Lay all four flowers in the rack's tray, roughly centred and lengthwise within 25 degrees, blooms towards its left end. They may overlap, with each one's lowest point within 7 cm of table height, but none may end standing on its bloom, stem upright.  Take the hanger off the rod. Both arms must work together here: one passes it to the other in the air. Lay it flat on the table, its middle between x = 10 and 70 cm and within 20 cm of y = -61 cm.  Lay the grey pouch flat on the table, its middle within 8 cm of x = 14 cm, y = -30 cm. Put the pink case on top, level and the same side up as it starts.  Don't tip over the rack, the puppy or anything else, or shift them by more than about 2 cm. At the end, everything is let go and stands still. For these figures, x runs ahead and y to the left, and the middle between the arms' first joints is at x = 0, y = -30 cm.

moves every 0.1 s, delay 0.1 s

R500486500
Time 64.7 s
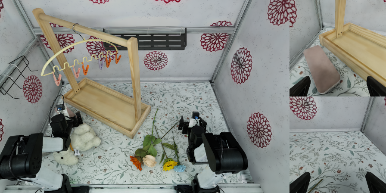C550 R565695378512522597599496489093 L391697384477537590596497526094

R501472500
R497467501498499501500
R493472504494499503500
R488497503484497505493
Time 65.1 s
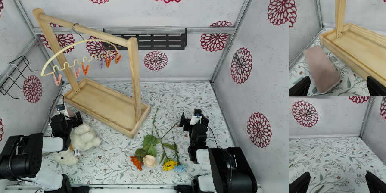C550 R564682378511518598599497489092 L391697384477537590596497526094

R483513501477496507493
R477521499473495510485
R473522498472495511488
R472522496472495512482
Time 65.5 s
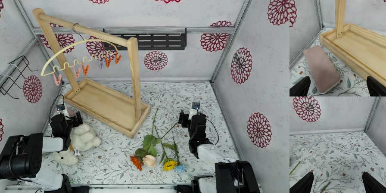C550 R559684380506537593600501493076 L391697384477537590596497526094

R472522494472495513488
R471523492471496513482
R470525491470496513488
R469523489471496512482
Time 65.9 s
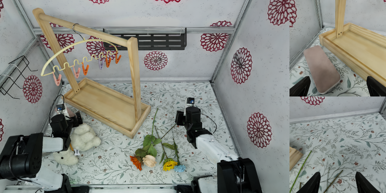C550 R550689380496558581599511497053 L391697384477537590596497526094

R469521487471496512488
R468518486472497512482
R468516485472497512487
R467514484472497512489
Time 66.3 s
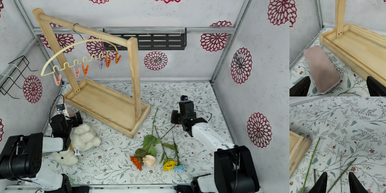C550 R541694379485576563598521497030 L391697384477537590596497526094

R467513483471497512495
R467512483471497512500
R466511481471498511500
R468510480473498510500
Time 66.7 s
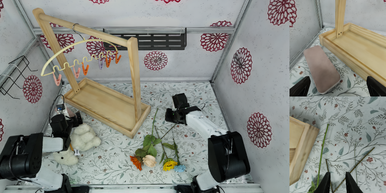C550 R531697377475587542595530494026 L391697384477537590596497526094

R471508480475498509500
R477506482478498508500
R485503485484499506500
R486502486486499505500
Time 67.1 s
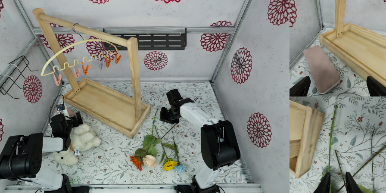C550 R524700374468592524593536489026 L391697384477537590596497526094

R487501487488499504500
R486501491488499504500
R487501491489499504500
R487501491489500504500
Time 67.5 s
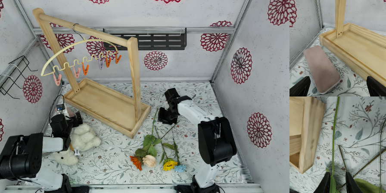C550 R520701373464592515592538487026 L391697384477537590596497526094

R487500490489499504500
R488499491490499503500
R492499493492500503500
R495499493494500502500
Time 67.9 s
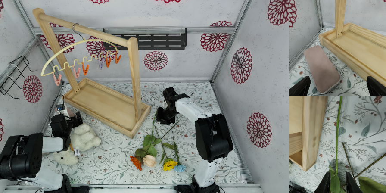C550 R518701372462592509591539485026 L391697384477537590596497526094

R496499493495500501500
R497499494496500501500
R497499495496500501500
R497499496497500501500
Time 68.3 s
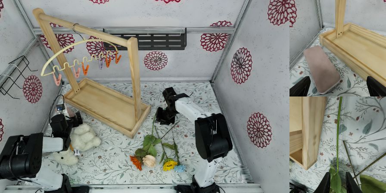C550 R518701371461592508590540484026 L391697384477537590596497526094

R498499498
R499500498
hold
hold
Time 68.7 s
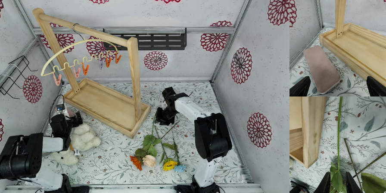C550 R517701370461592506590540483026 L391697384477537590596497526094

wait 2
R494514502
R489528502500499500500
R490529502
R490533502501499499500
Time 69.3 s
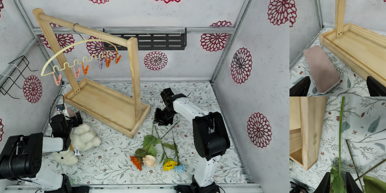C550 R514707370461592503591539484026 L391697384477537590596497526094

R490532505
R489532506
R490532506
R494525506
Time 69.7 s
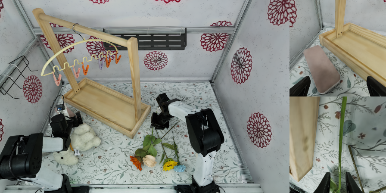C550 R510715370460592503591540485026 L391697384477537590596497526094

R496518506503501499500
R500512505503501499500
R502508503
R504507502
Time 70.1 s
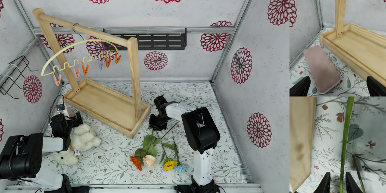C550 R508718372459591504590541485026 L391697384477537590596497526094

R505507500
R505507499
R505506499
R505504499500500498475
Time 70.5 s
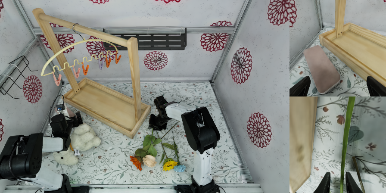C550 R509719371460592505590540485017 L391697384477537590596497526094

R504500501501500499475
R503499501501500499492 L500486500
R503499500 L501471500
R502499500 L504461500499502500500
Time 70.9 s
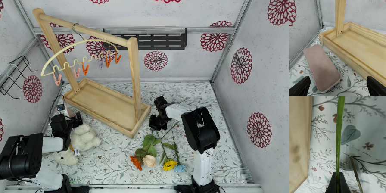C550 R509719371461592505591540485003 L391697383477539589596497526094

R502499500 L508455502499503499500
R502499501 L515467499494505499500
R502499500 L521481496489507498500
R503490500 L527491493485510497500
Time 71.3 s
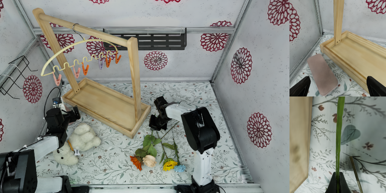C550 R509720371461592505591540485003 L395682384480540590597498522094

R504481500 L530494492483512496500
R505466499 L532496490483513496495
R505451501 L533497489484513496495
R503451504503499502498 L525499490488510497500
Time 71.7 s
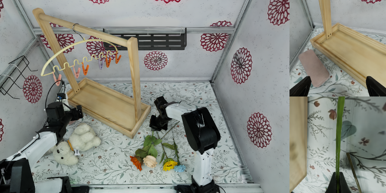C550 R510714371462592504591538484003 L403681382492553584599497512089

R504448501503500504498 L522498490489509498493
R506450494501500504498 L521495491490509498493
R506447490499500506498 L524490493491509498500
R495446484501501509498 L525489493492510497491
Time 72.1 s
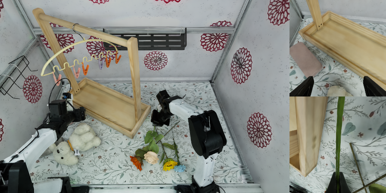C550 R513702370460592506590540483003 L409682379500562578600496504080

R485449477503501511498 L525491492491510497491
R479454470503502512498 L524494491490510497495
R472466464502503513498 L524494491490510497492
R468476464502504514498 L525496491489510497492
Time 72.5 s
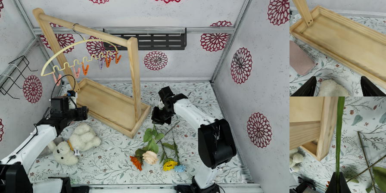C550 R508691362453588510586548484003 L416680377508569572600493496068

R465480466504505515498 L524497490489510498500
R473482481504504512498 L518497492492507498500
R471480485506505513498 L518496492492507498492
R468481485507505514498 L519496491491507498492
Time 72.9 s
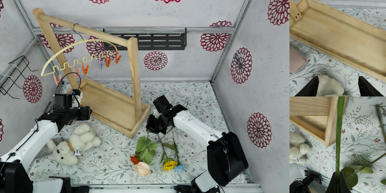C550 R500690352446583514581556482003 L421680375514575565599491490061

R465484475507506515498 L523493492491509497495
R473482484506505513498 L517494493493507498500
R473480489507506514498 L517495492493507498492
R470482489508507515498 L519495490491508498492
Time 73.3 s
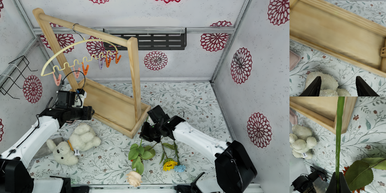C550 R492689343439577517575563482003 L426679373519580558598488484053

R465485480509506516498 L523494490490509497500
R472483487507505514498 L518493492493507497500
R470479494508507517498 L518495490492507497492
R465479495510508519498 L521495488490508497492
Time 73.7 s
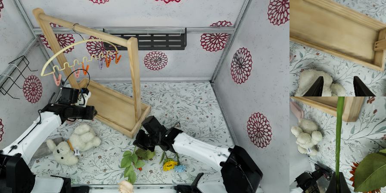C550 R485690336434572521570569483003 L430679372523583551597485480047

R464482489510506518498 L523494489490509497495
R458480494510505521498 L526493486489511497493
R453475505511507524498 L527494483487511497493
R461478510510506521498 L522494485489509497500
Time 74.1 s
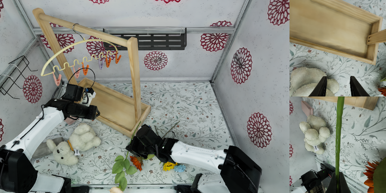C550 R474691331426561527560579486003 L437677370529587541594481473036

R459480516510506521498 L524494483488510497500
R458477523511506523498 L525494481486511496500
R464477521510505520498 L522494484489509497500
R466476525510504521498 L522495483488509497500
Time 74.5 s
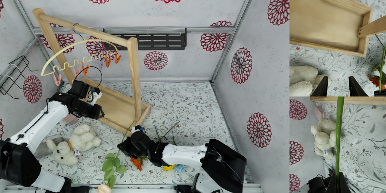C550 R464694334421551533550586489003 L444676367534589529591476467036

R469470529511504522498 L521495481488509497500
R470471531511504521498 L521494483488509497500
R473470530511505520498 L519495484489508497500
R475464529511505520498 L515495485490507497500
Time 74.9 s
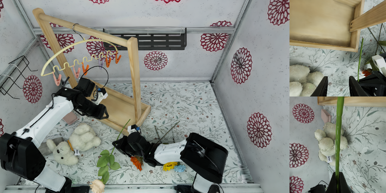C550 R458696340417541538541591492003 L449676364537591518588471462036

R478464526510504519498 L513495486492506498500
R482467523509504516498 L511495487493505498500
R486470520508503514498 L510495489494504498500
R487472517507503513498 L509495491495504498500
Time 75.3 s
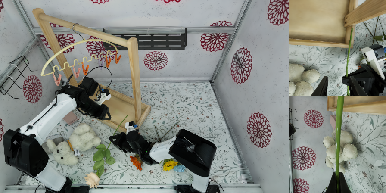C550 R453693346414530543531595497003 L452675362539592511586468461036

R488474516506503512498 L509495492495504498500
R488476516506503511498 L509495491495504498500
R489477516506503511498 L509495491495503498500
R491478514505502510498 L507495492496503498500
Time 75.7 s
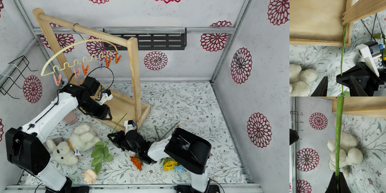C550 R452692348414525544527596498003 L454675361539592508585467460036

R493479511504502509498 L506495493496502498500
R493478509504501508498 L505496495497502498500
R493478507504501507498 L504496495497502499500
R493480507504501506498 L504496495497502499500
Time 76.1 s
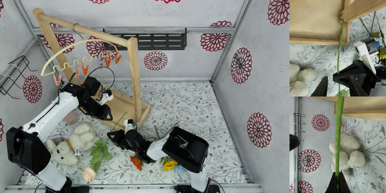C550 R451692349414523545525597499003 L454675360540592507585466459036

R494482507503501506498 L504495495498502499500
R495484506503501505498 L503496495
R498491504502501503498 L502498496
R500497502 L501499498
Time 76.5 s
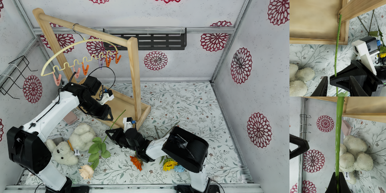C550 R450687351413517547520598502003 L455674359540591505584465459036

hold
hold
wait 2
L505514503
L510528505
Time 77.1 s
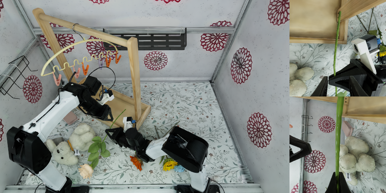C550 R450687351413517547520598502003 L455674359541591505584465458036

L513537506
L512541507
L509532509501497500500
L507524509502496499500
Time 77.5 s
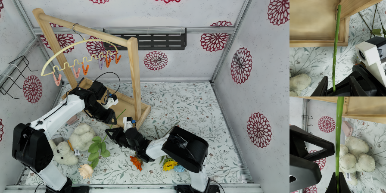C550 R450687351413517547520598502003 L460685360541591502583464457036

L505516507502497500500
L503512506501497500500
L500510504
L498509502
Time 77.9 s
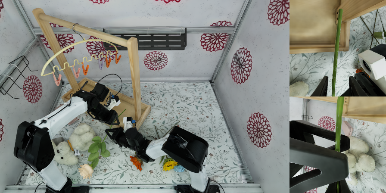C550 R450687351413517547520598502003 L461686361542591505583464457036

L497508500
L496508499499498502500
L496507499499498502464
L495504499499498501464
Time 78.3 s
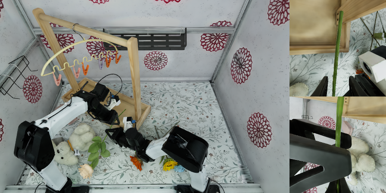C550 R450687351413517547520598502003 L461687361541591505584465458010

L496502501500498501486
L500500497
R500501499500499500530 L500500497
R500500499500499500530 L500500498
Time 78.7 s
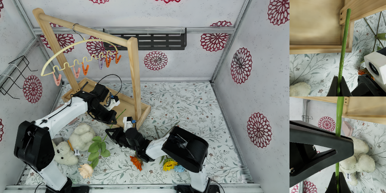C550 R450687351414517547520598502021 L460688362540591506584465458005

R503500497500499500520 L500500498
R506499495 L500500498
R517498489
R527495484
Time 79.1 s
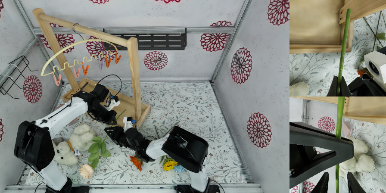C550 R451689351414519547522598501031 L460688361541591505584465459005

R535487480 L497493499504506504496
R536479479502500503500 L495488500508512509496
R531486488501498498500 L492483500512516513496
R526494497500497494500 L491479501515519515496
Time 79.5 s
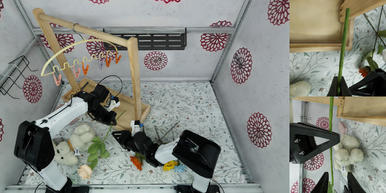C550 R463685346414520548522597500032 L460687361536593506582472450005

R523503504498496488500 L488478501516521517496
R524514502497495484500 L485476502516521517496
R524518499496493482500 L484473504517521517496
R524517498496493482500 L484472505517522517496
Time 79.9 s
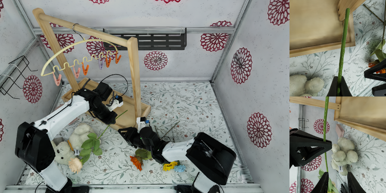C550 R470687349417530547533594498032 L458683361526596511574487434005

R524514498495492482500 L484473506516522517496
R523510499496492483500 L485474508516523517496
R524508499496492484500 L485479513516523516496
R525510497496492483500 L485484517517524515496
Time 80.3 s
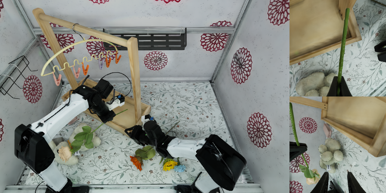C550 R479692352422547542550586495032 L454678364515597520557508418005

R526511496495492483500 L486489523517525513496
R527509496495492483500 L487491529518526511496
R528508496495492484500 L490494534518526509496
R529507495495491484500 L489498539518525509496
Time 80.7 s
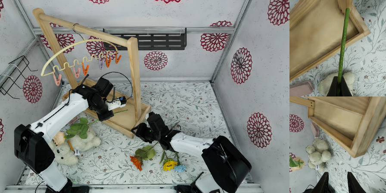C550 R487695354429560537562578493032 L453677369513595528537521410005

R530507494495491484496 L491503542518526509496
R531506493495491484500 L494506545517526509496
R532506493495491484500 L498511548516527508496
R532506492494491484500 L501513550516527507496
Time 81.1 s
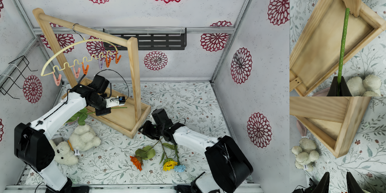C550 R498698356439573530575565493029 L450680382516591539510537408005

R533506492494491484500 L504514551516527506496
R532507492493491484500 L506513552517527504496
R524508490493493488500 L506508539514520503496
R523509489493493488500 L506508539514519502496
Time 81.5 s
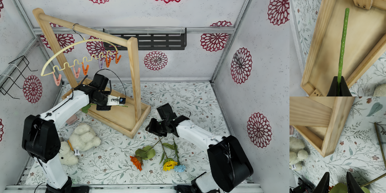C550 R506698358447581525583556494029 L450686393521588543490546412005

R525509490493493488500 L507509541514520501496
R523506493494495489500 L506511539512518500496
R524505495495495489500 L505518540512517500496
R524505493494495489500 L506517541513517499496
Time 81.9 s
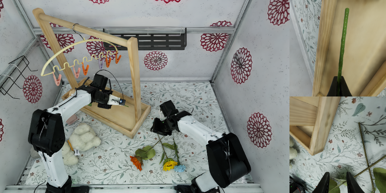C550 R513700357455587519588547496029 L452693403528584546475552419005

R526505494494495488500 L508517544515518497496
R519504494495496491500 L507510534512513498496
R521504493494495490500 L507512532512512498496
R526504493493495489500 L508514532512511497496
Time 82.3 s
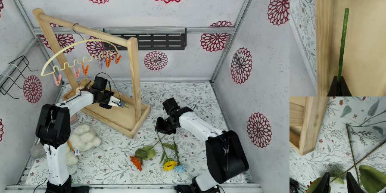C550 R519701358462591515592539497029 L453702410536581547466558426005

R524503495494495490500 L507513529511510497496
R529504494493495488500 L504519526509507498496
R532504492492494486500 L504518522508506498496
R535503493492494485500 L505517518506504498496
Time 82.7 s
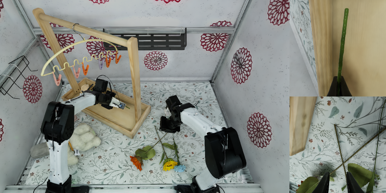C550 R526701360469595511595531498029 L454707415539577550463563432005

R534503493492493486500 L504519512503503499496
R529502491492494488500 L504521506
R520502489493495491500 L503519502
R516501488493496492500 L503520499497501498496
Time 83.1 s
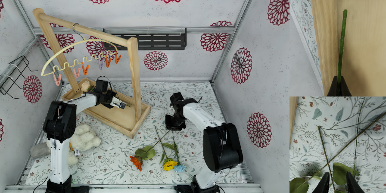C550 R534702361480598507598520501029 L454708419540574554461567437005

R515500489493496493500 L503520497496501498497
R515500492494497494500 L503521497495500498497
R515500492494497494500 L502523495495500499497
R513500491494497494500 L502523495494500499497
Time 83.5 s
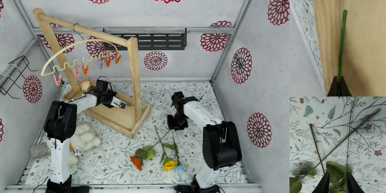C550 R538702361484599504599516503029 L455708420541573555462568438005

R513500491494497494500 L501525494494500499497
R512500491494498495500 L501526493494500499497
R510500491495498496500 L501525493493500499522
R507499490495499497500 L501525492493500499522
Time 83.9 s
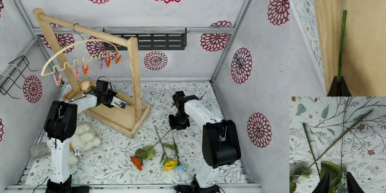C550 R541702361488599502599512504029 L455709421541572556462569438010

R504499490495499498500 L500524492493500500516
R503499491496499498500 L500516494495500500500
R503499491496499498500 L500510497497500500500
R503499491496500499500 L500508498
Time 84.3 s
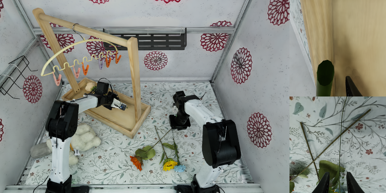C550 R541702361489599501599511505029 L455713419541575552462566435025

R502499492496500499500 L500506499
R501499495 L500503499
R500499497
hold
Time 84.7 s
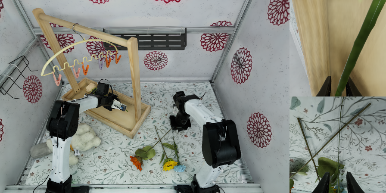C550 R542702359490599498599510505029 L455715418541576551462565434025

hold
hold
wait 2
R498516501
R497530500
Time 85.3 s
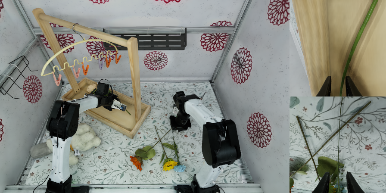C550 R542702359490599498599510505029 L455715418541576551462565434025

R497531500
R497535500 L498493498
R495535504503500501500 L496486495
R494536504503500501500 L493475490
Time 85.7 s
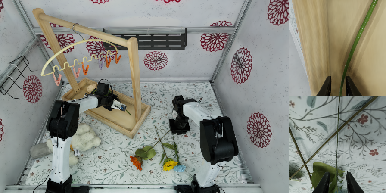C550 R542712358490599496599510505029 L455716418541576550462564434025

R494535503503501501500 L491462487
R494526505504501501500 L491450484500497498500
R495520505504501501500 L492446482499495497500
R496512504503501501500 L495455477495491496500
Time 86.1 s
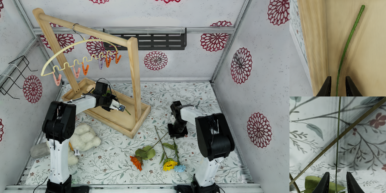C550 R541721358490599497599510506028 L453707413541577549463563432025

R497508502 L498468471490487495500
R498505500 L500478470486485495500
R498505498 L500482472485483495500
R498504497 L501483474486483495500
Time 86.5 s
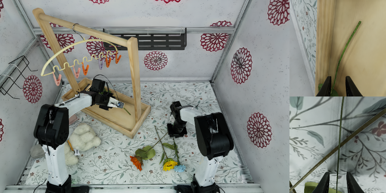C550 R540722360490599499599510506028 L453701404539581543478554419025

R499504497 L500481476486482495500
R499502497500501500472 L499480477487481495500
R500500496499501500472 L500479478487481495500
R499500496499500500490 L501478479488482495500
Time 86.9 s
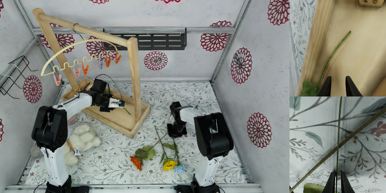C550 R541722360491600499599509505001 L453700397537586536495540409025

R499499497 L501477479488482495500
R499499497 L501476480489482495500
R499499497 L501474481489482495500
R499499497 L503473482489482495500
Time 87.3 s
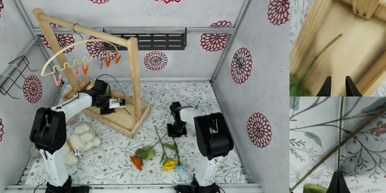C550 R541722360491600499599509505001 L454700391535589529510527404025

R499499497 L503472482489482495500
R499490497 L504472482489482494500
R499481497 L504473480489482494500
R500466497 L505473480490483494505
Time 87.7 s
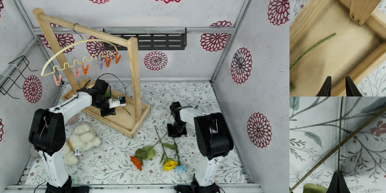C550 R541722358491600497600509505001 L454697384533592521530511405027

R501452500 L506472481490484494505
R500455504503500502500 L505474487493488495500
R501456494502500503500 L505475488494489495500
R502459482499499504500 L504476488495490495500
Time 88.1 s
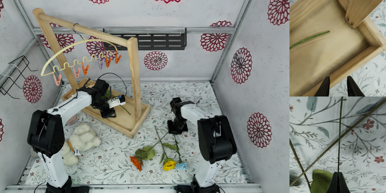C550 R540712359491600499599509505001 L455695380534593516542500409030

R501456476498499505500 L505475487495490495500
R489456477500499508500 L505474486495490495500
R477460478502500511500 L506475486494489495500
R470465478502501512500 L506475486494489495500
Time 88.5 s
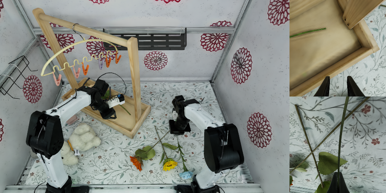C550 R539701352486599498599514506000 L456693376535593511552491415030

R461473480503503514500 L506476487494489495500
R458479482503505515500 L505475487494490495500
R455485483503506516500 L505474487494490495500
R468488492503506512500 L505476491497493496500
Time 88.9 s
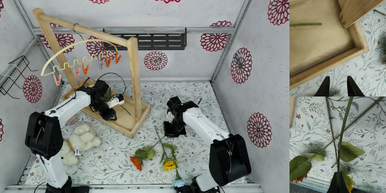C550 R526696344476597499597524506000 L457692372537593506560481423030

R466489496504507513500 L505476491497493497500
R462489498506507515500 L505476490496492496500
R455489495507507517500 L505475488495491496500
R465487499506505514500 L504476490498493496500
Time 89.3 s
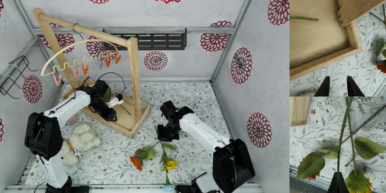C550 R515695339466594502594534503000 L458690369539592501567473431030

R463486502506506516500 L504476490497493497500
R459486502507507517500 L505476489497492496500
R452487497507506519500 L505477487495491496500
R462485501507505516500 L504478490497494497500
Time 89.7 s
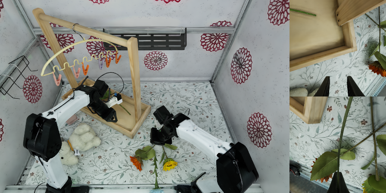C550 R505696336457590505591542501000 L458688367541591499572468438030

R461483505507506517500 L504479489496493497500
R457483505507507519500 L504479488495493497500
R451483501508506520500 L505477487494491496500
R447482504509507522500 L505475486494490496500
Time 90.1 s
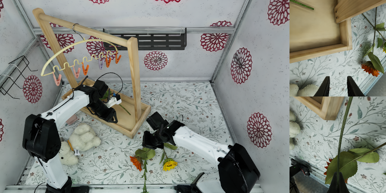C550 R494696333448585508585552500000 L459687364542590495576462447030

R445479510510508524500 L505474485493489495500
R450478515510509523500 L505475486494490495500
R451480521509509523500 L505476485493490496500
R454482526509509522500 L504478484493490496500
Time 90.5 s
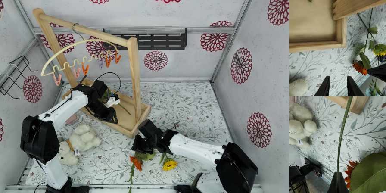C550 R479696332434573515574567498000 L460684360547588492580454462030

R457482527509508521500 L504479484493491496500
R468480522508507517500 L503481487495494497500
R472478521508506516500 L502484488496495498500
R475479521508505515500 L502486488496495498500
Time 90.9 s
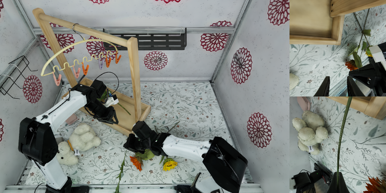C550 R471695336427565520566575497000 L461681358549586489582450471030

R477483520507505514500 L502485489497496498500
R480485518507504512500 L501485489498497498500
R482483516507504512500 L501486489498497499500
R484483515507503511500 L501487490498498499500
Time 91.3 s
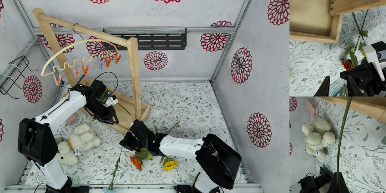C550 R467695339423560524561579497000 L462680357551585489582448477030

R485484514506503510500 L501488490498498499500
R485485514506503510500 L500488490
R486485513506503509500 L500488491499498499500
R488484511506502508500 L500488491
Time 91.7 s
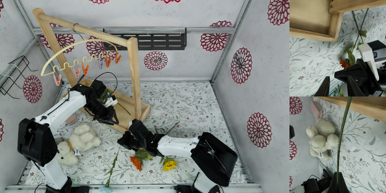C550 R464695341422557525558582497000 L462680356552585488582447480030

R491483510505502507500 L500489492
R493483510505502507500 L499490492
R493484509505502506500 L499490493
R493485509505502506500 L499490493
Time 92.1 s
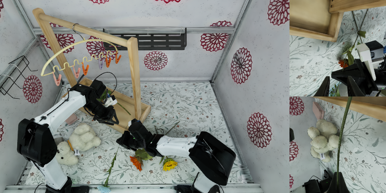C550 R464695341421555526557582497000 L462679356552584488583446482030

R494485509505502506500 L500491494
R495487508504501505500 L500495496
R496491506503501503500 L500498498
R498494504
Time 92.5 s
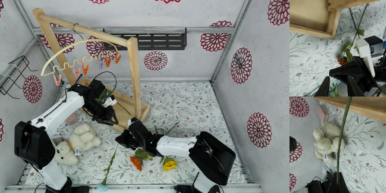C550 R462692342419551529553585499000 L462677354552584488582446482030

R499496503
R499497502
R499497501
R499498501
R499498501
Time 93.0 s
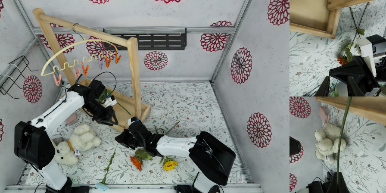C550 R462691343419551529553585499000 L462677354552584488582446482030

hold
hold
hold
hold
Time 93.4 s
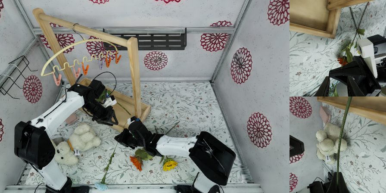C550 R462691343419550530552585500000 L462677354552584488582446482030

hold
L510511496501504495500
R500501499 L520521491502507491500
L519520492502507491500
L522516494504508489500
L523512498507509485500
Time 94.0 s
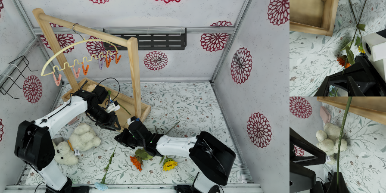C550 R462691343419550530552585500000 L466683350556581483578442477030

L521514497505507488500
L519512498504505491500
L515505502504502494500
L511503501502501496500
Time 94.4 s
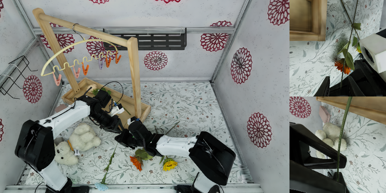C550 R462691343419551529553585499000 L471688349562577483571437470030

L507502500
R499498501 L504501499
R499498501 L503501498
R499498501 L502501498
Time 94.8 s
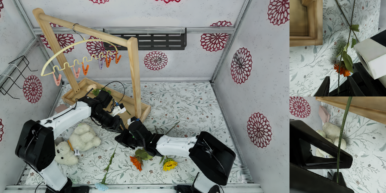C550 R462691343419551529553585499000 L472688349562576484570436468030

L501500498498500499470
L499499498498500499470
L499499499499500500489
hold
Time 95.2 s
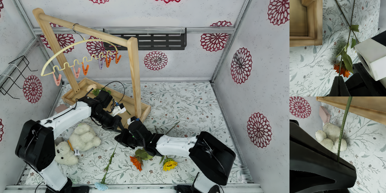C550 R462691343419551529553585499000 L472688349563576484570436468002

R500500500500500501532
R500499500500500501532
R504498499500500501521
R507496497
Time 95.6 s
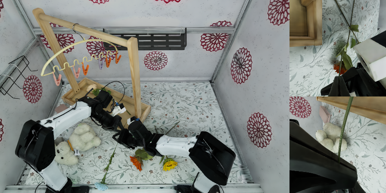C550 R462691343419551529553585499032 L472688349563576484570436468002

R516491493
R526485489
R536480486 L495497504504504505499
R540481483 L491495508509508511499
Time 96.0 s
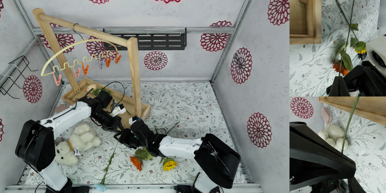C550 R468683342418547532550587501032 L472687348562577483570436468002

R536497488496500494500 L486494513513511516499
R530513493492501489500 L483498513515513520499
R527525499489503486500 L478504510514514523499
R525525501488503486500 L475506509513514525499
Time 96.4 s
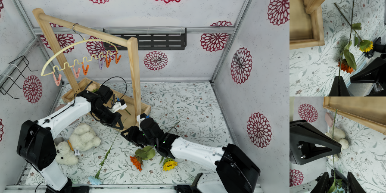C550 R475683342421552533554584497032 L470682352551585487572449452002

R523518503489504488500 L473504509513514525499
R522515503490504488500 L472502509513514525499
R523517501489503488500 L469501506512515526499
R524518501489504487500 L467499504512515527499
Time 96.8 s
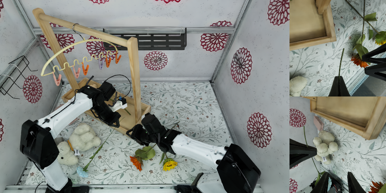C550 R481685345428561534561578488032 L464680353533594493572471437002

R525519502489504487500 L465499502511515527499
R525519501489504487500 L463497502511515527499
R525519501488504487500 L463496505511516526499
R526518500488505487500 L463494508512517525499
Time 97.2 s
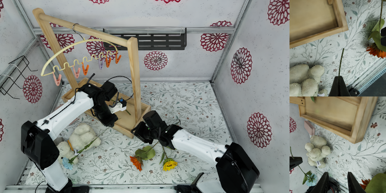C550 R487688349438571532568570477032 L455679353508600499564494423002

R526517500488505487500 L466494517512519523499
R527517499488505487500 L468495524511521522499
R528517500489505487496 L473499535510523519499
R529517499489505486500 L477506543507524518499
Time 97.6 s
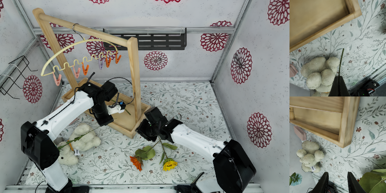C550 R492691351445578530572562469031 L449677357495600508549509413002

R529516499489505487500 L480514550504525518499
R528515499489506487500 L483516553504525516499
R523514496490504489500 L486511542504519512499
R523513495490504489500 L488509541504520511499
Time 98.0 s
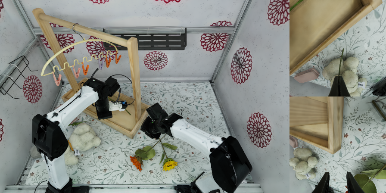C550 R498693354454585527575553461029 L446682369486598511526514404002

R524513495490504489500 L490510545504521511499
R522511495491504490500 L491510541503517510499
R523511496491504490500 L490515542502518511499
R525512495490504489500 L491516544502519511499
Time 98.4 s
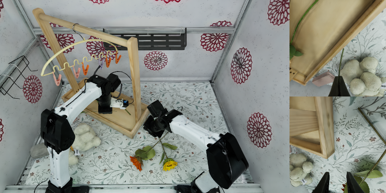C550 R503695356461589524577546456029 L446685379483597515507516402002

R523511495491504490500 L492513539503516510499
R524511495491504490500 L493517540502517510499
R524511494490504490500 L494519542502519510499
R522510494491504491500 L495517538502517508499
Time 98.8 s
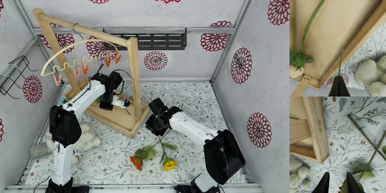C550 R507696358468592522578539451029 L446689390481596518488516402002

R523510494490504490500 L494524537501516507499
R523510492490504490500 L494528536500517506499
R523509493490504490500 L496530537500516505499
R526510493489505489500 L495539532498514501499
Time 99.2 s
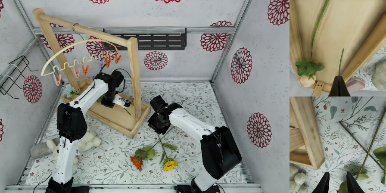C550 R512698360475595518578531445029 L447697400482596520469514406002

R527510493489505489500 L495543525497511498499
R524509492490504490500 L495536518497508497499
R526509491489504489500 L495536513498505498499
R526509491488504489500 L496537509498503499499
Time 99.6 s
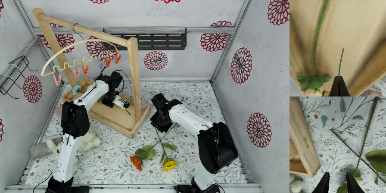C550 R516699361481597515577524441029 L446704405487597519463513408002

R524508491489504490500 L496534506
R525508490489504490500 L495531506
R524507488489504490500 L494528506
R524507489489504490500 L493526506
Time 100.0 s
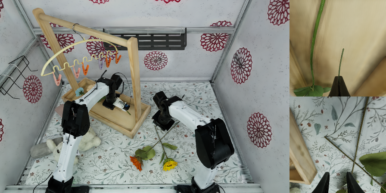C550 R521700364488599510576516437029 L447711405490598518461513409002

R520506488490503492500 L492523505
R518506486490503492500 L492521504499498503499
R518505486490503492500 L492520503499498503499
R518505487490503492500 L491520502499498503499
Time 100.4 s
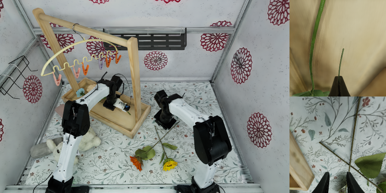C550 R524701365493599507575510435029 L447713406490598519461514409002

R520505488490503492500 L491521502499498503499
R520505487490503492500 L491521502499498503499
R517504486491503493500 L491518502499498503499
R513504485492502494500 L491517502499498503499
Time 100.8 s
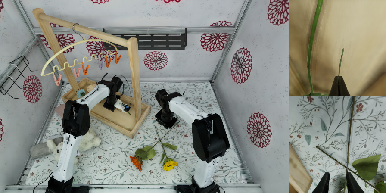C550 R526702366496600505574507433029 L447714406490598519461514409002

R511503484493501495500 L491516502499498503499
R510503484493501496500 L491516501498498503499
R510503484493501496500 L491516501498498503499
R510503484493501496500 L491516501498498503499
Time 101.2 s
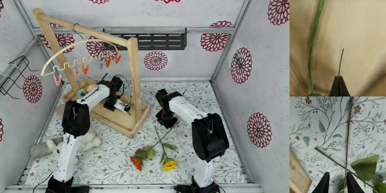C550 R527702365497600504574505433029 L447715406490598518461513409002

R509503486493501496500 L492513501499499503499
R507502489495501497500 L494507501
R505502492496501498500 L496502501
R502502495 L499499502
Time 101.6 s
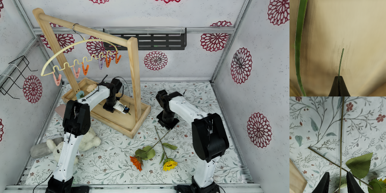C550 R529702363500600500574500433029 L445718406488598517462511408002

R501502497
R500502499
hold
hold
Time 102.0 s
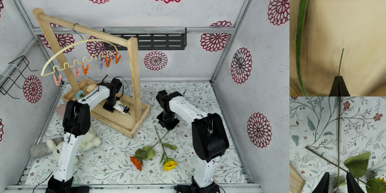C550 R529702362500600499574499432029 L445718406488598518462512408002

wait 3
R500516500 L501499501500500500525
R500530500 L500499501500500500525
R500529501 L501499502501500500517
R498529506503500501500 L501498502
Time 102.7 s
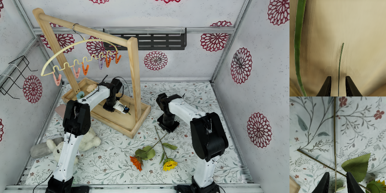C550 R531710359502600494573495432029 L445718406487598518462512408026

R495528510505500503500 L501498502
R496530510505500503500 L501498501
R496530510504500502500 L501498501
R495522511505500502500
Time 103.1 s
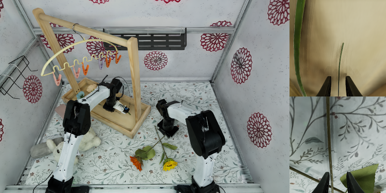C550 R531720358502600494573495432029 L445718406487598518462511408026

R494515512505500502500
R495507510505500502500
R496505508504500502500
R496505508504500502500
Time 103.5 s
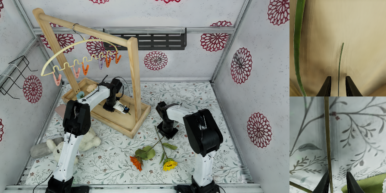C550 R531722359502600495573495432029 L445718406487598518462511408026

R496505508504500502500
R496504508504500502500
R496504508504500502500
R496503508504500502472 L501492499
R496501508504500502472 L501485498
R498501505502500501490 L502474496
R499501503 L502465494
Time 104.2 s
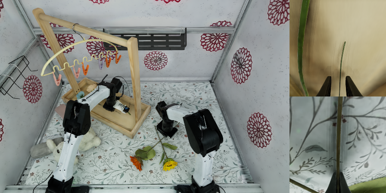C550 R530722360500600498573498432003 L445716407487597518462512408026

R499501503 L501458487498497499500
R498501503 L503452481498495497500
R499501503 L503452470496491494500
R499501503 L505454460495487491500
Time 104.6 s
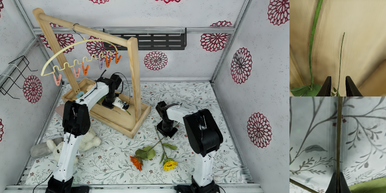C550 R530722360500600498573498432003 L445707405487598517465511407026

R499501503 L505466467495489492500
R499491503 L505476463493488491500
R499482502 L506485461492486490500
R498467502 L506488456491484489500
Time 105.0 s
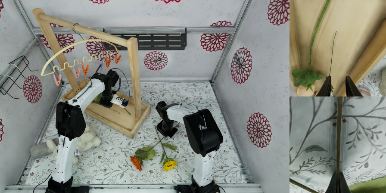C550 R530722361500600497573498432003 L445698395494599511479509403026

R497452503 L507483458492483488500
R497451502 L508483468495486490500
R487452495508500506498 L510483468495486489500
R478457487513500510498 L511486464494485489500
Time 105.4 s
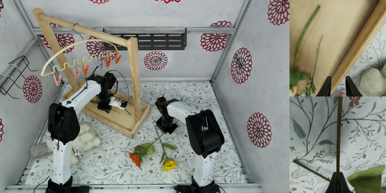C550 R529713363499600501573501432003 L446695387500600507491507401026

R480467486511500509498 L510489469494488491500
R471473489514499513498 L513486470495487490500
R466480493516500516498 L514485468494485488500
R460482490519499519498 L516486461492483487500
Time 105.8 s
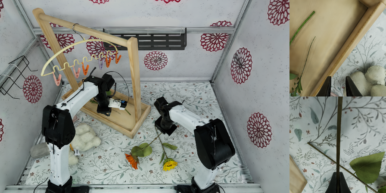C550 R523707358492599512573515433003 L447692378506600502504502400026

R455477493522499521498 L519483460493482487500
R453474498525499523498 L523482462493481486505
R453473500525500524498 L525483463492481486505
R455473500525500525498 L526483466491480486500
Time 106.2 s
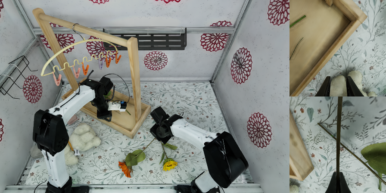C550 R512706351476593529571537440003 L452688367516599498520495402030

R456470502526501525498 L526484467490480486500
R457467502526501525498 L527484467490481487500
R457464502527501526498 L527483467489481487500
R458461501527501527498 L528482469489481486500
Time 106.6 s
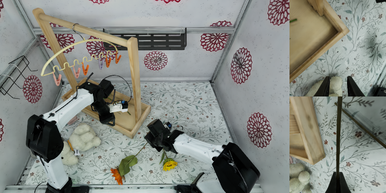C550 R501705346458578547562562452003 L460684358528596494538483409030

R460459500527501527498 L528481470489481486500
R461454498527501528498 L527481471488481486500
R462450497527501529498 L527480472488481487500
R464446494526501530498 L527480473487482487500
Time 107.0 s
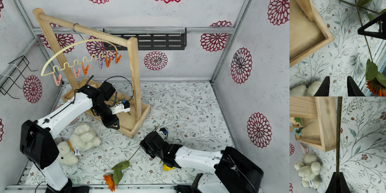C550 R493703342446562557552578465003 L466680351538592491549472418030

R466443493526502531498 L526480473487482487500
R469443492524502531498 L525481475487483487500
R474447492521502528498 L522482477488485488500
R480450494518503525498 L519484481490487489500
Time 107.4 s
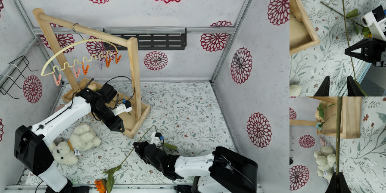C550 R484695337434535567534593485003 L473674344549587489559458431030

R483451495515503523498 L516487484491489490500
R486456496513502519498 L513490486493492492500
R489461496511501516498 L511491488494494493500
R491467496510501513498 L510491489495495493500
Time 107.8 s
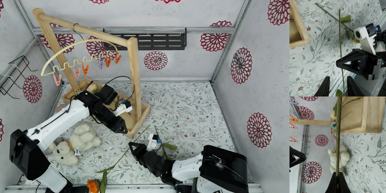C550 R480688335432520570521598493003 L476672341554583488563451439030

R492471495509500511498 L509492489496496494500
R492474494508500510498 L508492489496496494500
R493474494508500510498 L508492490496497494500
R493476494507500509498 L507493490497497494500
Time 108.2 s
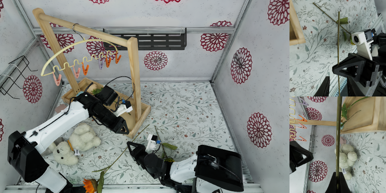C550 R478685334431513572516599497003 L478671340556582488564448443030

R495478496506500508498 L506494492498498495500
R496480497505499506498 L505495492498499496500
R497482498505499505498 L504494494499500496500
R497484497504499505498 L504495495499501496500
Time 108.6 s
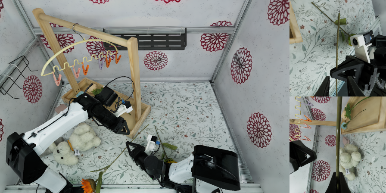C550 R478684334431510572513599499003 L478671339558581488565446446030

R497485497504499504498 L503495495500501496500
R497486497503499504498 L503495495500501497500
R497488497503499503498 L502496495
R498490498502499503498 L502498496
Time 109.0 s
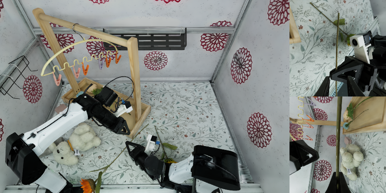C550 R477682333431507572511599501003 L479670338559580488563445445030

R498492499 L501500498
R499494500
R499496500
R499497500
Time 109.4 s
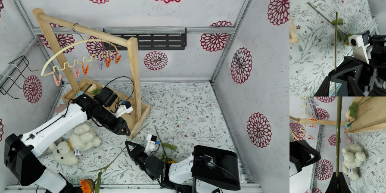C550 R477681333431505572510600502003 L479670338560579488562444445030

R499497500
R499497500
R499498500
hold
hold
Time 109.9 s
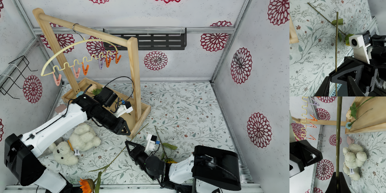C550 R477680333431504572509600503003 L479670338560579488562444445030

hold
L509513499
R500501500 L518525499
L516522499
L516522505
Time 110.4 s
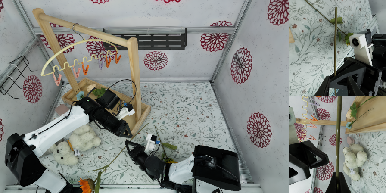C550 R477680333431504572509600503003 L483674335560579485561443445030

L517523510
L516525508
L515523506
L510515507
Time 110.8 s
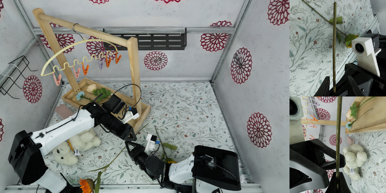C550 R477680333431504572509600503003 L487680335560579485561443445030

L507511508
L503509507
L501509505
R501502500 L500508505
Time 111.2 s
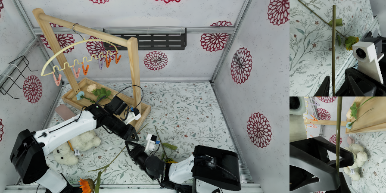C550 R477679333431504572508600503003 L488680336561578487561443445030

L500507505
R501502500 L499506505500499502470
R501502500 L498505505500499502470
R500502500 L499505504499499502489
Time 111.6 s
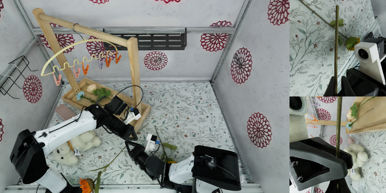C550 R477679333431503572508600503003 L488681337560579489562445445004

R500504500 L501503501
R500503499499500498530 L501503501
R500503499499500499530 L501503501
R503503496500500498520 L501503501
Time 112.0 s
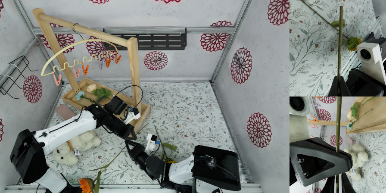C550 R477680333431504572508600502031 L488681337560579488562444445003

R506501495 L501503501
R514500487
R522497480
R529495475 L499496509506505502498
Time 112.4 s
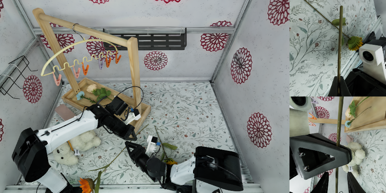C550 R480680327428504570509600503031 L488682336559579487563444446003

R532496475500503500500 L497496517512510505498
R523506492499502493500 L494497522516514508498
R513517509498501486500 L488501524519516511498
R505525519497499479500 L479502522519516514498
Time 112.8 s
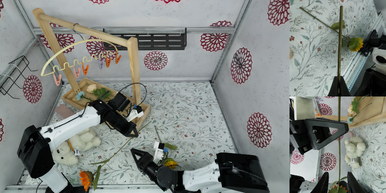C550 R487678323428504570509600503031 L489680341556582489557453433003

R499529517497495476500 L474502521519516515498
R495522512496492477500 L470501520518517516498
R495520511496490477500 L468501519518518516498
R497518510496489477500 L467501519517518517498
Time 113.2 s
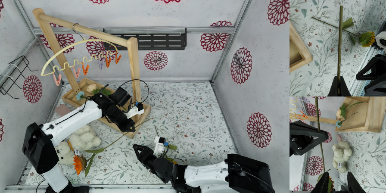C550 R487686331429525566532595498031 L483678348544590497547474416003

R499518509496489477500 L466501519517519517498
R501517508496488477500 L465500520517519517498
R502515507495488477500 L464501522516519517498
R505513508495488478500 L463502524516520517498
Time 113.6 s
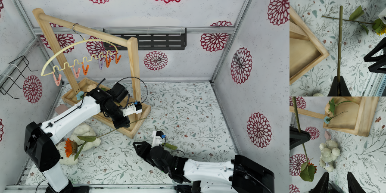C550 R488690335431541560548587496031 L476677353534594504535491407003

R506512507495488478500 L463504526516520516498
R508514507495488478500 L463507529516521516498
R510515506494488477500 L464509531515522515498
R512515507493487477496 L466513534515523514498
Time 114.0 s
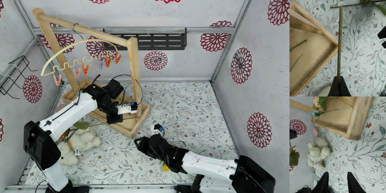C550 R491693340437559550566575495031 L465678362523597512514509401003

R513512507493487478500 L468515538515523513498
R515511507493487478500 L471518541516524511498
R516512505493487478500 L473522541516524511498
R517511505493487479500 L477525542515524511498
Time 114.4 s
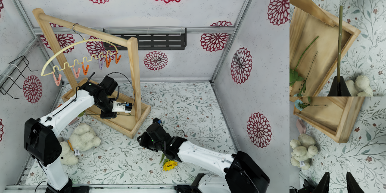C550 R494695344444572541578562496028 L458682372519596520494522403003

R518510506493487480500 L480526544515524511498
R515508503495490484500 L486520535512518508498
R514506502495490485500 L490520535512517507498
R515506502495490485500 L494521537512517506498
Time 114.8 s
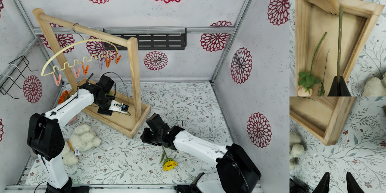C550 R498698346454583532587549500028 L454687383518595527474531409003

R514504505495491487500 L496522536511515505498
R515503506495491487500 L498529534510513502498
R516504505494491486500 L503531532510512499498
R516503505494491487500 L506533530509512496498
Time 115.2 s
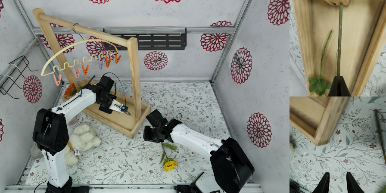C550 R502699349462589525592538504028 L454695392520592532460538416003

R519504507494490485500 L513538520505509493498
R522505507493489483500 L519539510502506490498
R518503504494491486500 L516527504501503492498
R520504504493490485500 L514523503501502494498
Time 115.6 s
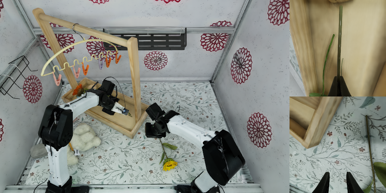C550 R506701353472595516596526510028 L458707396530590532457542420003

R524504504492490484500 L511522504501500495498
R521503505494492486500 L508520502500500497498
R522503505494492486500 L505523499
R522503503494491486500 L503520499
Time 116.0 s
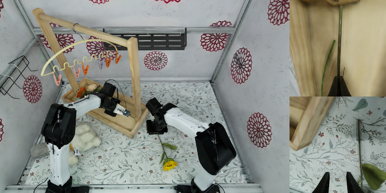C550 R510702355480598510597518514028 L460711398532589532458544421003

R522502505494492486500 L503518499
R521502504494492486500 L502517498
R519501501494493487500 L502515497
R518501501494494489500 L501513497
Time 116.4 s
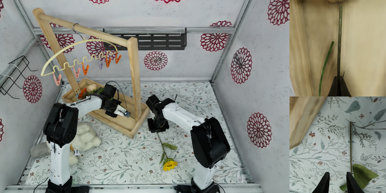C550 R513702358489599505597510520028 L460714398533589533458545421003

R518501501495495490500 L501513497
R518501501495495490500 L501513496
R516500501495495490500 L501514496
R512499499496496492500 L500512495499499500524
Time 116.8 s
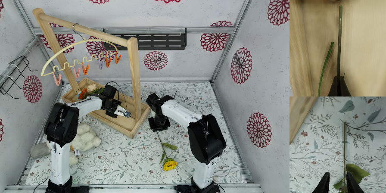C550 R516703360495600501597504524028 L460715399533588533458545421007

R511499497497497494500 L500511495499499500524
R510499496497498495500 L500510495499499500516
R508499497498498495500 L501508496
R508499497498499496500 L501506497
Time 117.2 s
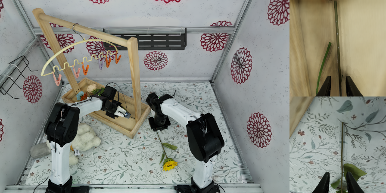C550 R517703360497600500597503525028 L460716398533589533458545421026

R508499497498499496500 L501504498
R506499498498499497500 L500503499
R504499499 L499503499
R502500499 L499502499
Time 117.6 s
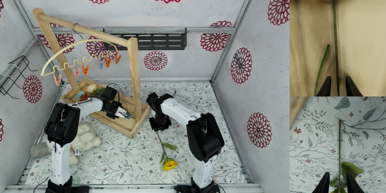C550 R519703360500600499597500526028 L461717398533588533459545421026

L499502499
hold
hold
hold
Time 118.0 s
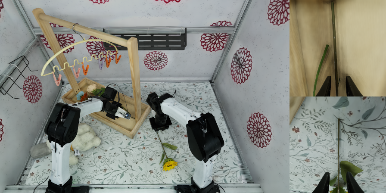C550 R519702359500600498597500526028 L461718398533589533459545420026

R500516500
R500531500
R500531500
R500535501
R497534505503499501500
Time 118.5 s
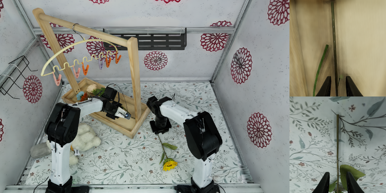C550 R520712358502600496597499526028 L461718398533589533459545420026

R497535505503499501500
R497534504
R497526505503500502500
R497519504503500502500
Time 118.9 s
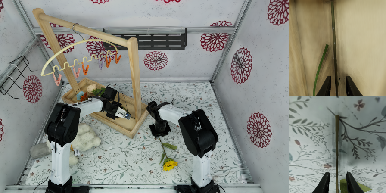C550 R520720358502600496596499526028 L461718398533589533459545420026

R497512503503500502500
R497508502
R498506500
R499505499
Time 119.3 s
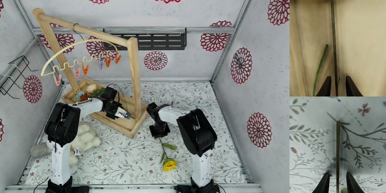C550 R519722360501600499596500526028 L461718398533589533459544420026

R500505498
R500504498
R500502498500500500472
R500500498500500500472
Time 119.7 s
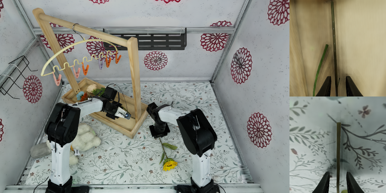C550 R519722360501600499596500526010 L461718398533589533459544420026

R500501497499500500491
R500501497
R500501497 L498493499
R500500497 L497486497
R500501497 L494476495
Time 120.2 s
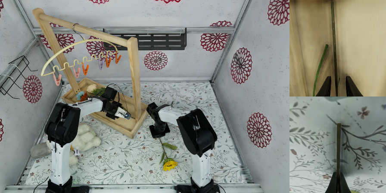C550 R519722360501600499596499526003 L460718397533589532459544420026

R500501497 L491465494
R500491497 L489452496500498499500
R500481497 L488442500501496497500
R499464497 L486441506499492495500
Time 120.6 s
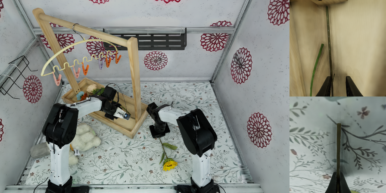C550 R520722359502600498596499526003 L458711395531590529459541418026

R498447499501500501498 L483444509495488493500
R484442498506505509498 L486454502491485491500
R474446494510509515498 L491462492489484490500
R466459487511512519498 L496472481486484490500
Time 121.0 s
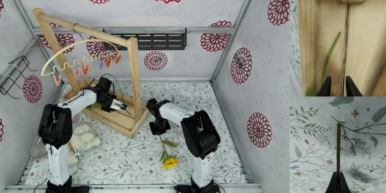C550 R517710359497600502597502524003 L455701398532590529471538412026

R461471485510514521498 L499472478486484490500
R459479489511516523498 L500466480488483490500
R456479495512517525498 L501461482490483489500
R454476500514517527498 L502461482490483489500
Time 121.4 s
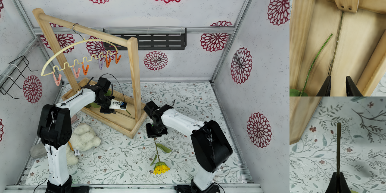C550 R508706351482598510598516514003 L454701391532593519487524404026

R452473503515517529498 L502462481490483489500
R452472505515517530498 L502464481489483489500
R452471506515517530498 L502465480489483489500
R451469509515516531498 L502465480488482489505
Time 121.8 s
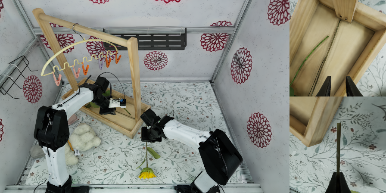C550 R497704348465591523593535503003 L455696385536592513504512401026

R451467511516516532498 L502466480488482489505
R453465515517517532498 L502466480488482490500
R454463518517517532498 L502467480488483490500
R454460522517518533498 L502467479488483490500
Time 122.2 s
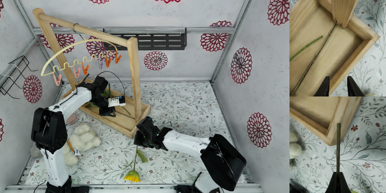C550 R486704346450579535584554497003 L456692379540592507520498402031

R455458524517518534498 L502467479488483490500
R457460524517517534498 L501467478488483490500
R459464523516517533498 L501469477487483490500
R462463522515517533498 L501471476486483490500
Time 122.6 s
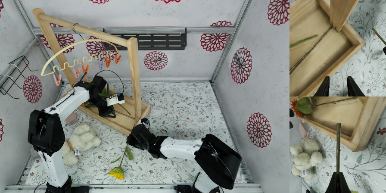C550 R475700349439561551568573494003 L457687374544590503535486407031

R463459521515517535498 L501473476485483490500
R466456520516516536498 L501473476485483490500
R469456518515516535498 L500473476485483491500
R478458515512513529498 L500476481489487492500
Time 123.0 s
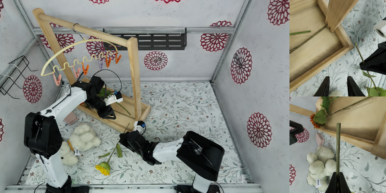C550 R465699352435541564550586495003 L458684369550587497547470417031

R482457513512512528498 L500477482490488493500
R483456513511511527498 L500478484491489493500
R483460511511510526498 L499478484492490493500
R485462509509508523498 L499479487494492494500
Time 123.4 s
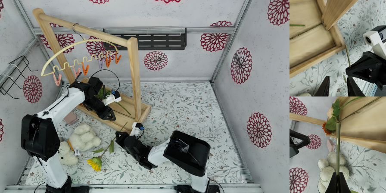C550 R460697354436526572535594498003 L458681365553584494555460426031

R486460509509507523498 L498480487495493494500
R487461508508507522498 L499480487495493494500
R487463507508507522498 L498480486494492494500
R487466505508507522498 L499479486494492494500
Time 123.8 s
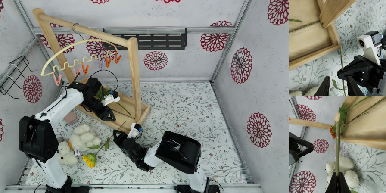C550 R457693355437515576524597501003 L458680362556583493558455433031

R489468505507507520498 L499480488495493494500
R493469504506505517498 L499483490497495495500
R496470504505504514498 L498484493498497496500
R497472503504503513498 L498485494500498496500
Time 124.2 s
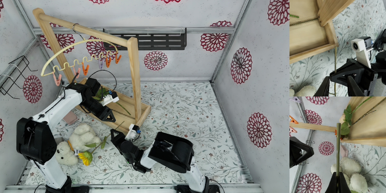C550 R456692356439508579518598503003 L458679361557582492560451437031

R497475503503502511498 L498485495500498496500
R496477502503501510498 L498485496501498497500
R496481501503501508498 L498487496501499497500
R498487500502501505498 L499491497
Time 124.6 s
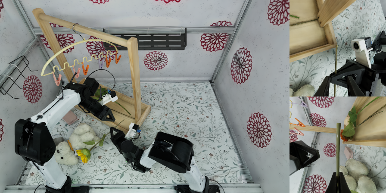C550 R455687357440502580511599506003 L458676360559580493560451437031

R499494500 L500496498
hold
hold
hold
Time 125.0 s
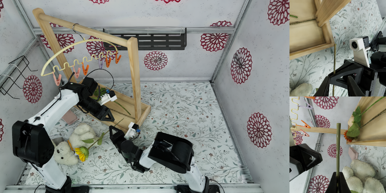C550 R455685356441499580508599506003 L458675359560580493560449438031

hold
L508512502
L516524503
L521531504
L523532506
L520526509
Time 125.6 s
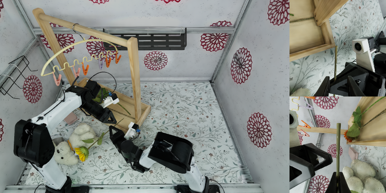C550 R455685356441499580508599507003 L462681358560579492559449438031

L515524509
L511520508
L508517506
L505515504
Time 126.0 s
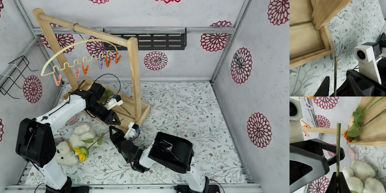C550 R455685356441499580508599507003 L465684360561579494559449437031

L504514503
L503513502498500503500
L502512502498500503500
L501511502499500503470
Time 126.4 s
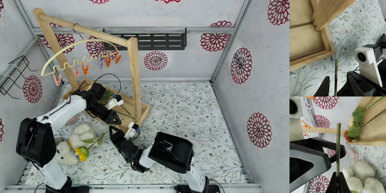C550 R455686356441500580508599506003 L465684360561579494559449437031

L500509502499500503470
L501509501499500503489
L502508499
R499501499500499500530 L502508499
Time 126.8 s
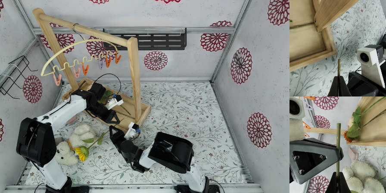C550 R455685357441500581508599506008 L465685361561579495560450437004

R500501499500499500530 L502508499
R502501496500500500520 L502508499
R504501493 L502508500
R512501484 L501507500
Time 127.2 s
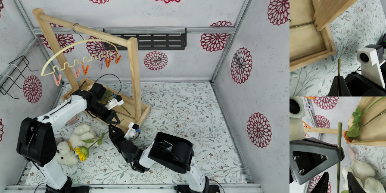C550 R455685356441500581508599506032 L466686361560580494560450437004

R519501475 L500504501
R527498468 L498496500505504504498
R530486468502502505500 L497489498511509507498
R526470481502504508500 L496483497515514510498
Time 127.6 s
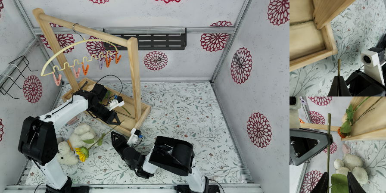C550 R460691346438505579514599505032 L465687360557582493560452436004

R521461493501507509500 L494477498519517511498
R518456502500509508500 L492474500521518511498
R518462503498509506500 L489473500521518511498
R518470504497509503500 L488474502521519510498
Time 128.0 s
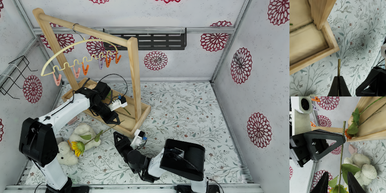C550 R464679345442499582506600505032 L465683360547588497552469420004

R517475503496509502500 L488475505521520510498
R516475503496509501500 L487479508520521510498
R516473502497508502500 L488481511520521510498
R516472502497508502500 L488485514520522509498
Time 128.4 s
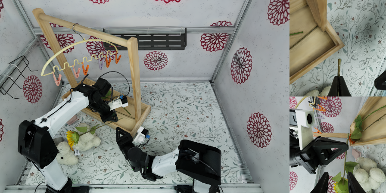C550 R468671346448501585505600502032 L462678362539592504538488408004

R517473502497508502500 L489489516520523509498
R517473501497508502500 L490493519519523508498
R517473501497508502500 L490496522519523508498
R517473501497508502505 L492499526520523507498
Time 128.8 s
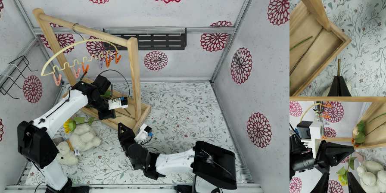C550 R471663346453502588503600500032 L459677365533594511517505402004

R518473501497508502505 L493502529520523507498
R519473500497508502500 L493503531520523507498
R520473500497508502500 L492505532520522507498
R520473500497508502500 L493507532520522508498
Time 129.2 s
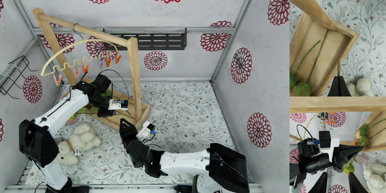C550 R476654347459503591500600497036 L458678373530593520492524403004

R521473500497508502500 L494508531520522508498
R522473500497508502500 L495511531519522508498
R522473499497508502500 L495513532518522509498
R522475499497508502506 L497521535517520507498
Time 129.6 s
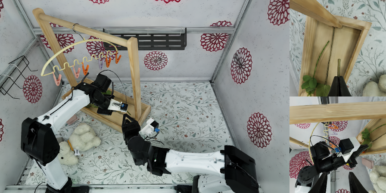C550 R479647347463504593498600495036 L458681379529592527472535411004

R521477499498507502506 L500529536516519506498
R519482499498506501500 L501528532513515505498
R518483499498506501500 L504530530510512502498
R518481499498506502500 L505531529508509499498
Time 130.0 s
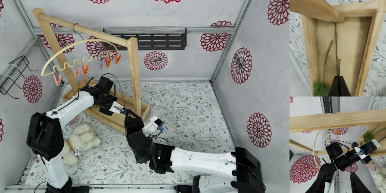C550 R483641347468506594497600492041 L459691387529591530456541420004

R519479498499506502500 L506535528506507497498
R522476498499506503500 L507539524503505496498
R524474498499507503500 L509540522502504495498
R521478498499506503500 L507526517502503495498
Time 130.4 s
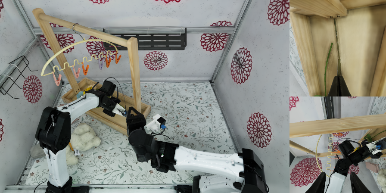C550 R486636347471507595495599491041 L461705393531590530452542423004

R522478499499507502500 L506522514502502495498
R523479499499507502500 L504519511503501495498
R520482499499506502500 L502515509503501496498
R522481498499506502500 L501516506502501497498
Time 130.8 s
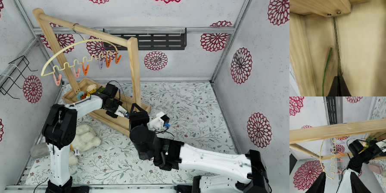C550 R490630346474508596493599490041 L463712395533589530452543424004

R522482499499506502500 L501514506501500497498
R522481499499506502500 L500512506
R519485499500505502500 L499509504
R518487498500505502500 L499507503
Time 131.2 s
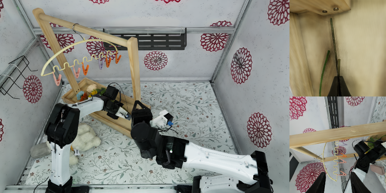C550 R492626346476509597492599489041 L463715396534589530452544424004

R518489499500505502500 L499507502
R518487499500505502500 L499508502
R518485499501505503500 L498509501
R518485498501505503500 L498509501
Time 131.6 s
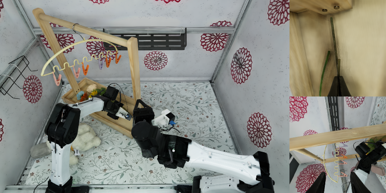C550 R494624346478510597492599488041 L464716396534589531452545425004

R518485499501505503500 L498509500
R516487499501504503500 L498508500499500499523
R515490499501504502500 L498507500499500499523
R513492499501503502500 L498506500499500499517
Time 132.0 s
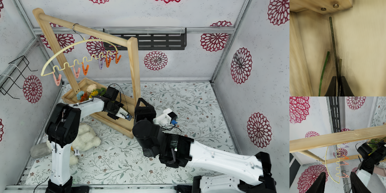C550 R495622346479510597492599488041 L464717396534589531452545425025

R513492499501503502500 L498505500
R512492499501503503500 L498504500
R512492499501503503500 L498504500
R510493500501503502500 L498503501
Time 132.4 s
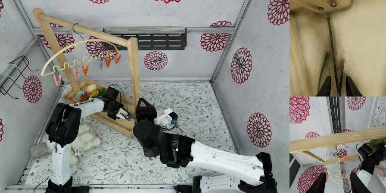C550 R497621345480509598490599489041 L463718396534589531452545424026

R507495500
R503498501
hold
hold
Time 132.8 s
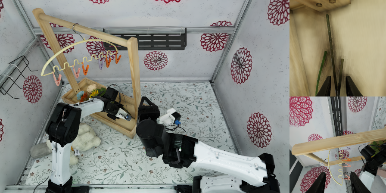C550 R498620345482508598489599490041 L463718397535588531453545424026

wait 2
L498492498
L496483496
L492468492
L488451489
L484429492508496498500
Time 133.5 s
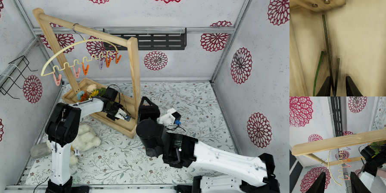C550 R498620345482508598489599490041 L460714394534589529453543423026

L482415496514493498500
L481415498519489498500
L478424500520485499500
L476434501520482500500
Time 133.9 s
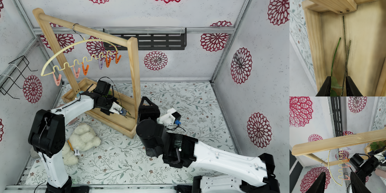C550 R498620345482508598489599490041 L456690393534582546460557429026

L476437505521481500500
L476435507523480499506
L477433508525480498506
L477431507526480497505
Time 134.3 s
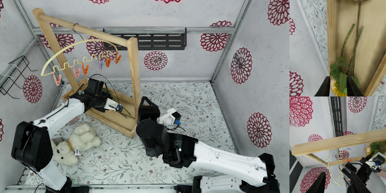C550 R498620345482508598489599490041 L450677393526573563469568434032

L476430506527480497500
L477429505527480497500
L478428503527480496500
L478427502528480496505
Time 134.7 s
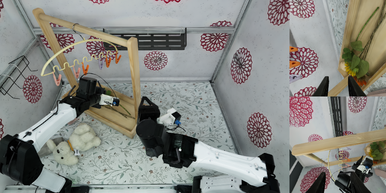C550 R498620345482508598489599490041 L443659394514555582481583448034

L476428500528480495505
L475427497528480495500
L474425496529480494500
L474424494529479494500
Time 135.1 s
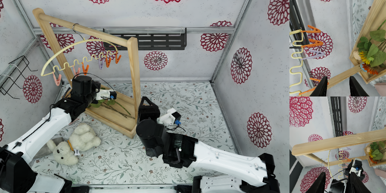C550 R498620345482508598489599490041 L438646394503539592488592462038

L473423492529479493500
L472423489529479493500
L471421487530479493500
L470419484531479492500
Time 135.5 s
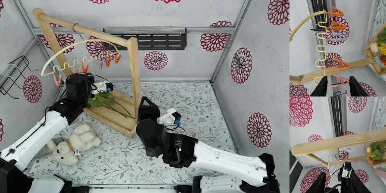C550 R498620345482508598489599490041 L431629394486516598495598483038

L469417481531479492500
L476432482525484493500
L475430479525484493500
L474424476527484492500
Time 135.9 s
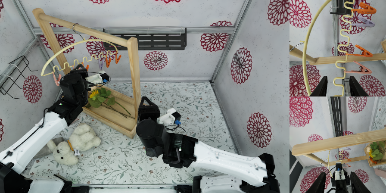C550 R498620345482508598489599490041 L425617392473499596497600500038

L478432478523487492500
L483444480519490492500
L489459482514494494500
L492469484510496495500
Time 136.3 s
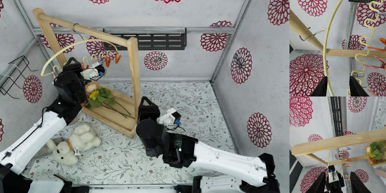C550 R498620345482508598489599490041 L422609391466490593499599511038

L493472485509497495500
L494473486509497495500
L494474487508498495500
L495479489507498496500
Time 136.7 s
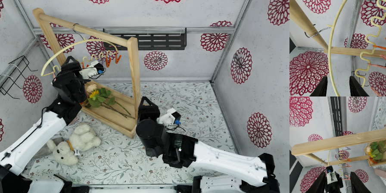C550 R498620345482508598490599490041 L421603388463485592501599517038

L497488494504499498500
L500498499
L502505503
L502506503
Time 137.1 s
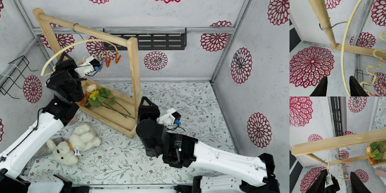C550 R498620345482508598490599490041 L420600386461482591503598520038

L502506503
L502506503
L502505503
L502505503
L502505503
L502505503
L502505503
L502504502
L501503502
L501503501
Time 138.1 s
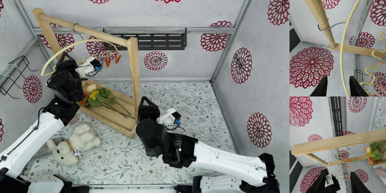C550 R498620345482508598490599490041 L420601387462483591503598519038

L501502501
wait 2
L495500514
L489498528
L491497526
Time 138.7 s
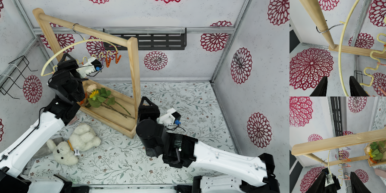C550 R498620345482508598490599490041 L421603391463484592501599517038

L487491525502499498500
L488486522504500497500
L486482523505500496500
L484485522504500496500
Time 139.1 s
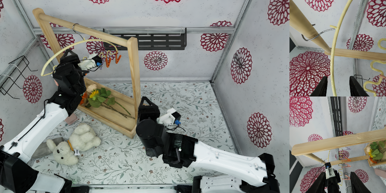C550 R498620345482508598490599490041 L417603401462486591501599516038

L489487515503500497500
L492487510503501497500
L494488504504500497500
L494489501504500497500
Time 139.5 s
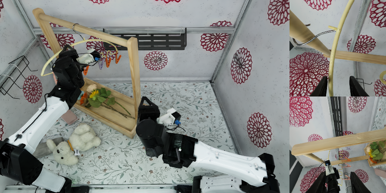C550 R498620345482508598490599490041 L416603405463486592501599516038

L494490499503499497500
L493489499503499497500
L493489499503499498500
L493489499504499498500
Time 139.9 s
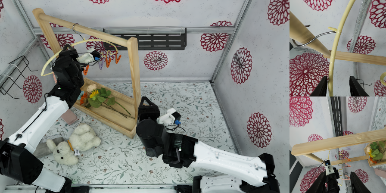C550 R498620345482508598490599490041 L416602405463486592502599516038

L494491498503499498463
L497494499503499498463
L499495499502500499485
L498500499500499500494
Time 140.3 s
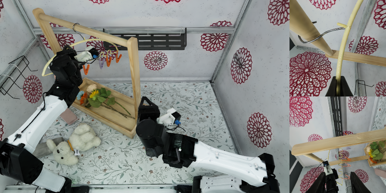C550 R498620345482508598490599490041 L415600405463484592503598518008

L498499499500499500494
L498499499500499500494
L498495499
L498491498
L498488498
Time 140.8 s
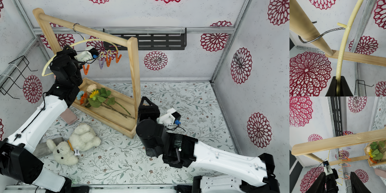C550 R498620345482508598490599490041 L415600405463485592503599517008

L498485497
L499484496
L498484495
L498486494
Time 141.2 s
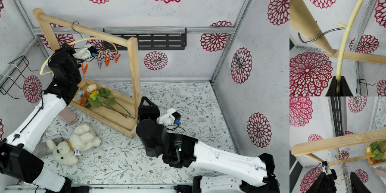C550 R498620345482508598490599490041 L414598405462486591502599516008

L498487494
L498486493503500499494
L498484492504500499494
L497483491504500499494
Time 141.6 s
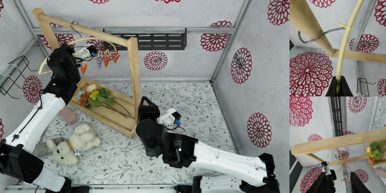C550 R498620345482508598490599490041 L414597405462487592502599515008

L496482489504500499494
L495480487504500499494
L495479486504501499494
L494476482505501498494
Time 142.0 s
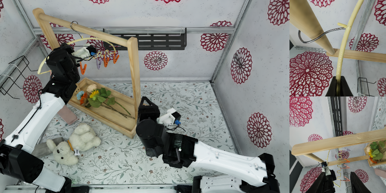C550 R498620345482508598490599490041 L413597404461488591502599513008

L493474479506501498494
L495473480506501498494
L497474482507502498494
L497475483507501498494
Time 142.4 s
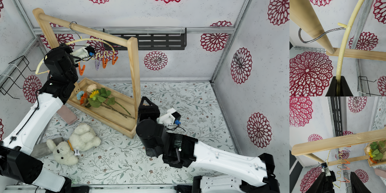C550 R498620345482508598490599490041 L412597404462490592501599512008

L497475483508501498494
L497475483508501498494
L496475483508501498494
L496477485507500498494
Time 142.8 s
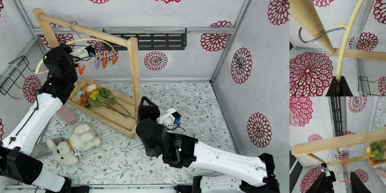C550 R498620345482508598490599490041 L413594402464488592502599514008

L496481488506499498494
L497489493504499498494
L500499502
L502508508
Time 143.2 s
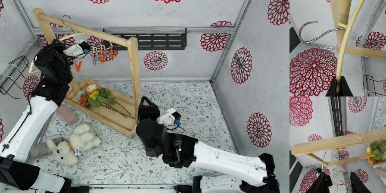C550 R498620345482508598490599490041 L411588397461482591504598521008

L503510509
L503510509
L503509508
L503507506
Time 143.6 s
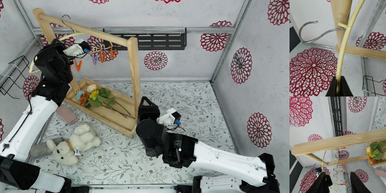C550 R498620345482508598490599490041 L411589399461483591504598520008

L502504503
L501502501
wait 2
L499500497
L497498493
L494497487
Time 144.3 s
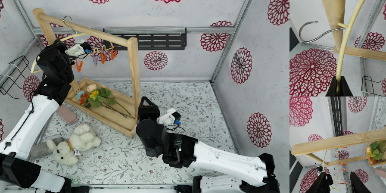C550 R498620345482508598490599490041 L411590399462484591504598519007

L490495480
L487493473
L485492469
L484493467
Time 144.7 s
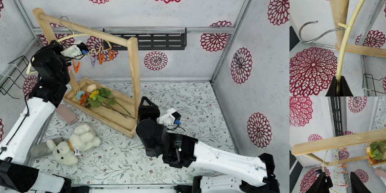C550 R498620345482508598490599490041 L407588394461483591504598520007

L484496467
L493510466495502502494
L502523465492504503494
L509529469490505504494
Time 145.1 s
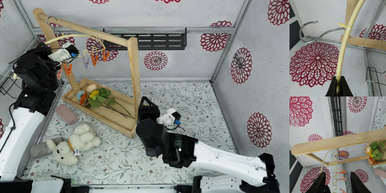C550 R498620345482508598490599490041 L403587381462484591503598519007

L514529469490506504494
L519528468490508504494
L518527469491508504494
L517526466491508504494
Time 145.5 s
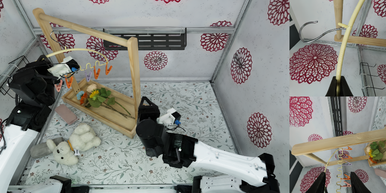C550 R498620345482508598490599490041 L407593372468489594503599513007

L517526465491508504494
L517526468491507504494
L514528467491508504494
L512531467490508505494
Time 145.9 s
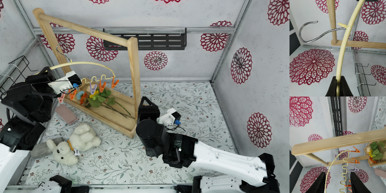C550 R498620345482508598490599490041 L413597361480492598503600508007

L510531469490507505494
L513532469491509503494
L516535470491511502494
L513533476491509502494
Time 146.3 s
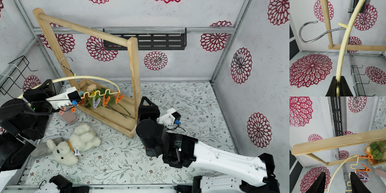C550 R498620345482508598490599490041 L419603348494497600502600503007

L520532485492510499494
L528533493493511496494
L524529497494508497494
L526524503496506494494
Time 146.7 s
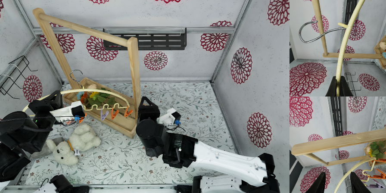C550 R498620345482508598490599490041 L427610345508502600505600497007

L527517508499504491494
L530516511500503490494
L536516515501503489494
L536513516502502487494
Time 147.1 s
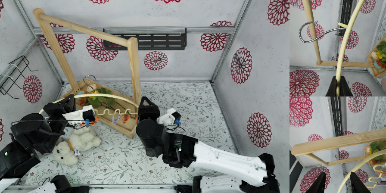C550 R498620345482508598490599490041 L438616348514504599512599494007

L532509514503501486494
L532508512504500485494
L530507509505499484494
L529508507505499484494
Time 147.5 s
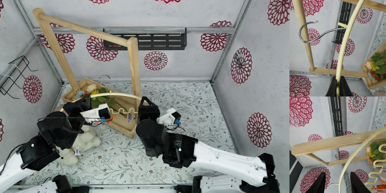C550 R498620345482508598490599490041 L449621353517503598521598494007

L518504504504498487494
L512502503504497488494
L508500502505497488494
L510504502504497490494
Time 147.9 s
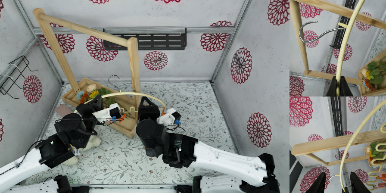C550 R498620345482508598490599490041 L456623355517498599531595497007

L510507502502498492494
L508506501502498494494
L506504500502498494494
L506505499502498494494
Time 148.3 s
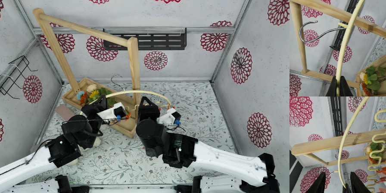C550 R498620345482508598490599490041 L460625356516495599536593498007

L506507500501498495494
L506508500501498496494
L503506500501498497494
L501505498
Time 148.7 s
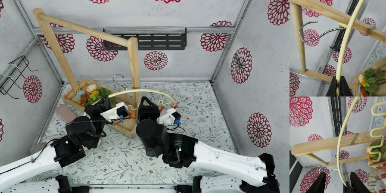C550 R498620345482508598490599490041 L462626356515494599539592500007

L500504498
L500504498
L500505498
L500506498
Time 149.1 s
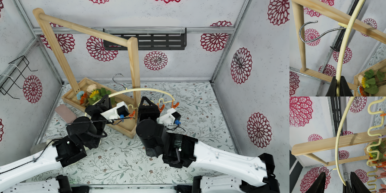C550 R498620345482508598490599490041 L461625356515493599540591501007

L500506498
L500503499
hold
hold
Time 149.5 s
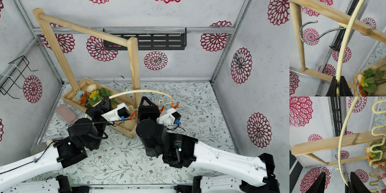C550 R498620345482508598490599490041 L462627356514494599540592500007

hold
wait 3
R498502514500499501500
R497504526500498502500
R495506533500497503500
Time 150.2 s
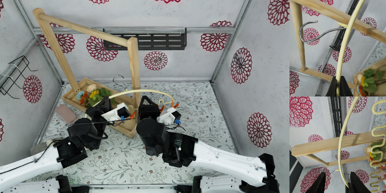C550 R500620351484508598487599490041 L462627356514493599540592500007

R491507522500495502500
R488507516500493502500
R490506514500493502500
R492506515500494502500
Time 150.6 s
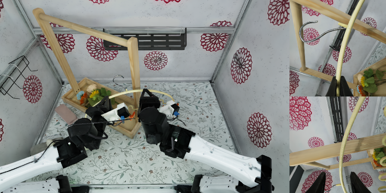C550 R498621357481507598485598490041 L462627356514493599540592500007

R493507514500495501500
R492508510500495501500
R493507507499496500500
R494506506499497500500
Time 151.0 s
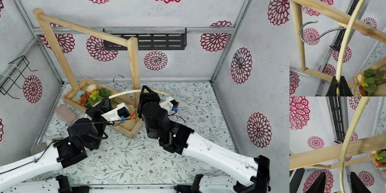C550 R498622361478507597484598489041 L462627356514493599540592500007

R494505507
R494504508
R495502508
R496499505
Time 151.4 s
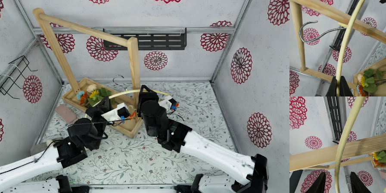C550 R497624364478509597485598488041 L462627356514493599540592500007

R497497502
R498496500
R498495500
R499496500
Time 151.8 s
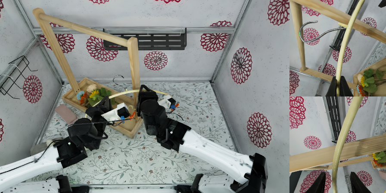C550 R496624364477509597485598487041 L462627356514493599540592500007

R499496500
R499497500501499501460
R500497500501500501460
R500498500501500500482
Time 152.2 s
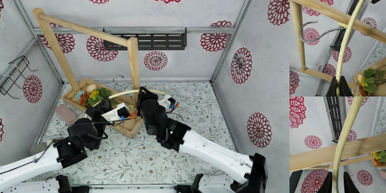C550 R496624365476508597484598488007 L462627356514494599540592500007

R500499500500500500494
R500499499500500500494
R500499499500500500494
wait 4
L500500500500500500535
L500500500500500500535
L498502488500500501525
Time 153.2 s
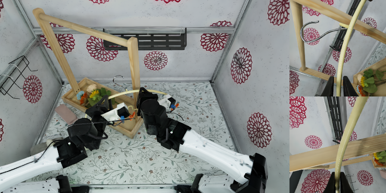C550 R496624364477508597485598488007 L462626356514493599542591501041

L496504476
R501498500 L493506464
R501498500 L489512460498498505500
R501498500 L490516470498496507500
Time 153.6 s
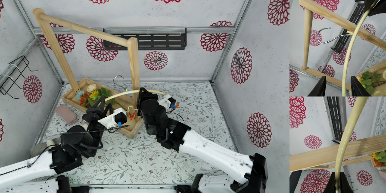C550 R496624364477508597485598488007 L461623343518490598548588500042

R512506495497500501494 L484520474496493507500
R524514490494500500494 L478522474496491506500
R529517487493500500494 L477520475496492505500
R536525488491501499494 L469519488495488500500
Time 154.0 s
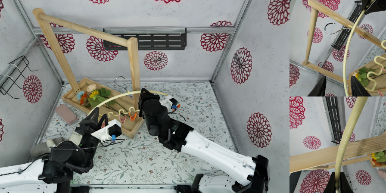C550 R501624363477511597485598485007 L457625334516492598550587499042

R536532491488502498494 L462518502495485496500
R531536494487501497494 L466520508495486497500
R532539495486502497494 L467524511496486496500
R533541497485502498494 L469526513496486495500
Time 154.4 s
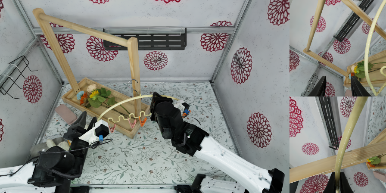C550 R512629361480519596485596478007 L445625334503494600562578503042

R530539497486502498494 L475527513496488496500
R531539498485503498494 L475528513497488496500
R531540497485503499494 L474529514497488494500
R529539497485503499494 L476528513497489495500
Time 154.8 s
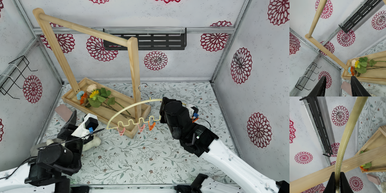C550 R524638362486532594484593466007 L435630339486496599572568513042

R530540496484503499494 L476527512497489494500
R530540495484503499494 L476529512497489494500
R528538495485503499494 L479529512497491495500
R529541492484504500494 L477530512497490494500
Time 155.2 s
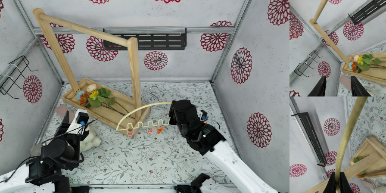C550 R535646362492544590483588456007 L426635342473498596578557523042

R529541491483504500494 L476531512497490493500
R525538492484504500494 L479529510496491494500
R525539490483504501494 L477531510496490493507
R526541489482505501494 L475533510496489491507
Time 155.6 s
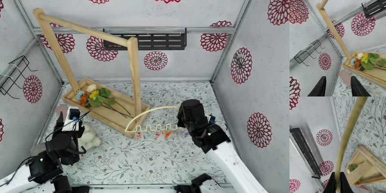C550 R543652361497553584479582447007 L419638344463501593582547533045

R521537489484504501494 L479530509495491494500
R523540488483505501494 L479534509494491493505
R524543487481506501494 L477537509494490491505
R519538489483504501494 L480534507493491494500
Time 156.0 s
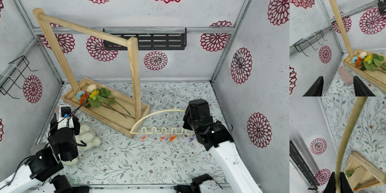C550 R554660359504565576471573438007 L410644347451507587583532545053

R521541488482505501494 L478535506493490492505
R522543487481505501494 L476537505493489490505
R517537488484504501494 L480532504492491493500
R519541488482504501494 L478532502492490491505
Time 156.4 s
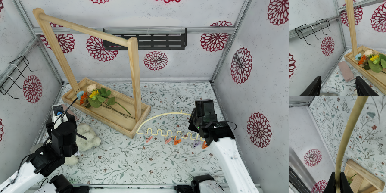C550 R561668358508574566466565432007 L403650349442514580581522554059

R520544488481504502494 L476532501493489488505
R516538489483503502494 L480525500493491491500
R514543491482502502494 L480524499494490490506
R512545495481502503494 L480525498494489488506
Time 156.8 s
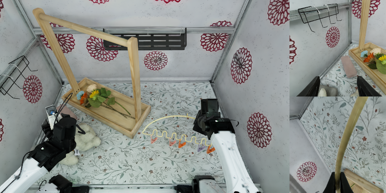C550 R567676358510583556461555426007 L397656350436523574577511563066

R509542495483501503494 L481523497494490490500
R508545501483501503494 L481525496493490490505
R503544506485499503494 L482525495493490489505
R502542508486499503494 L482523495493490490500
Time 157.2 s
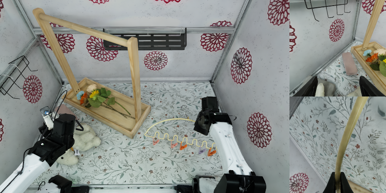C550 R570686360509590543458543420007 L392660350432531567571503570072

R503540514486499504494 L481525494492488488505
R504535518487499504494 L481527493492487486505
R504527517490499503494 L483523492492489488500
R505530516490499502494 L484525490492489488505
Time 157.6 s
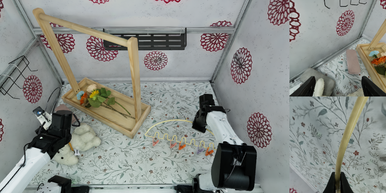C550 R571697367505595532456531415008 L386665351429542557561494579077

R505536512487499502494 L485526489492489487505
R504540507485499502494 L485522489493490489500
R504545507484499502494 L486523489492489488505
R504546507485499503494 L486525488492488487505
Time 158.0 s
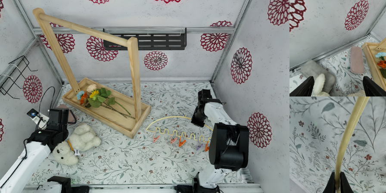C550 R572704375504597524457524413008 L382670350430551549550487585084

R504541506487499503494 L487523489492489488500
R504542502487499503494 L486525487492488486505
R502541496487500503494 L486527486491486483505
R501528497491500502494 L484528485491484481505
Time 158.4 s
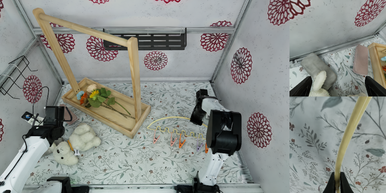C550 R574716380503599516457515411008 L377675349432562539535481592090

R500518496494500502494 L486531484491483480500
R499513491494500501494 L488531482491483479500
R499512487493500501494 L490531481491483479500
R499512486493500501524 L491530481491483479500
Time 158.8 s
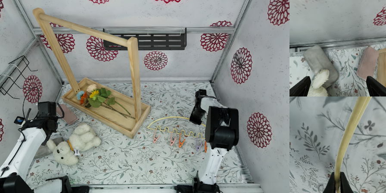C550 R575717384502598517457517411008 L372681348439575526513477597093

R499511485493500501524 L492530480491483478500
R499502483493500501517 L493530480492483478500
R499492482493500501500 L494529480492483477500
R498479481493500501500 L496528480492484478500
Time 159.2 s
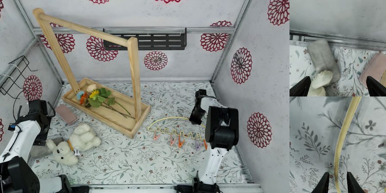C550 R575717383502599516457515411030 L366689346453587514486477596093

R498469482494500501500 L498526480492485479500
R498467482495500501500 L501523481492488482500
R498469481495500501500 L504519481492491484500
R498476479494500501500 L505516482492493487500
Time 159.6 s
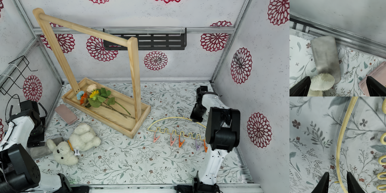C550 R574708383502599516457515411030 L363693345464593509471480593093

R498481479494500501500 L505514482491495488500
R498484480494500501500 L505513483491496489500
R499485482495500501500 L505512483491497490500
R499485484496500501500 L506512482491497491500
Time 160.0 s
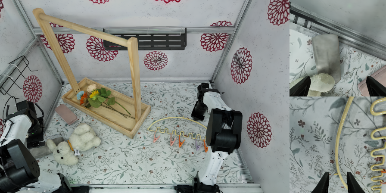C550 R574704382502599514457513411030 L363695345469595507465482592093

R499486484496500501500 L506511482491497492500
R499485484497500501500 L505511482491497492500
R499486485497500501500 L505511482491497492500
R499489485497500501500 L505510482491498493500
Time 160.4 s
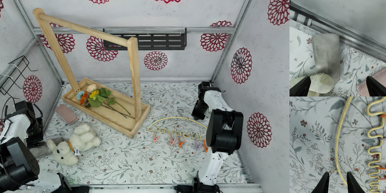C550 R574701381502599514457513411030 L362696345472596507461482590093

R499492486497500501500 L506509482491500493500
R499494486496500500500 L507508483491500494500
R499494487497500500500 L507507483491501494500
R499494488497500500500 L507507483491501495500
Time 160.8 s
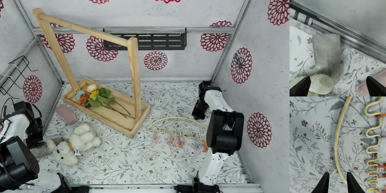C550 R574700380501599513457513411030 L362696345473596506460483590093

R499495488497500500500 L507508483491501495500
R499496489 L506507484492501495500
R499498492 L505505487493501496500
R500501494 L504503491495501497500
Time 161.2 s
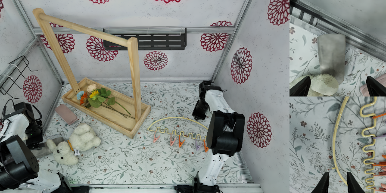C550 R574698378501599512456512411030 L363698341477597500460490591093

R500503496 L503501496
R500503498
R500503498
R500503499
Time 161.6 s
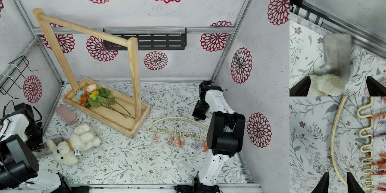C550 R574699378501599512456511411030 L364698340478598498460492591093

R500503499
hold
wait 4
L495514500500500501500
L491528498500501502500
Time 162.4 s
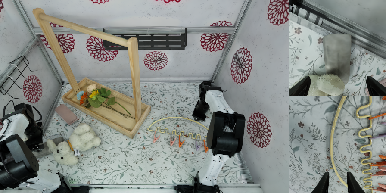C550 R574699377501599511456510411030 L364698340478598498460492591093

L492527497
L491532495499501502500
L488532497500501504500
L487535497500500504500
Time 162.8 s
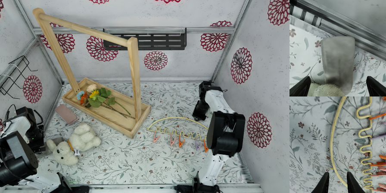C550 R574699377501599511456510411030 L361709340477597498461492592093

L488534496499500503500
L488525498500500503500
L490519499501500504500
L492514498500500503500
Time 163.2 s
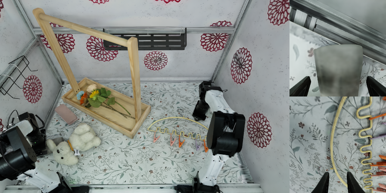C550 R574699377501599511456511411030 L359716340477597499461492592093

L495511496
L497508494
L498506493
L500506492
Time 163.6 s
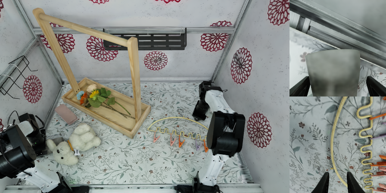C550 R574699378501599511456511411030 L358717341476597500461491592093

L500506492
L500506491498500501460
L500504493498500501460
L500502496499500501460
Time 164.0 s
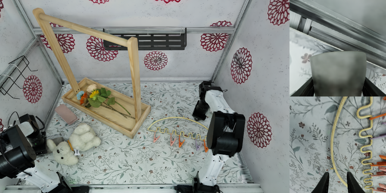C550 R574699378501599511456511411030 L358718340476597499461491592069

L500501496499500501460
L500500497499500501460
L499499497499500501460
L498499495499496501490
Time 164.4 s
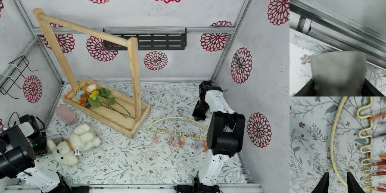C550 R574699378501599511456511411030 L358719340475597499462491592069

L498498494499493501490
L496498490499486500490
L494497488499480500490
L493497487499474500490
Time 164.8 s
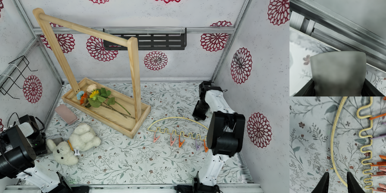C550 R574699378501599511456511411030 L357719338475597497454491588069

L492496488499471500490
L492497491500470500490
L491498493500470500490
L491498495500470500490
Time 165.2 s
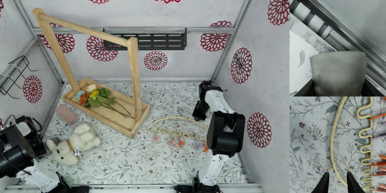C550 R574699378501599511456511411030 L354718334477597489430491571069

L491497498500470500490
L491496499500472500490
L493495500500474500490
L495489500500479499490
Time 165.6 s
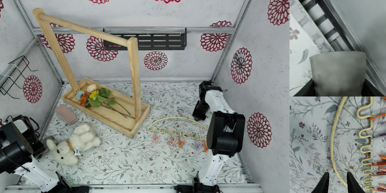C550 R574699378501599511456511411030 L351718334479596484416491554069

L497483501501483499490
L500471502501489499490
L502463502501493498490
L503453501501496498490
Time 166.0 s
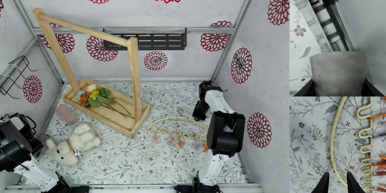C550 R574699378501599511456511411030 L349711334481596480410491543069

L504446501501497499490
L505458500501498499490
L507474498500498498490
L509488497500498497490
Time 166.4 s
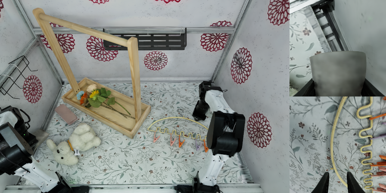C550 R574699378501599511456511411030 L349701334480596480410490542069

L507491500501498497490
L505491503
L504492504
L503492505503499499490
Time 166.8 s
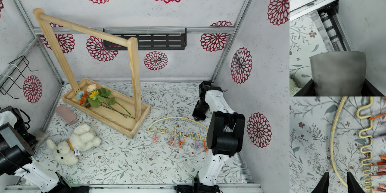C550 R574699378501599511456511411030 L349700333482596479409492541069

L502494504
L502496503
L501498502
L501500502
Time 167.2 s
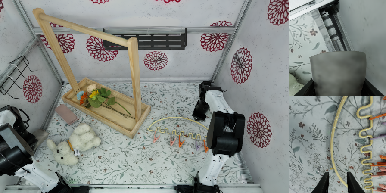C550 R574699378501599511456511411030 L350699334483597481409492541069

hold
hold
hold
L513484503501508500490
L526468505502516500490
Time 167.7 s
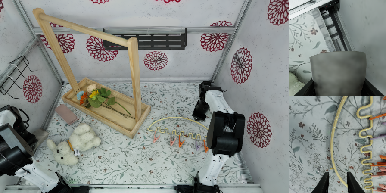C550 R574699378501599511456511411030 L350699334483597481409492541069

L538461507502523500490
L543463506502527499490
L543476503499528497490
L542486502497528497490
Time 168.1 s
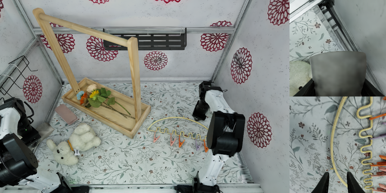C550 R574699378501599511456511411030 L362685337477597493422486561069

L542493502496528497490
L542497502496529497490
L541501500495528498490
L540503500495528498490
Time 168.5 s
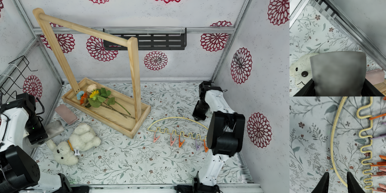C550 R574699378501599511456511411030 L376680340476597500442486580069

L539504500495528499490
L538505500496528499490
L538506500496528499490
L537507500496527499490
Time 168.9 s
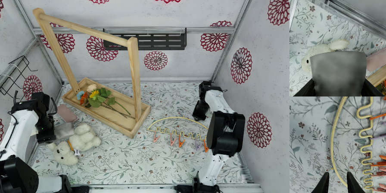C550 R574699378501599511456511411030 L389679341477597505468487594069

L537507500496527500490
L536508500497527500490
L536508499497527500490
L535507499497527500490
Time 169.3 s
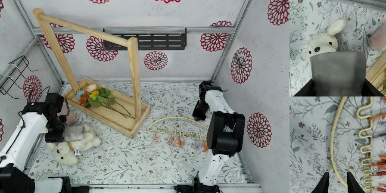C550 R574699378501599511456511411030 L401679341480597511495488599069

L536508500498528500490
L536508500498528501490
L536509500498527501490
L536509502499527501490
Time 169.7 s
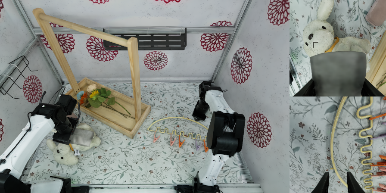C550 R574699378501599511456511411030 L415679341484597516527489596069

L536510502499527501490
L537511502499527501490
L538514502499528501490
L538516502499528501490
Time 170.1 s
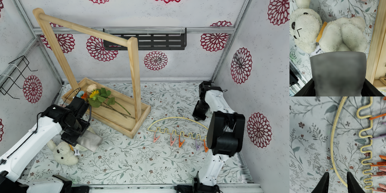C550 R574699378501599511456511411030 L426680339489597520552489584069

L539519502499528501490
L540520503499527501490
L541521503499528501490
L541522502499528501490
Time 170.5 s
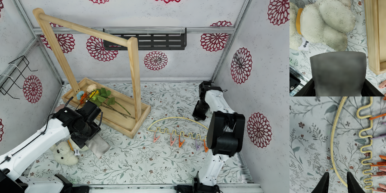C550 R574699378501599511456511411030 L437683339493597521571490569069

L541524502500528501490
L542524501500528501490
L542525501501528501490
L543526500501528501490
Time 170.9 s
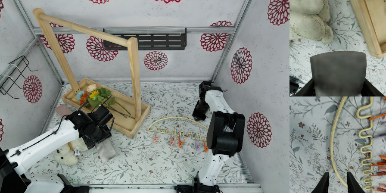C550 R574699378501599511456511411030 L451688337499598522589491544069

L543526499501529501490
L543527499501529501490
L543527499501529500490
L543528498502529500490
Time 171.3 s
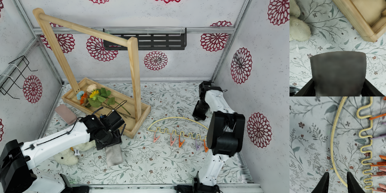C550 R574699378501599511456511411030 L461693336504598521597491521069

L543529497502529500490
L544529496502530500490
L543531495502530500490
L544532495503530499490
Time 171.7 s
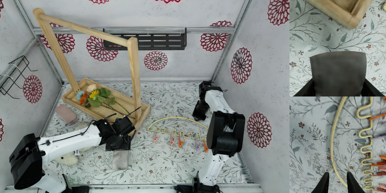C550 R574699378501599511456511411030 L474701333509598519599493490069

L540532496503526499490
L535533497503523498490
L524533500502515498490
L515533501502510498490
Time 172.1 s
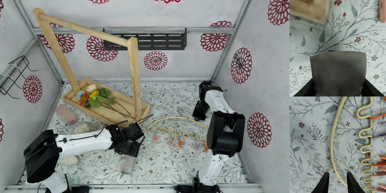C550 R574699378501599511456511411030 L482708332513597519596492472069

L508531501501506499490
L506529500501504499490
L506525500501503499490
L505523500501503499490
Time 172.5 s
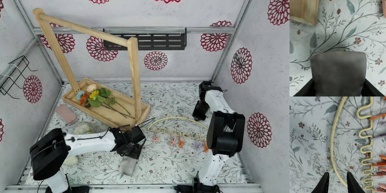C550 R574699378501599511456511411030 L483714332514597519595492469069

L505519499
L504516499
L503513499500503500514
L502512498500502501513
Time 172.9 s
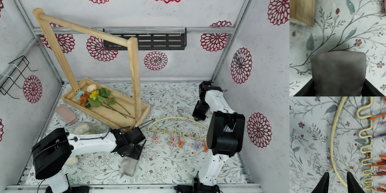C550 R574699378501599511456511411030 L484716333515597519595491469069

L501513497500502501512
L501513498
L500506498500502501513
L500495499500501501513
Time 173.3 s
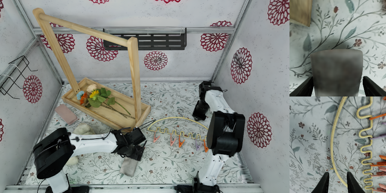C550 R574699378501599511456511411030 L484718332515597519594492468090

L501470500501501500507
L501449500
L503450501
L501462501
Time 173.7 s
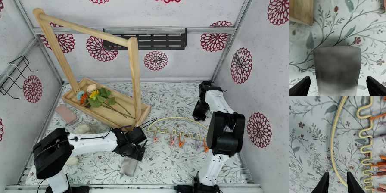C550 R574699378501599511456511411030 L485708333516597519594491467093

L496483498
L494494497
L497493499
L499493500
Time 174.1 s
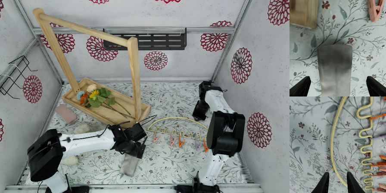C550 R574699378501599511456511411030 L484707332514597518594493467093

L501492500
L502492501
L503492502
L503494502
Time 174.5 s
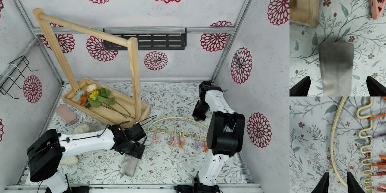C550 R574699378501599511456511411030 L484706332514597518594493467093

L502497502
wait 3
L490497511500496501500
L479494522500491502500
L471491529500488502500
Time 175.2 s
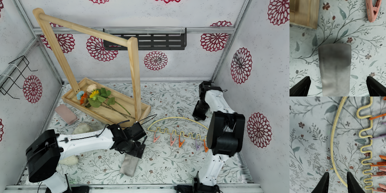C550 R574699378501599511456511411030 L483705334514597519595492468093

L465490534500486503500
L464490532501487503500
L465491530500488503500
L464491529500488503500
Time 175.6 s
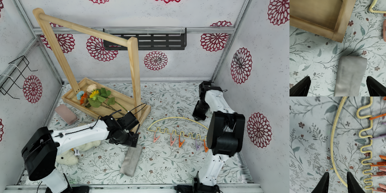C550 R574699378501599511456511411030 L473701345510597522598494483093

L463491530500487503500
L463491530500487503500
L463492529500487503500
L463493528500487503500
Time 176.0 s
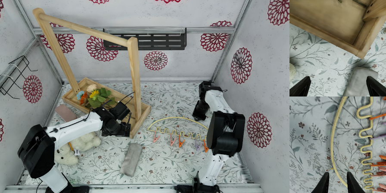C550 R574699378501599511456511411030 L461697357505597525600495500093

L463495527499488504500
L462497527499488504500
L461500527498487504500
L461504526497487504500
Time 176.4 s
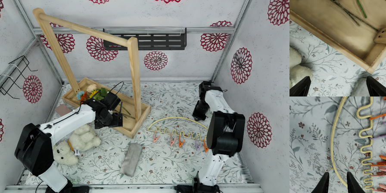C550 R574699378501599511456511411030 L452692365501596528599496512093

L460507525497487504500
L460507524497487504500
L460507524497488504500
L458508522497487503495
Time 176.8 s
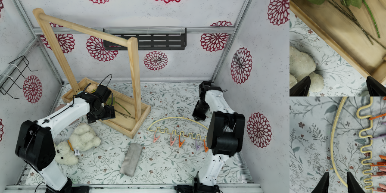C550 R574699378501599511456511411030 L440691374495596528597497526093

L456510520497487503495
L456511517497487503500
L455513515497487503500
L455514513497487503500
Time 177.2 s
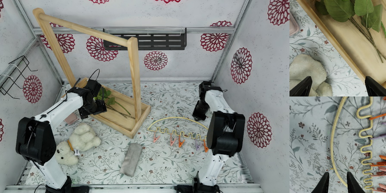C550 R574699378501599511456511411030 L427691381490596527592498540088

L454516511496486502500
L453516511497486502500
L453516511497486502500
L453517510498486501500
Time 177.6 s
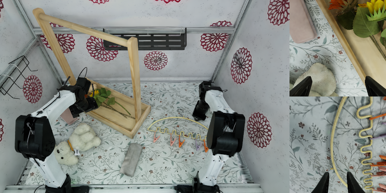C550 R574699378501599511456511411030 L411693384484596524584501554088

L454517510498486501500
L454518510499486501500
L457517510499486501500
L468515508499490501500
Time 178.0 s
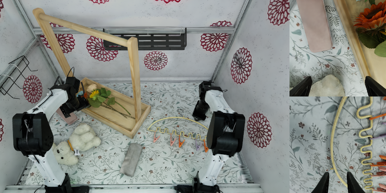C550 R574699378501599511456511411030 L397695387480596521576502565088

L473515507499491501500
L476514505499492500500
L476515505499492500500
L477515504499492500500
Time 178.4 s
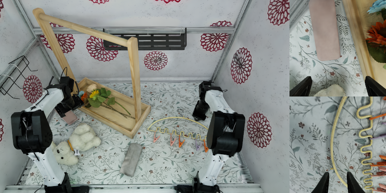C550 R574699378501599511456511411030 L392696388479596520573502569088

L480514504499493500500
L484514503499494500500
L485513503499494500500
L485513503499494500500
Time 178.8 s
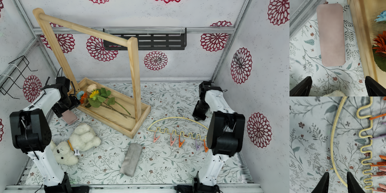C550 R574699378501599511456511411030 L387697389477595520570501572088

L485513503498494500500
L485514503498494500500
L489513501498495500500
L492513499498496500500
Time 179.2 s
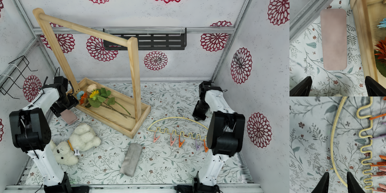C550 R574699378501599511456511411030 L385698389476595520567501574088

L494512500498497500500
L494513499498497499500
L494513500498497499500
L494513500498497499500
L495511499498497499500
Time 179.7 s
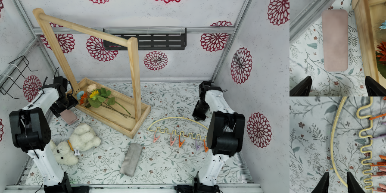C550 R574699378501599511456511411030 L384699390476595519566502575088

L498507499
L499503500
hold
hold
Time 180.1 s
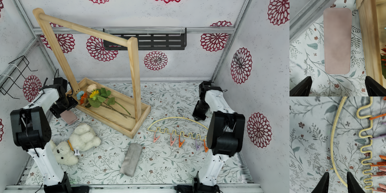C550 R574699378501599511456511411030 L383700390476596518565502576088

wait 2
L496514503
L492528506
L492531506
L491536505
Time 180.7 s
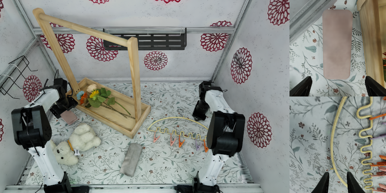C550 R574699378501599511456511411030 L381706391476596517563502577088

L491536507
L492534509
L494532507
L497524505
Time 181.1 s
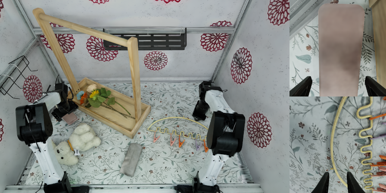C550 R574699378501599511456511411030 L377717393476596516563503578088

L499517504
L500510502
L501507499
L502505497
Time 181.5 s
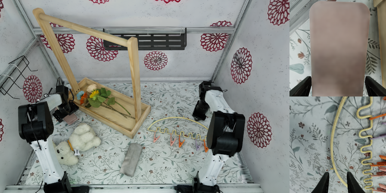C550 R574699378501599511456511411030 L376720395475595518563502577088

L503505496
L503505495
L503505495
L503505496498502499460
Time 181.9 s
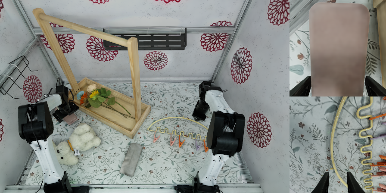C550 R574699378501599511456511411030 L377720394476595518564502577088

L502502498499501500460
L501501500500501500460
L501501499500500500460
L501501499500500500460
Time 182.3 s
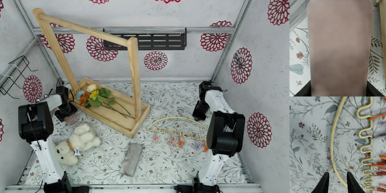C550 R574699378501599511456511411030 L377721394476596517565502576068

L501501499500500500460
L501495499
L501489499
L501475499
L501462499
L501444501
L500430503
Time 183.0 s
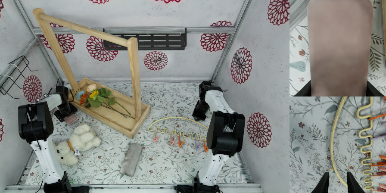C550 R574699378501599511456511411030 L377717392478597513565505576068

L499436506505500501490
L499450504505500502490
L500468501503500501490
L500477500
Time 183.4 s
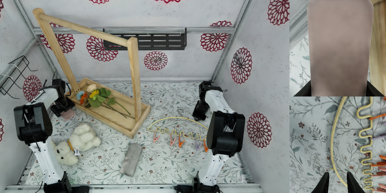C550 R574699378501599511456511411030 L377708393478596514565504576068

L499477504504500501490
L499477507505500502490
L498478507505500502490
L498481506505499502490
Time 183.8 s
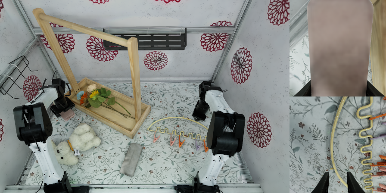C550 R574699378501599511456511411030 L377706393478596514565504576068

L498487503503499502490
L499495501
hold
L498503499
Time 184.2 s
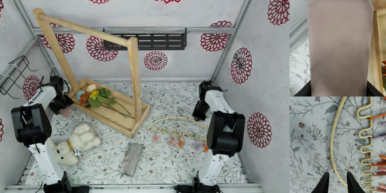C550 R574699378501599511456511411030 L377702394477596517565502576068

L498503499
L499503500
L500503500
L500503500
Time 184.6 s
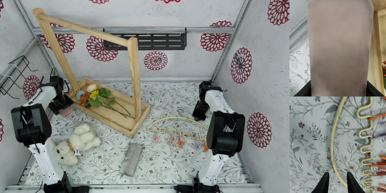C550 R574699378501599511456511411030 L377702394476596517564503576068

L500503500
L500503500
L500503500
L500503500
L514496497500503500490
L527490495499507500490
L539484492499510500490
L534484491500508500490
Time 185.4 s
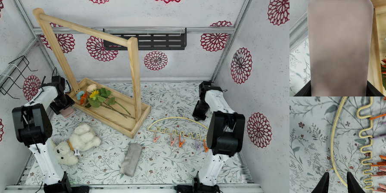C550 R574699378501599511456511411030 L382701394476596517568504573068

L533481488500508500490
L533483485499508500490
L538483483498509500490
L531488485498508499490
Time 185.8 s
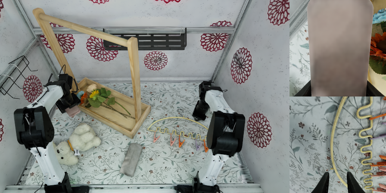C550 R574699378501599511456511411030 L393695392477595520574503567068

L532487484499508499490
L533488482499508499490
L538486479498510500490
L531488484499508500490
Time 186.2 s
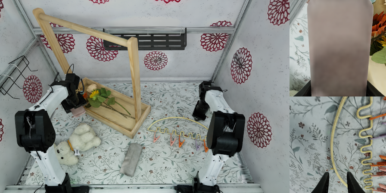C550 R574699378501599511456511411030 L403691389479595522580503560068

L532490482499508500490
L531492479498508500490
L535492475498509500490
L528492480499508500490
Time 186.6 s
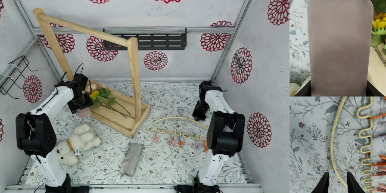C550 R574699378501599511456511411030 L414688385481595524586503552068

L528494477499508500490
L528498475498508500490
L533500470498510500490
L526500476498508500490
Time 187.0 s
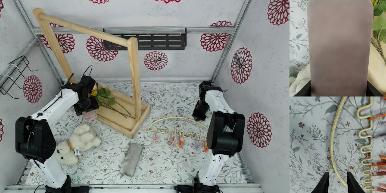C550 R574699378501599511456511411030 L424687379484595526590504543068

L525500475499508500490
L525502473499508500490
L530504468498510500490
L525502476499508500490
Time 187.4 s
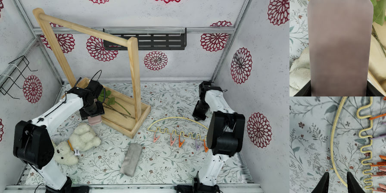C550 R574699378501599511456511411030 L435687370486596526595505532068

L524503476500508500490
L524506473499508500490
L527507468499510500490
L523504476500508499490
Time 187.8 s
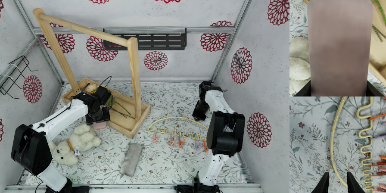C550 R574699378501599511456511411030 L442689364488596526597506523068

L522504476500508499490
L523506474500508499490
L527508468500510499490
L522506474500508499490
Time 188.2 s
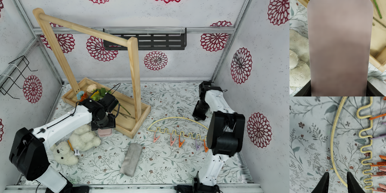C550 R574699378501599511456511411030 L450690355491596527599505513068

L520506476500508499490
L521506475500508499490
L525509468500510499490
L520507473500508499490
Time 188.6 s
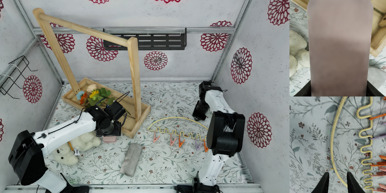C550 R574699378501599511456511411030 L460692346495596528600505500068

L519507474500508499490
L520507474500508499490
L523510468500510499490
L518508473500508499490
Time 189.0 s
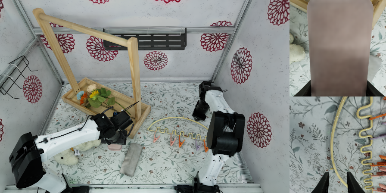C550 R574699378501599511456511411030 L466694339498596528600505491068

L517509474500507499490
L518509473501508498490
L521511469501509499490
L523513465500511499490
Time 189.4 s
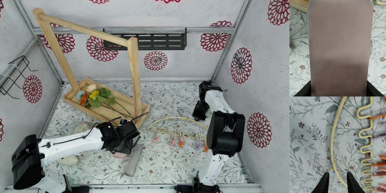C550 R574699378501599511456511411030 L474697328503596529598503479068

L523514467500510499490
L514514478500506500490
L510520481500505501490
L509526483500505501490
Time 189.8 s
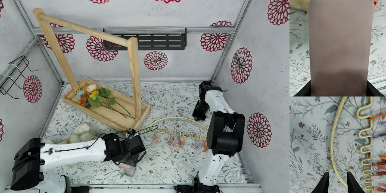C550 R574699378501599511456511411030 L480698321508595529596500471068

L504531488500503502490
L502532493
L500528499
L499525500
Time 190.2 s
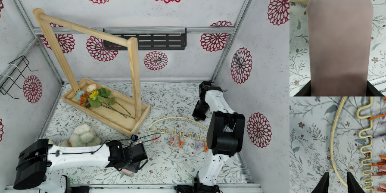C550 R574699378501599511456511411030 L482707318508595528595501468068

L499522500
L498520500
L497515500
L496512499
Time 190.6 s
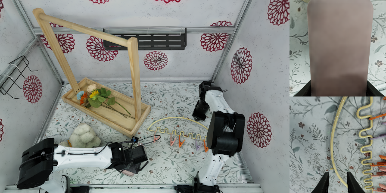C550 R574699378501599511456511411030 L482710318509595529595500468068

L495509499
L494510499500500503490
L493509499500501503514
L493509498500501504506
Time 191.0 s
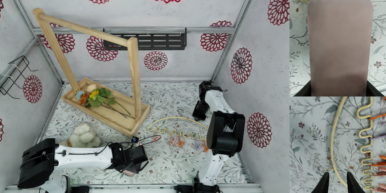C550 R574699378501599511456511411030 L483710318510595529595500469068

L494508498499501503505
L496507498499501503500
L497504498499501502520
L498501498499501502520
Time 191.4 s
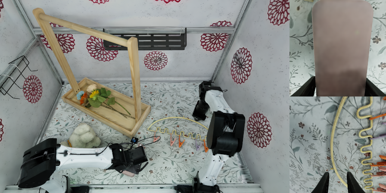C550 R574699378501599511456511411030 L481712318508595529595502469088

L498488498499500501511
L498476498
L500461499
L502449500
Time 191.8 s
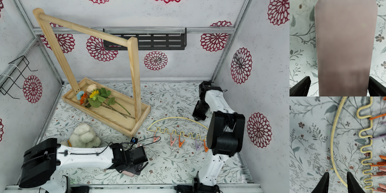C550 R574699378501599511456511411030 L481707318506596529595504469093

L501440499
L497437498
L494455497
L491474496
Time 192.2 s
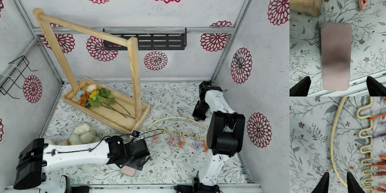C550 R574699378501599511456511411030 L484692319509595530595501469093

L489489496
L492492497
L497491498
L498491499
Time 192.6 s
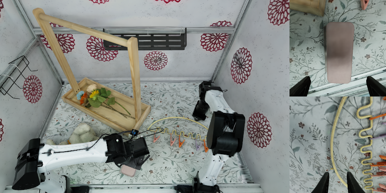C550 R574699378501599511456511411030 L482692318506596529595504469093

L500490499
L502491500
L503494499
L502498499
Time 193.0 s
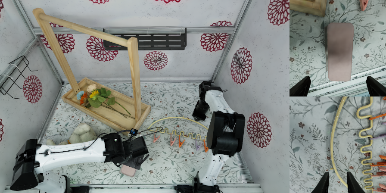C550 R574699378501599511456511411030 L481690318507595529595502469093

hold
hold
hold
hold
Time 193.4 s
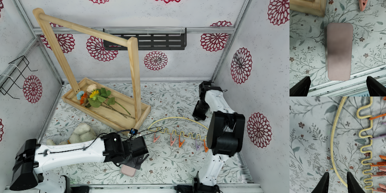C550 R574699378501599511456511411030 L481690318507596529595502469093

hold
hold
hold
hold
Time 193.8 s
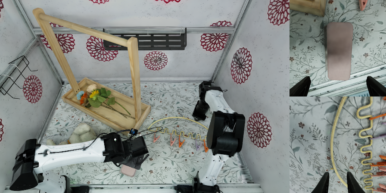C550 R574699378501599511456511411030 L481690318507596529595502469093

hold
hold
hold
hold
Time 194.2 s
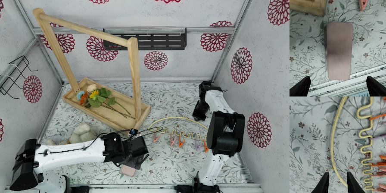C550 R574699378501599511456511411030 L481690318507596529595502469093

hold
hold
hold
hold
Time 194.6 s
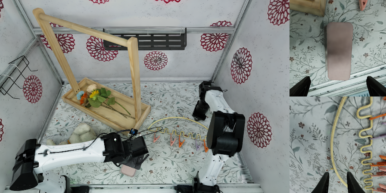C550 R574699378501599511456511411030 L481690318507596529595502469093

done
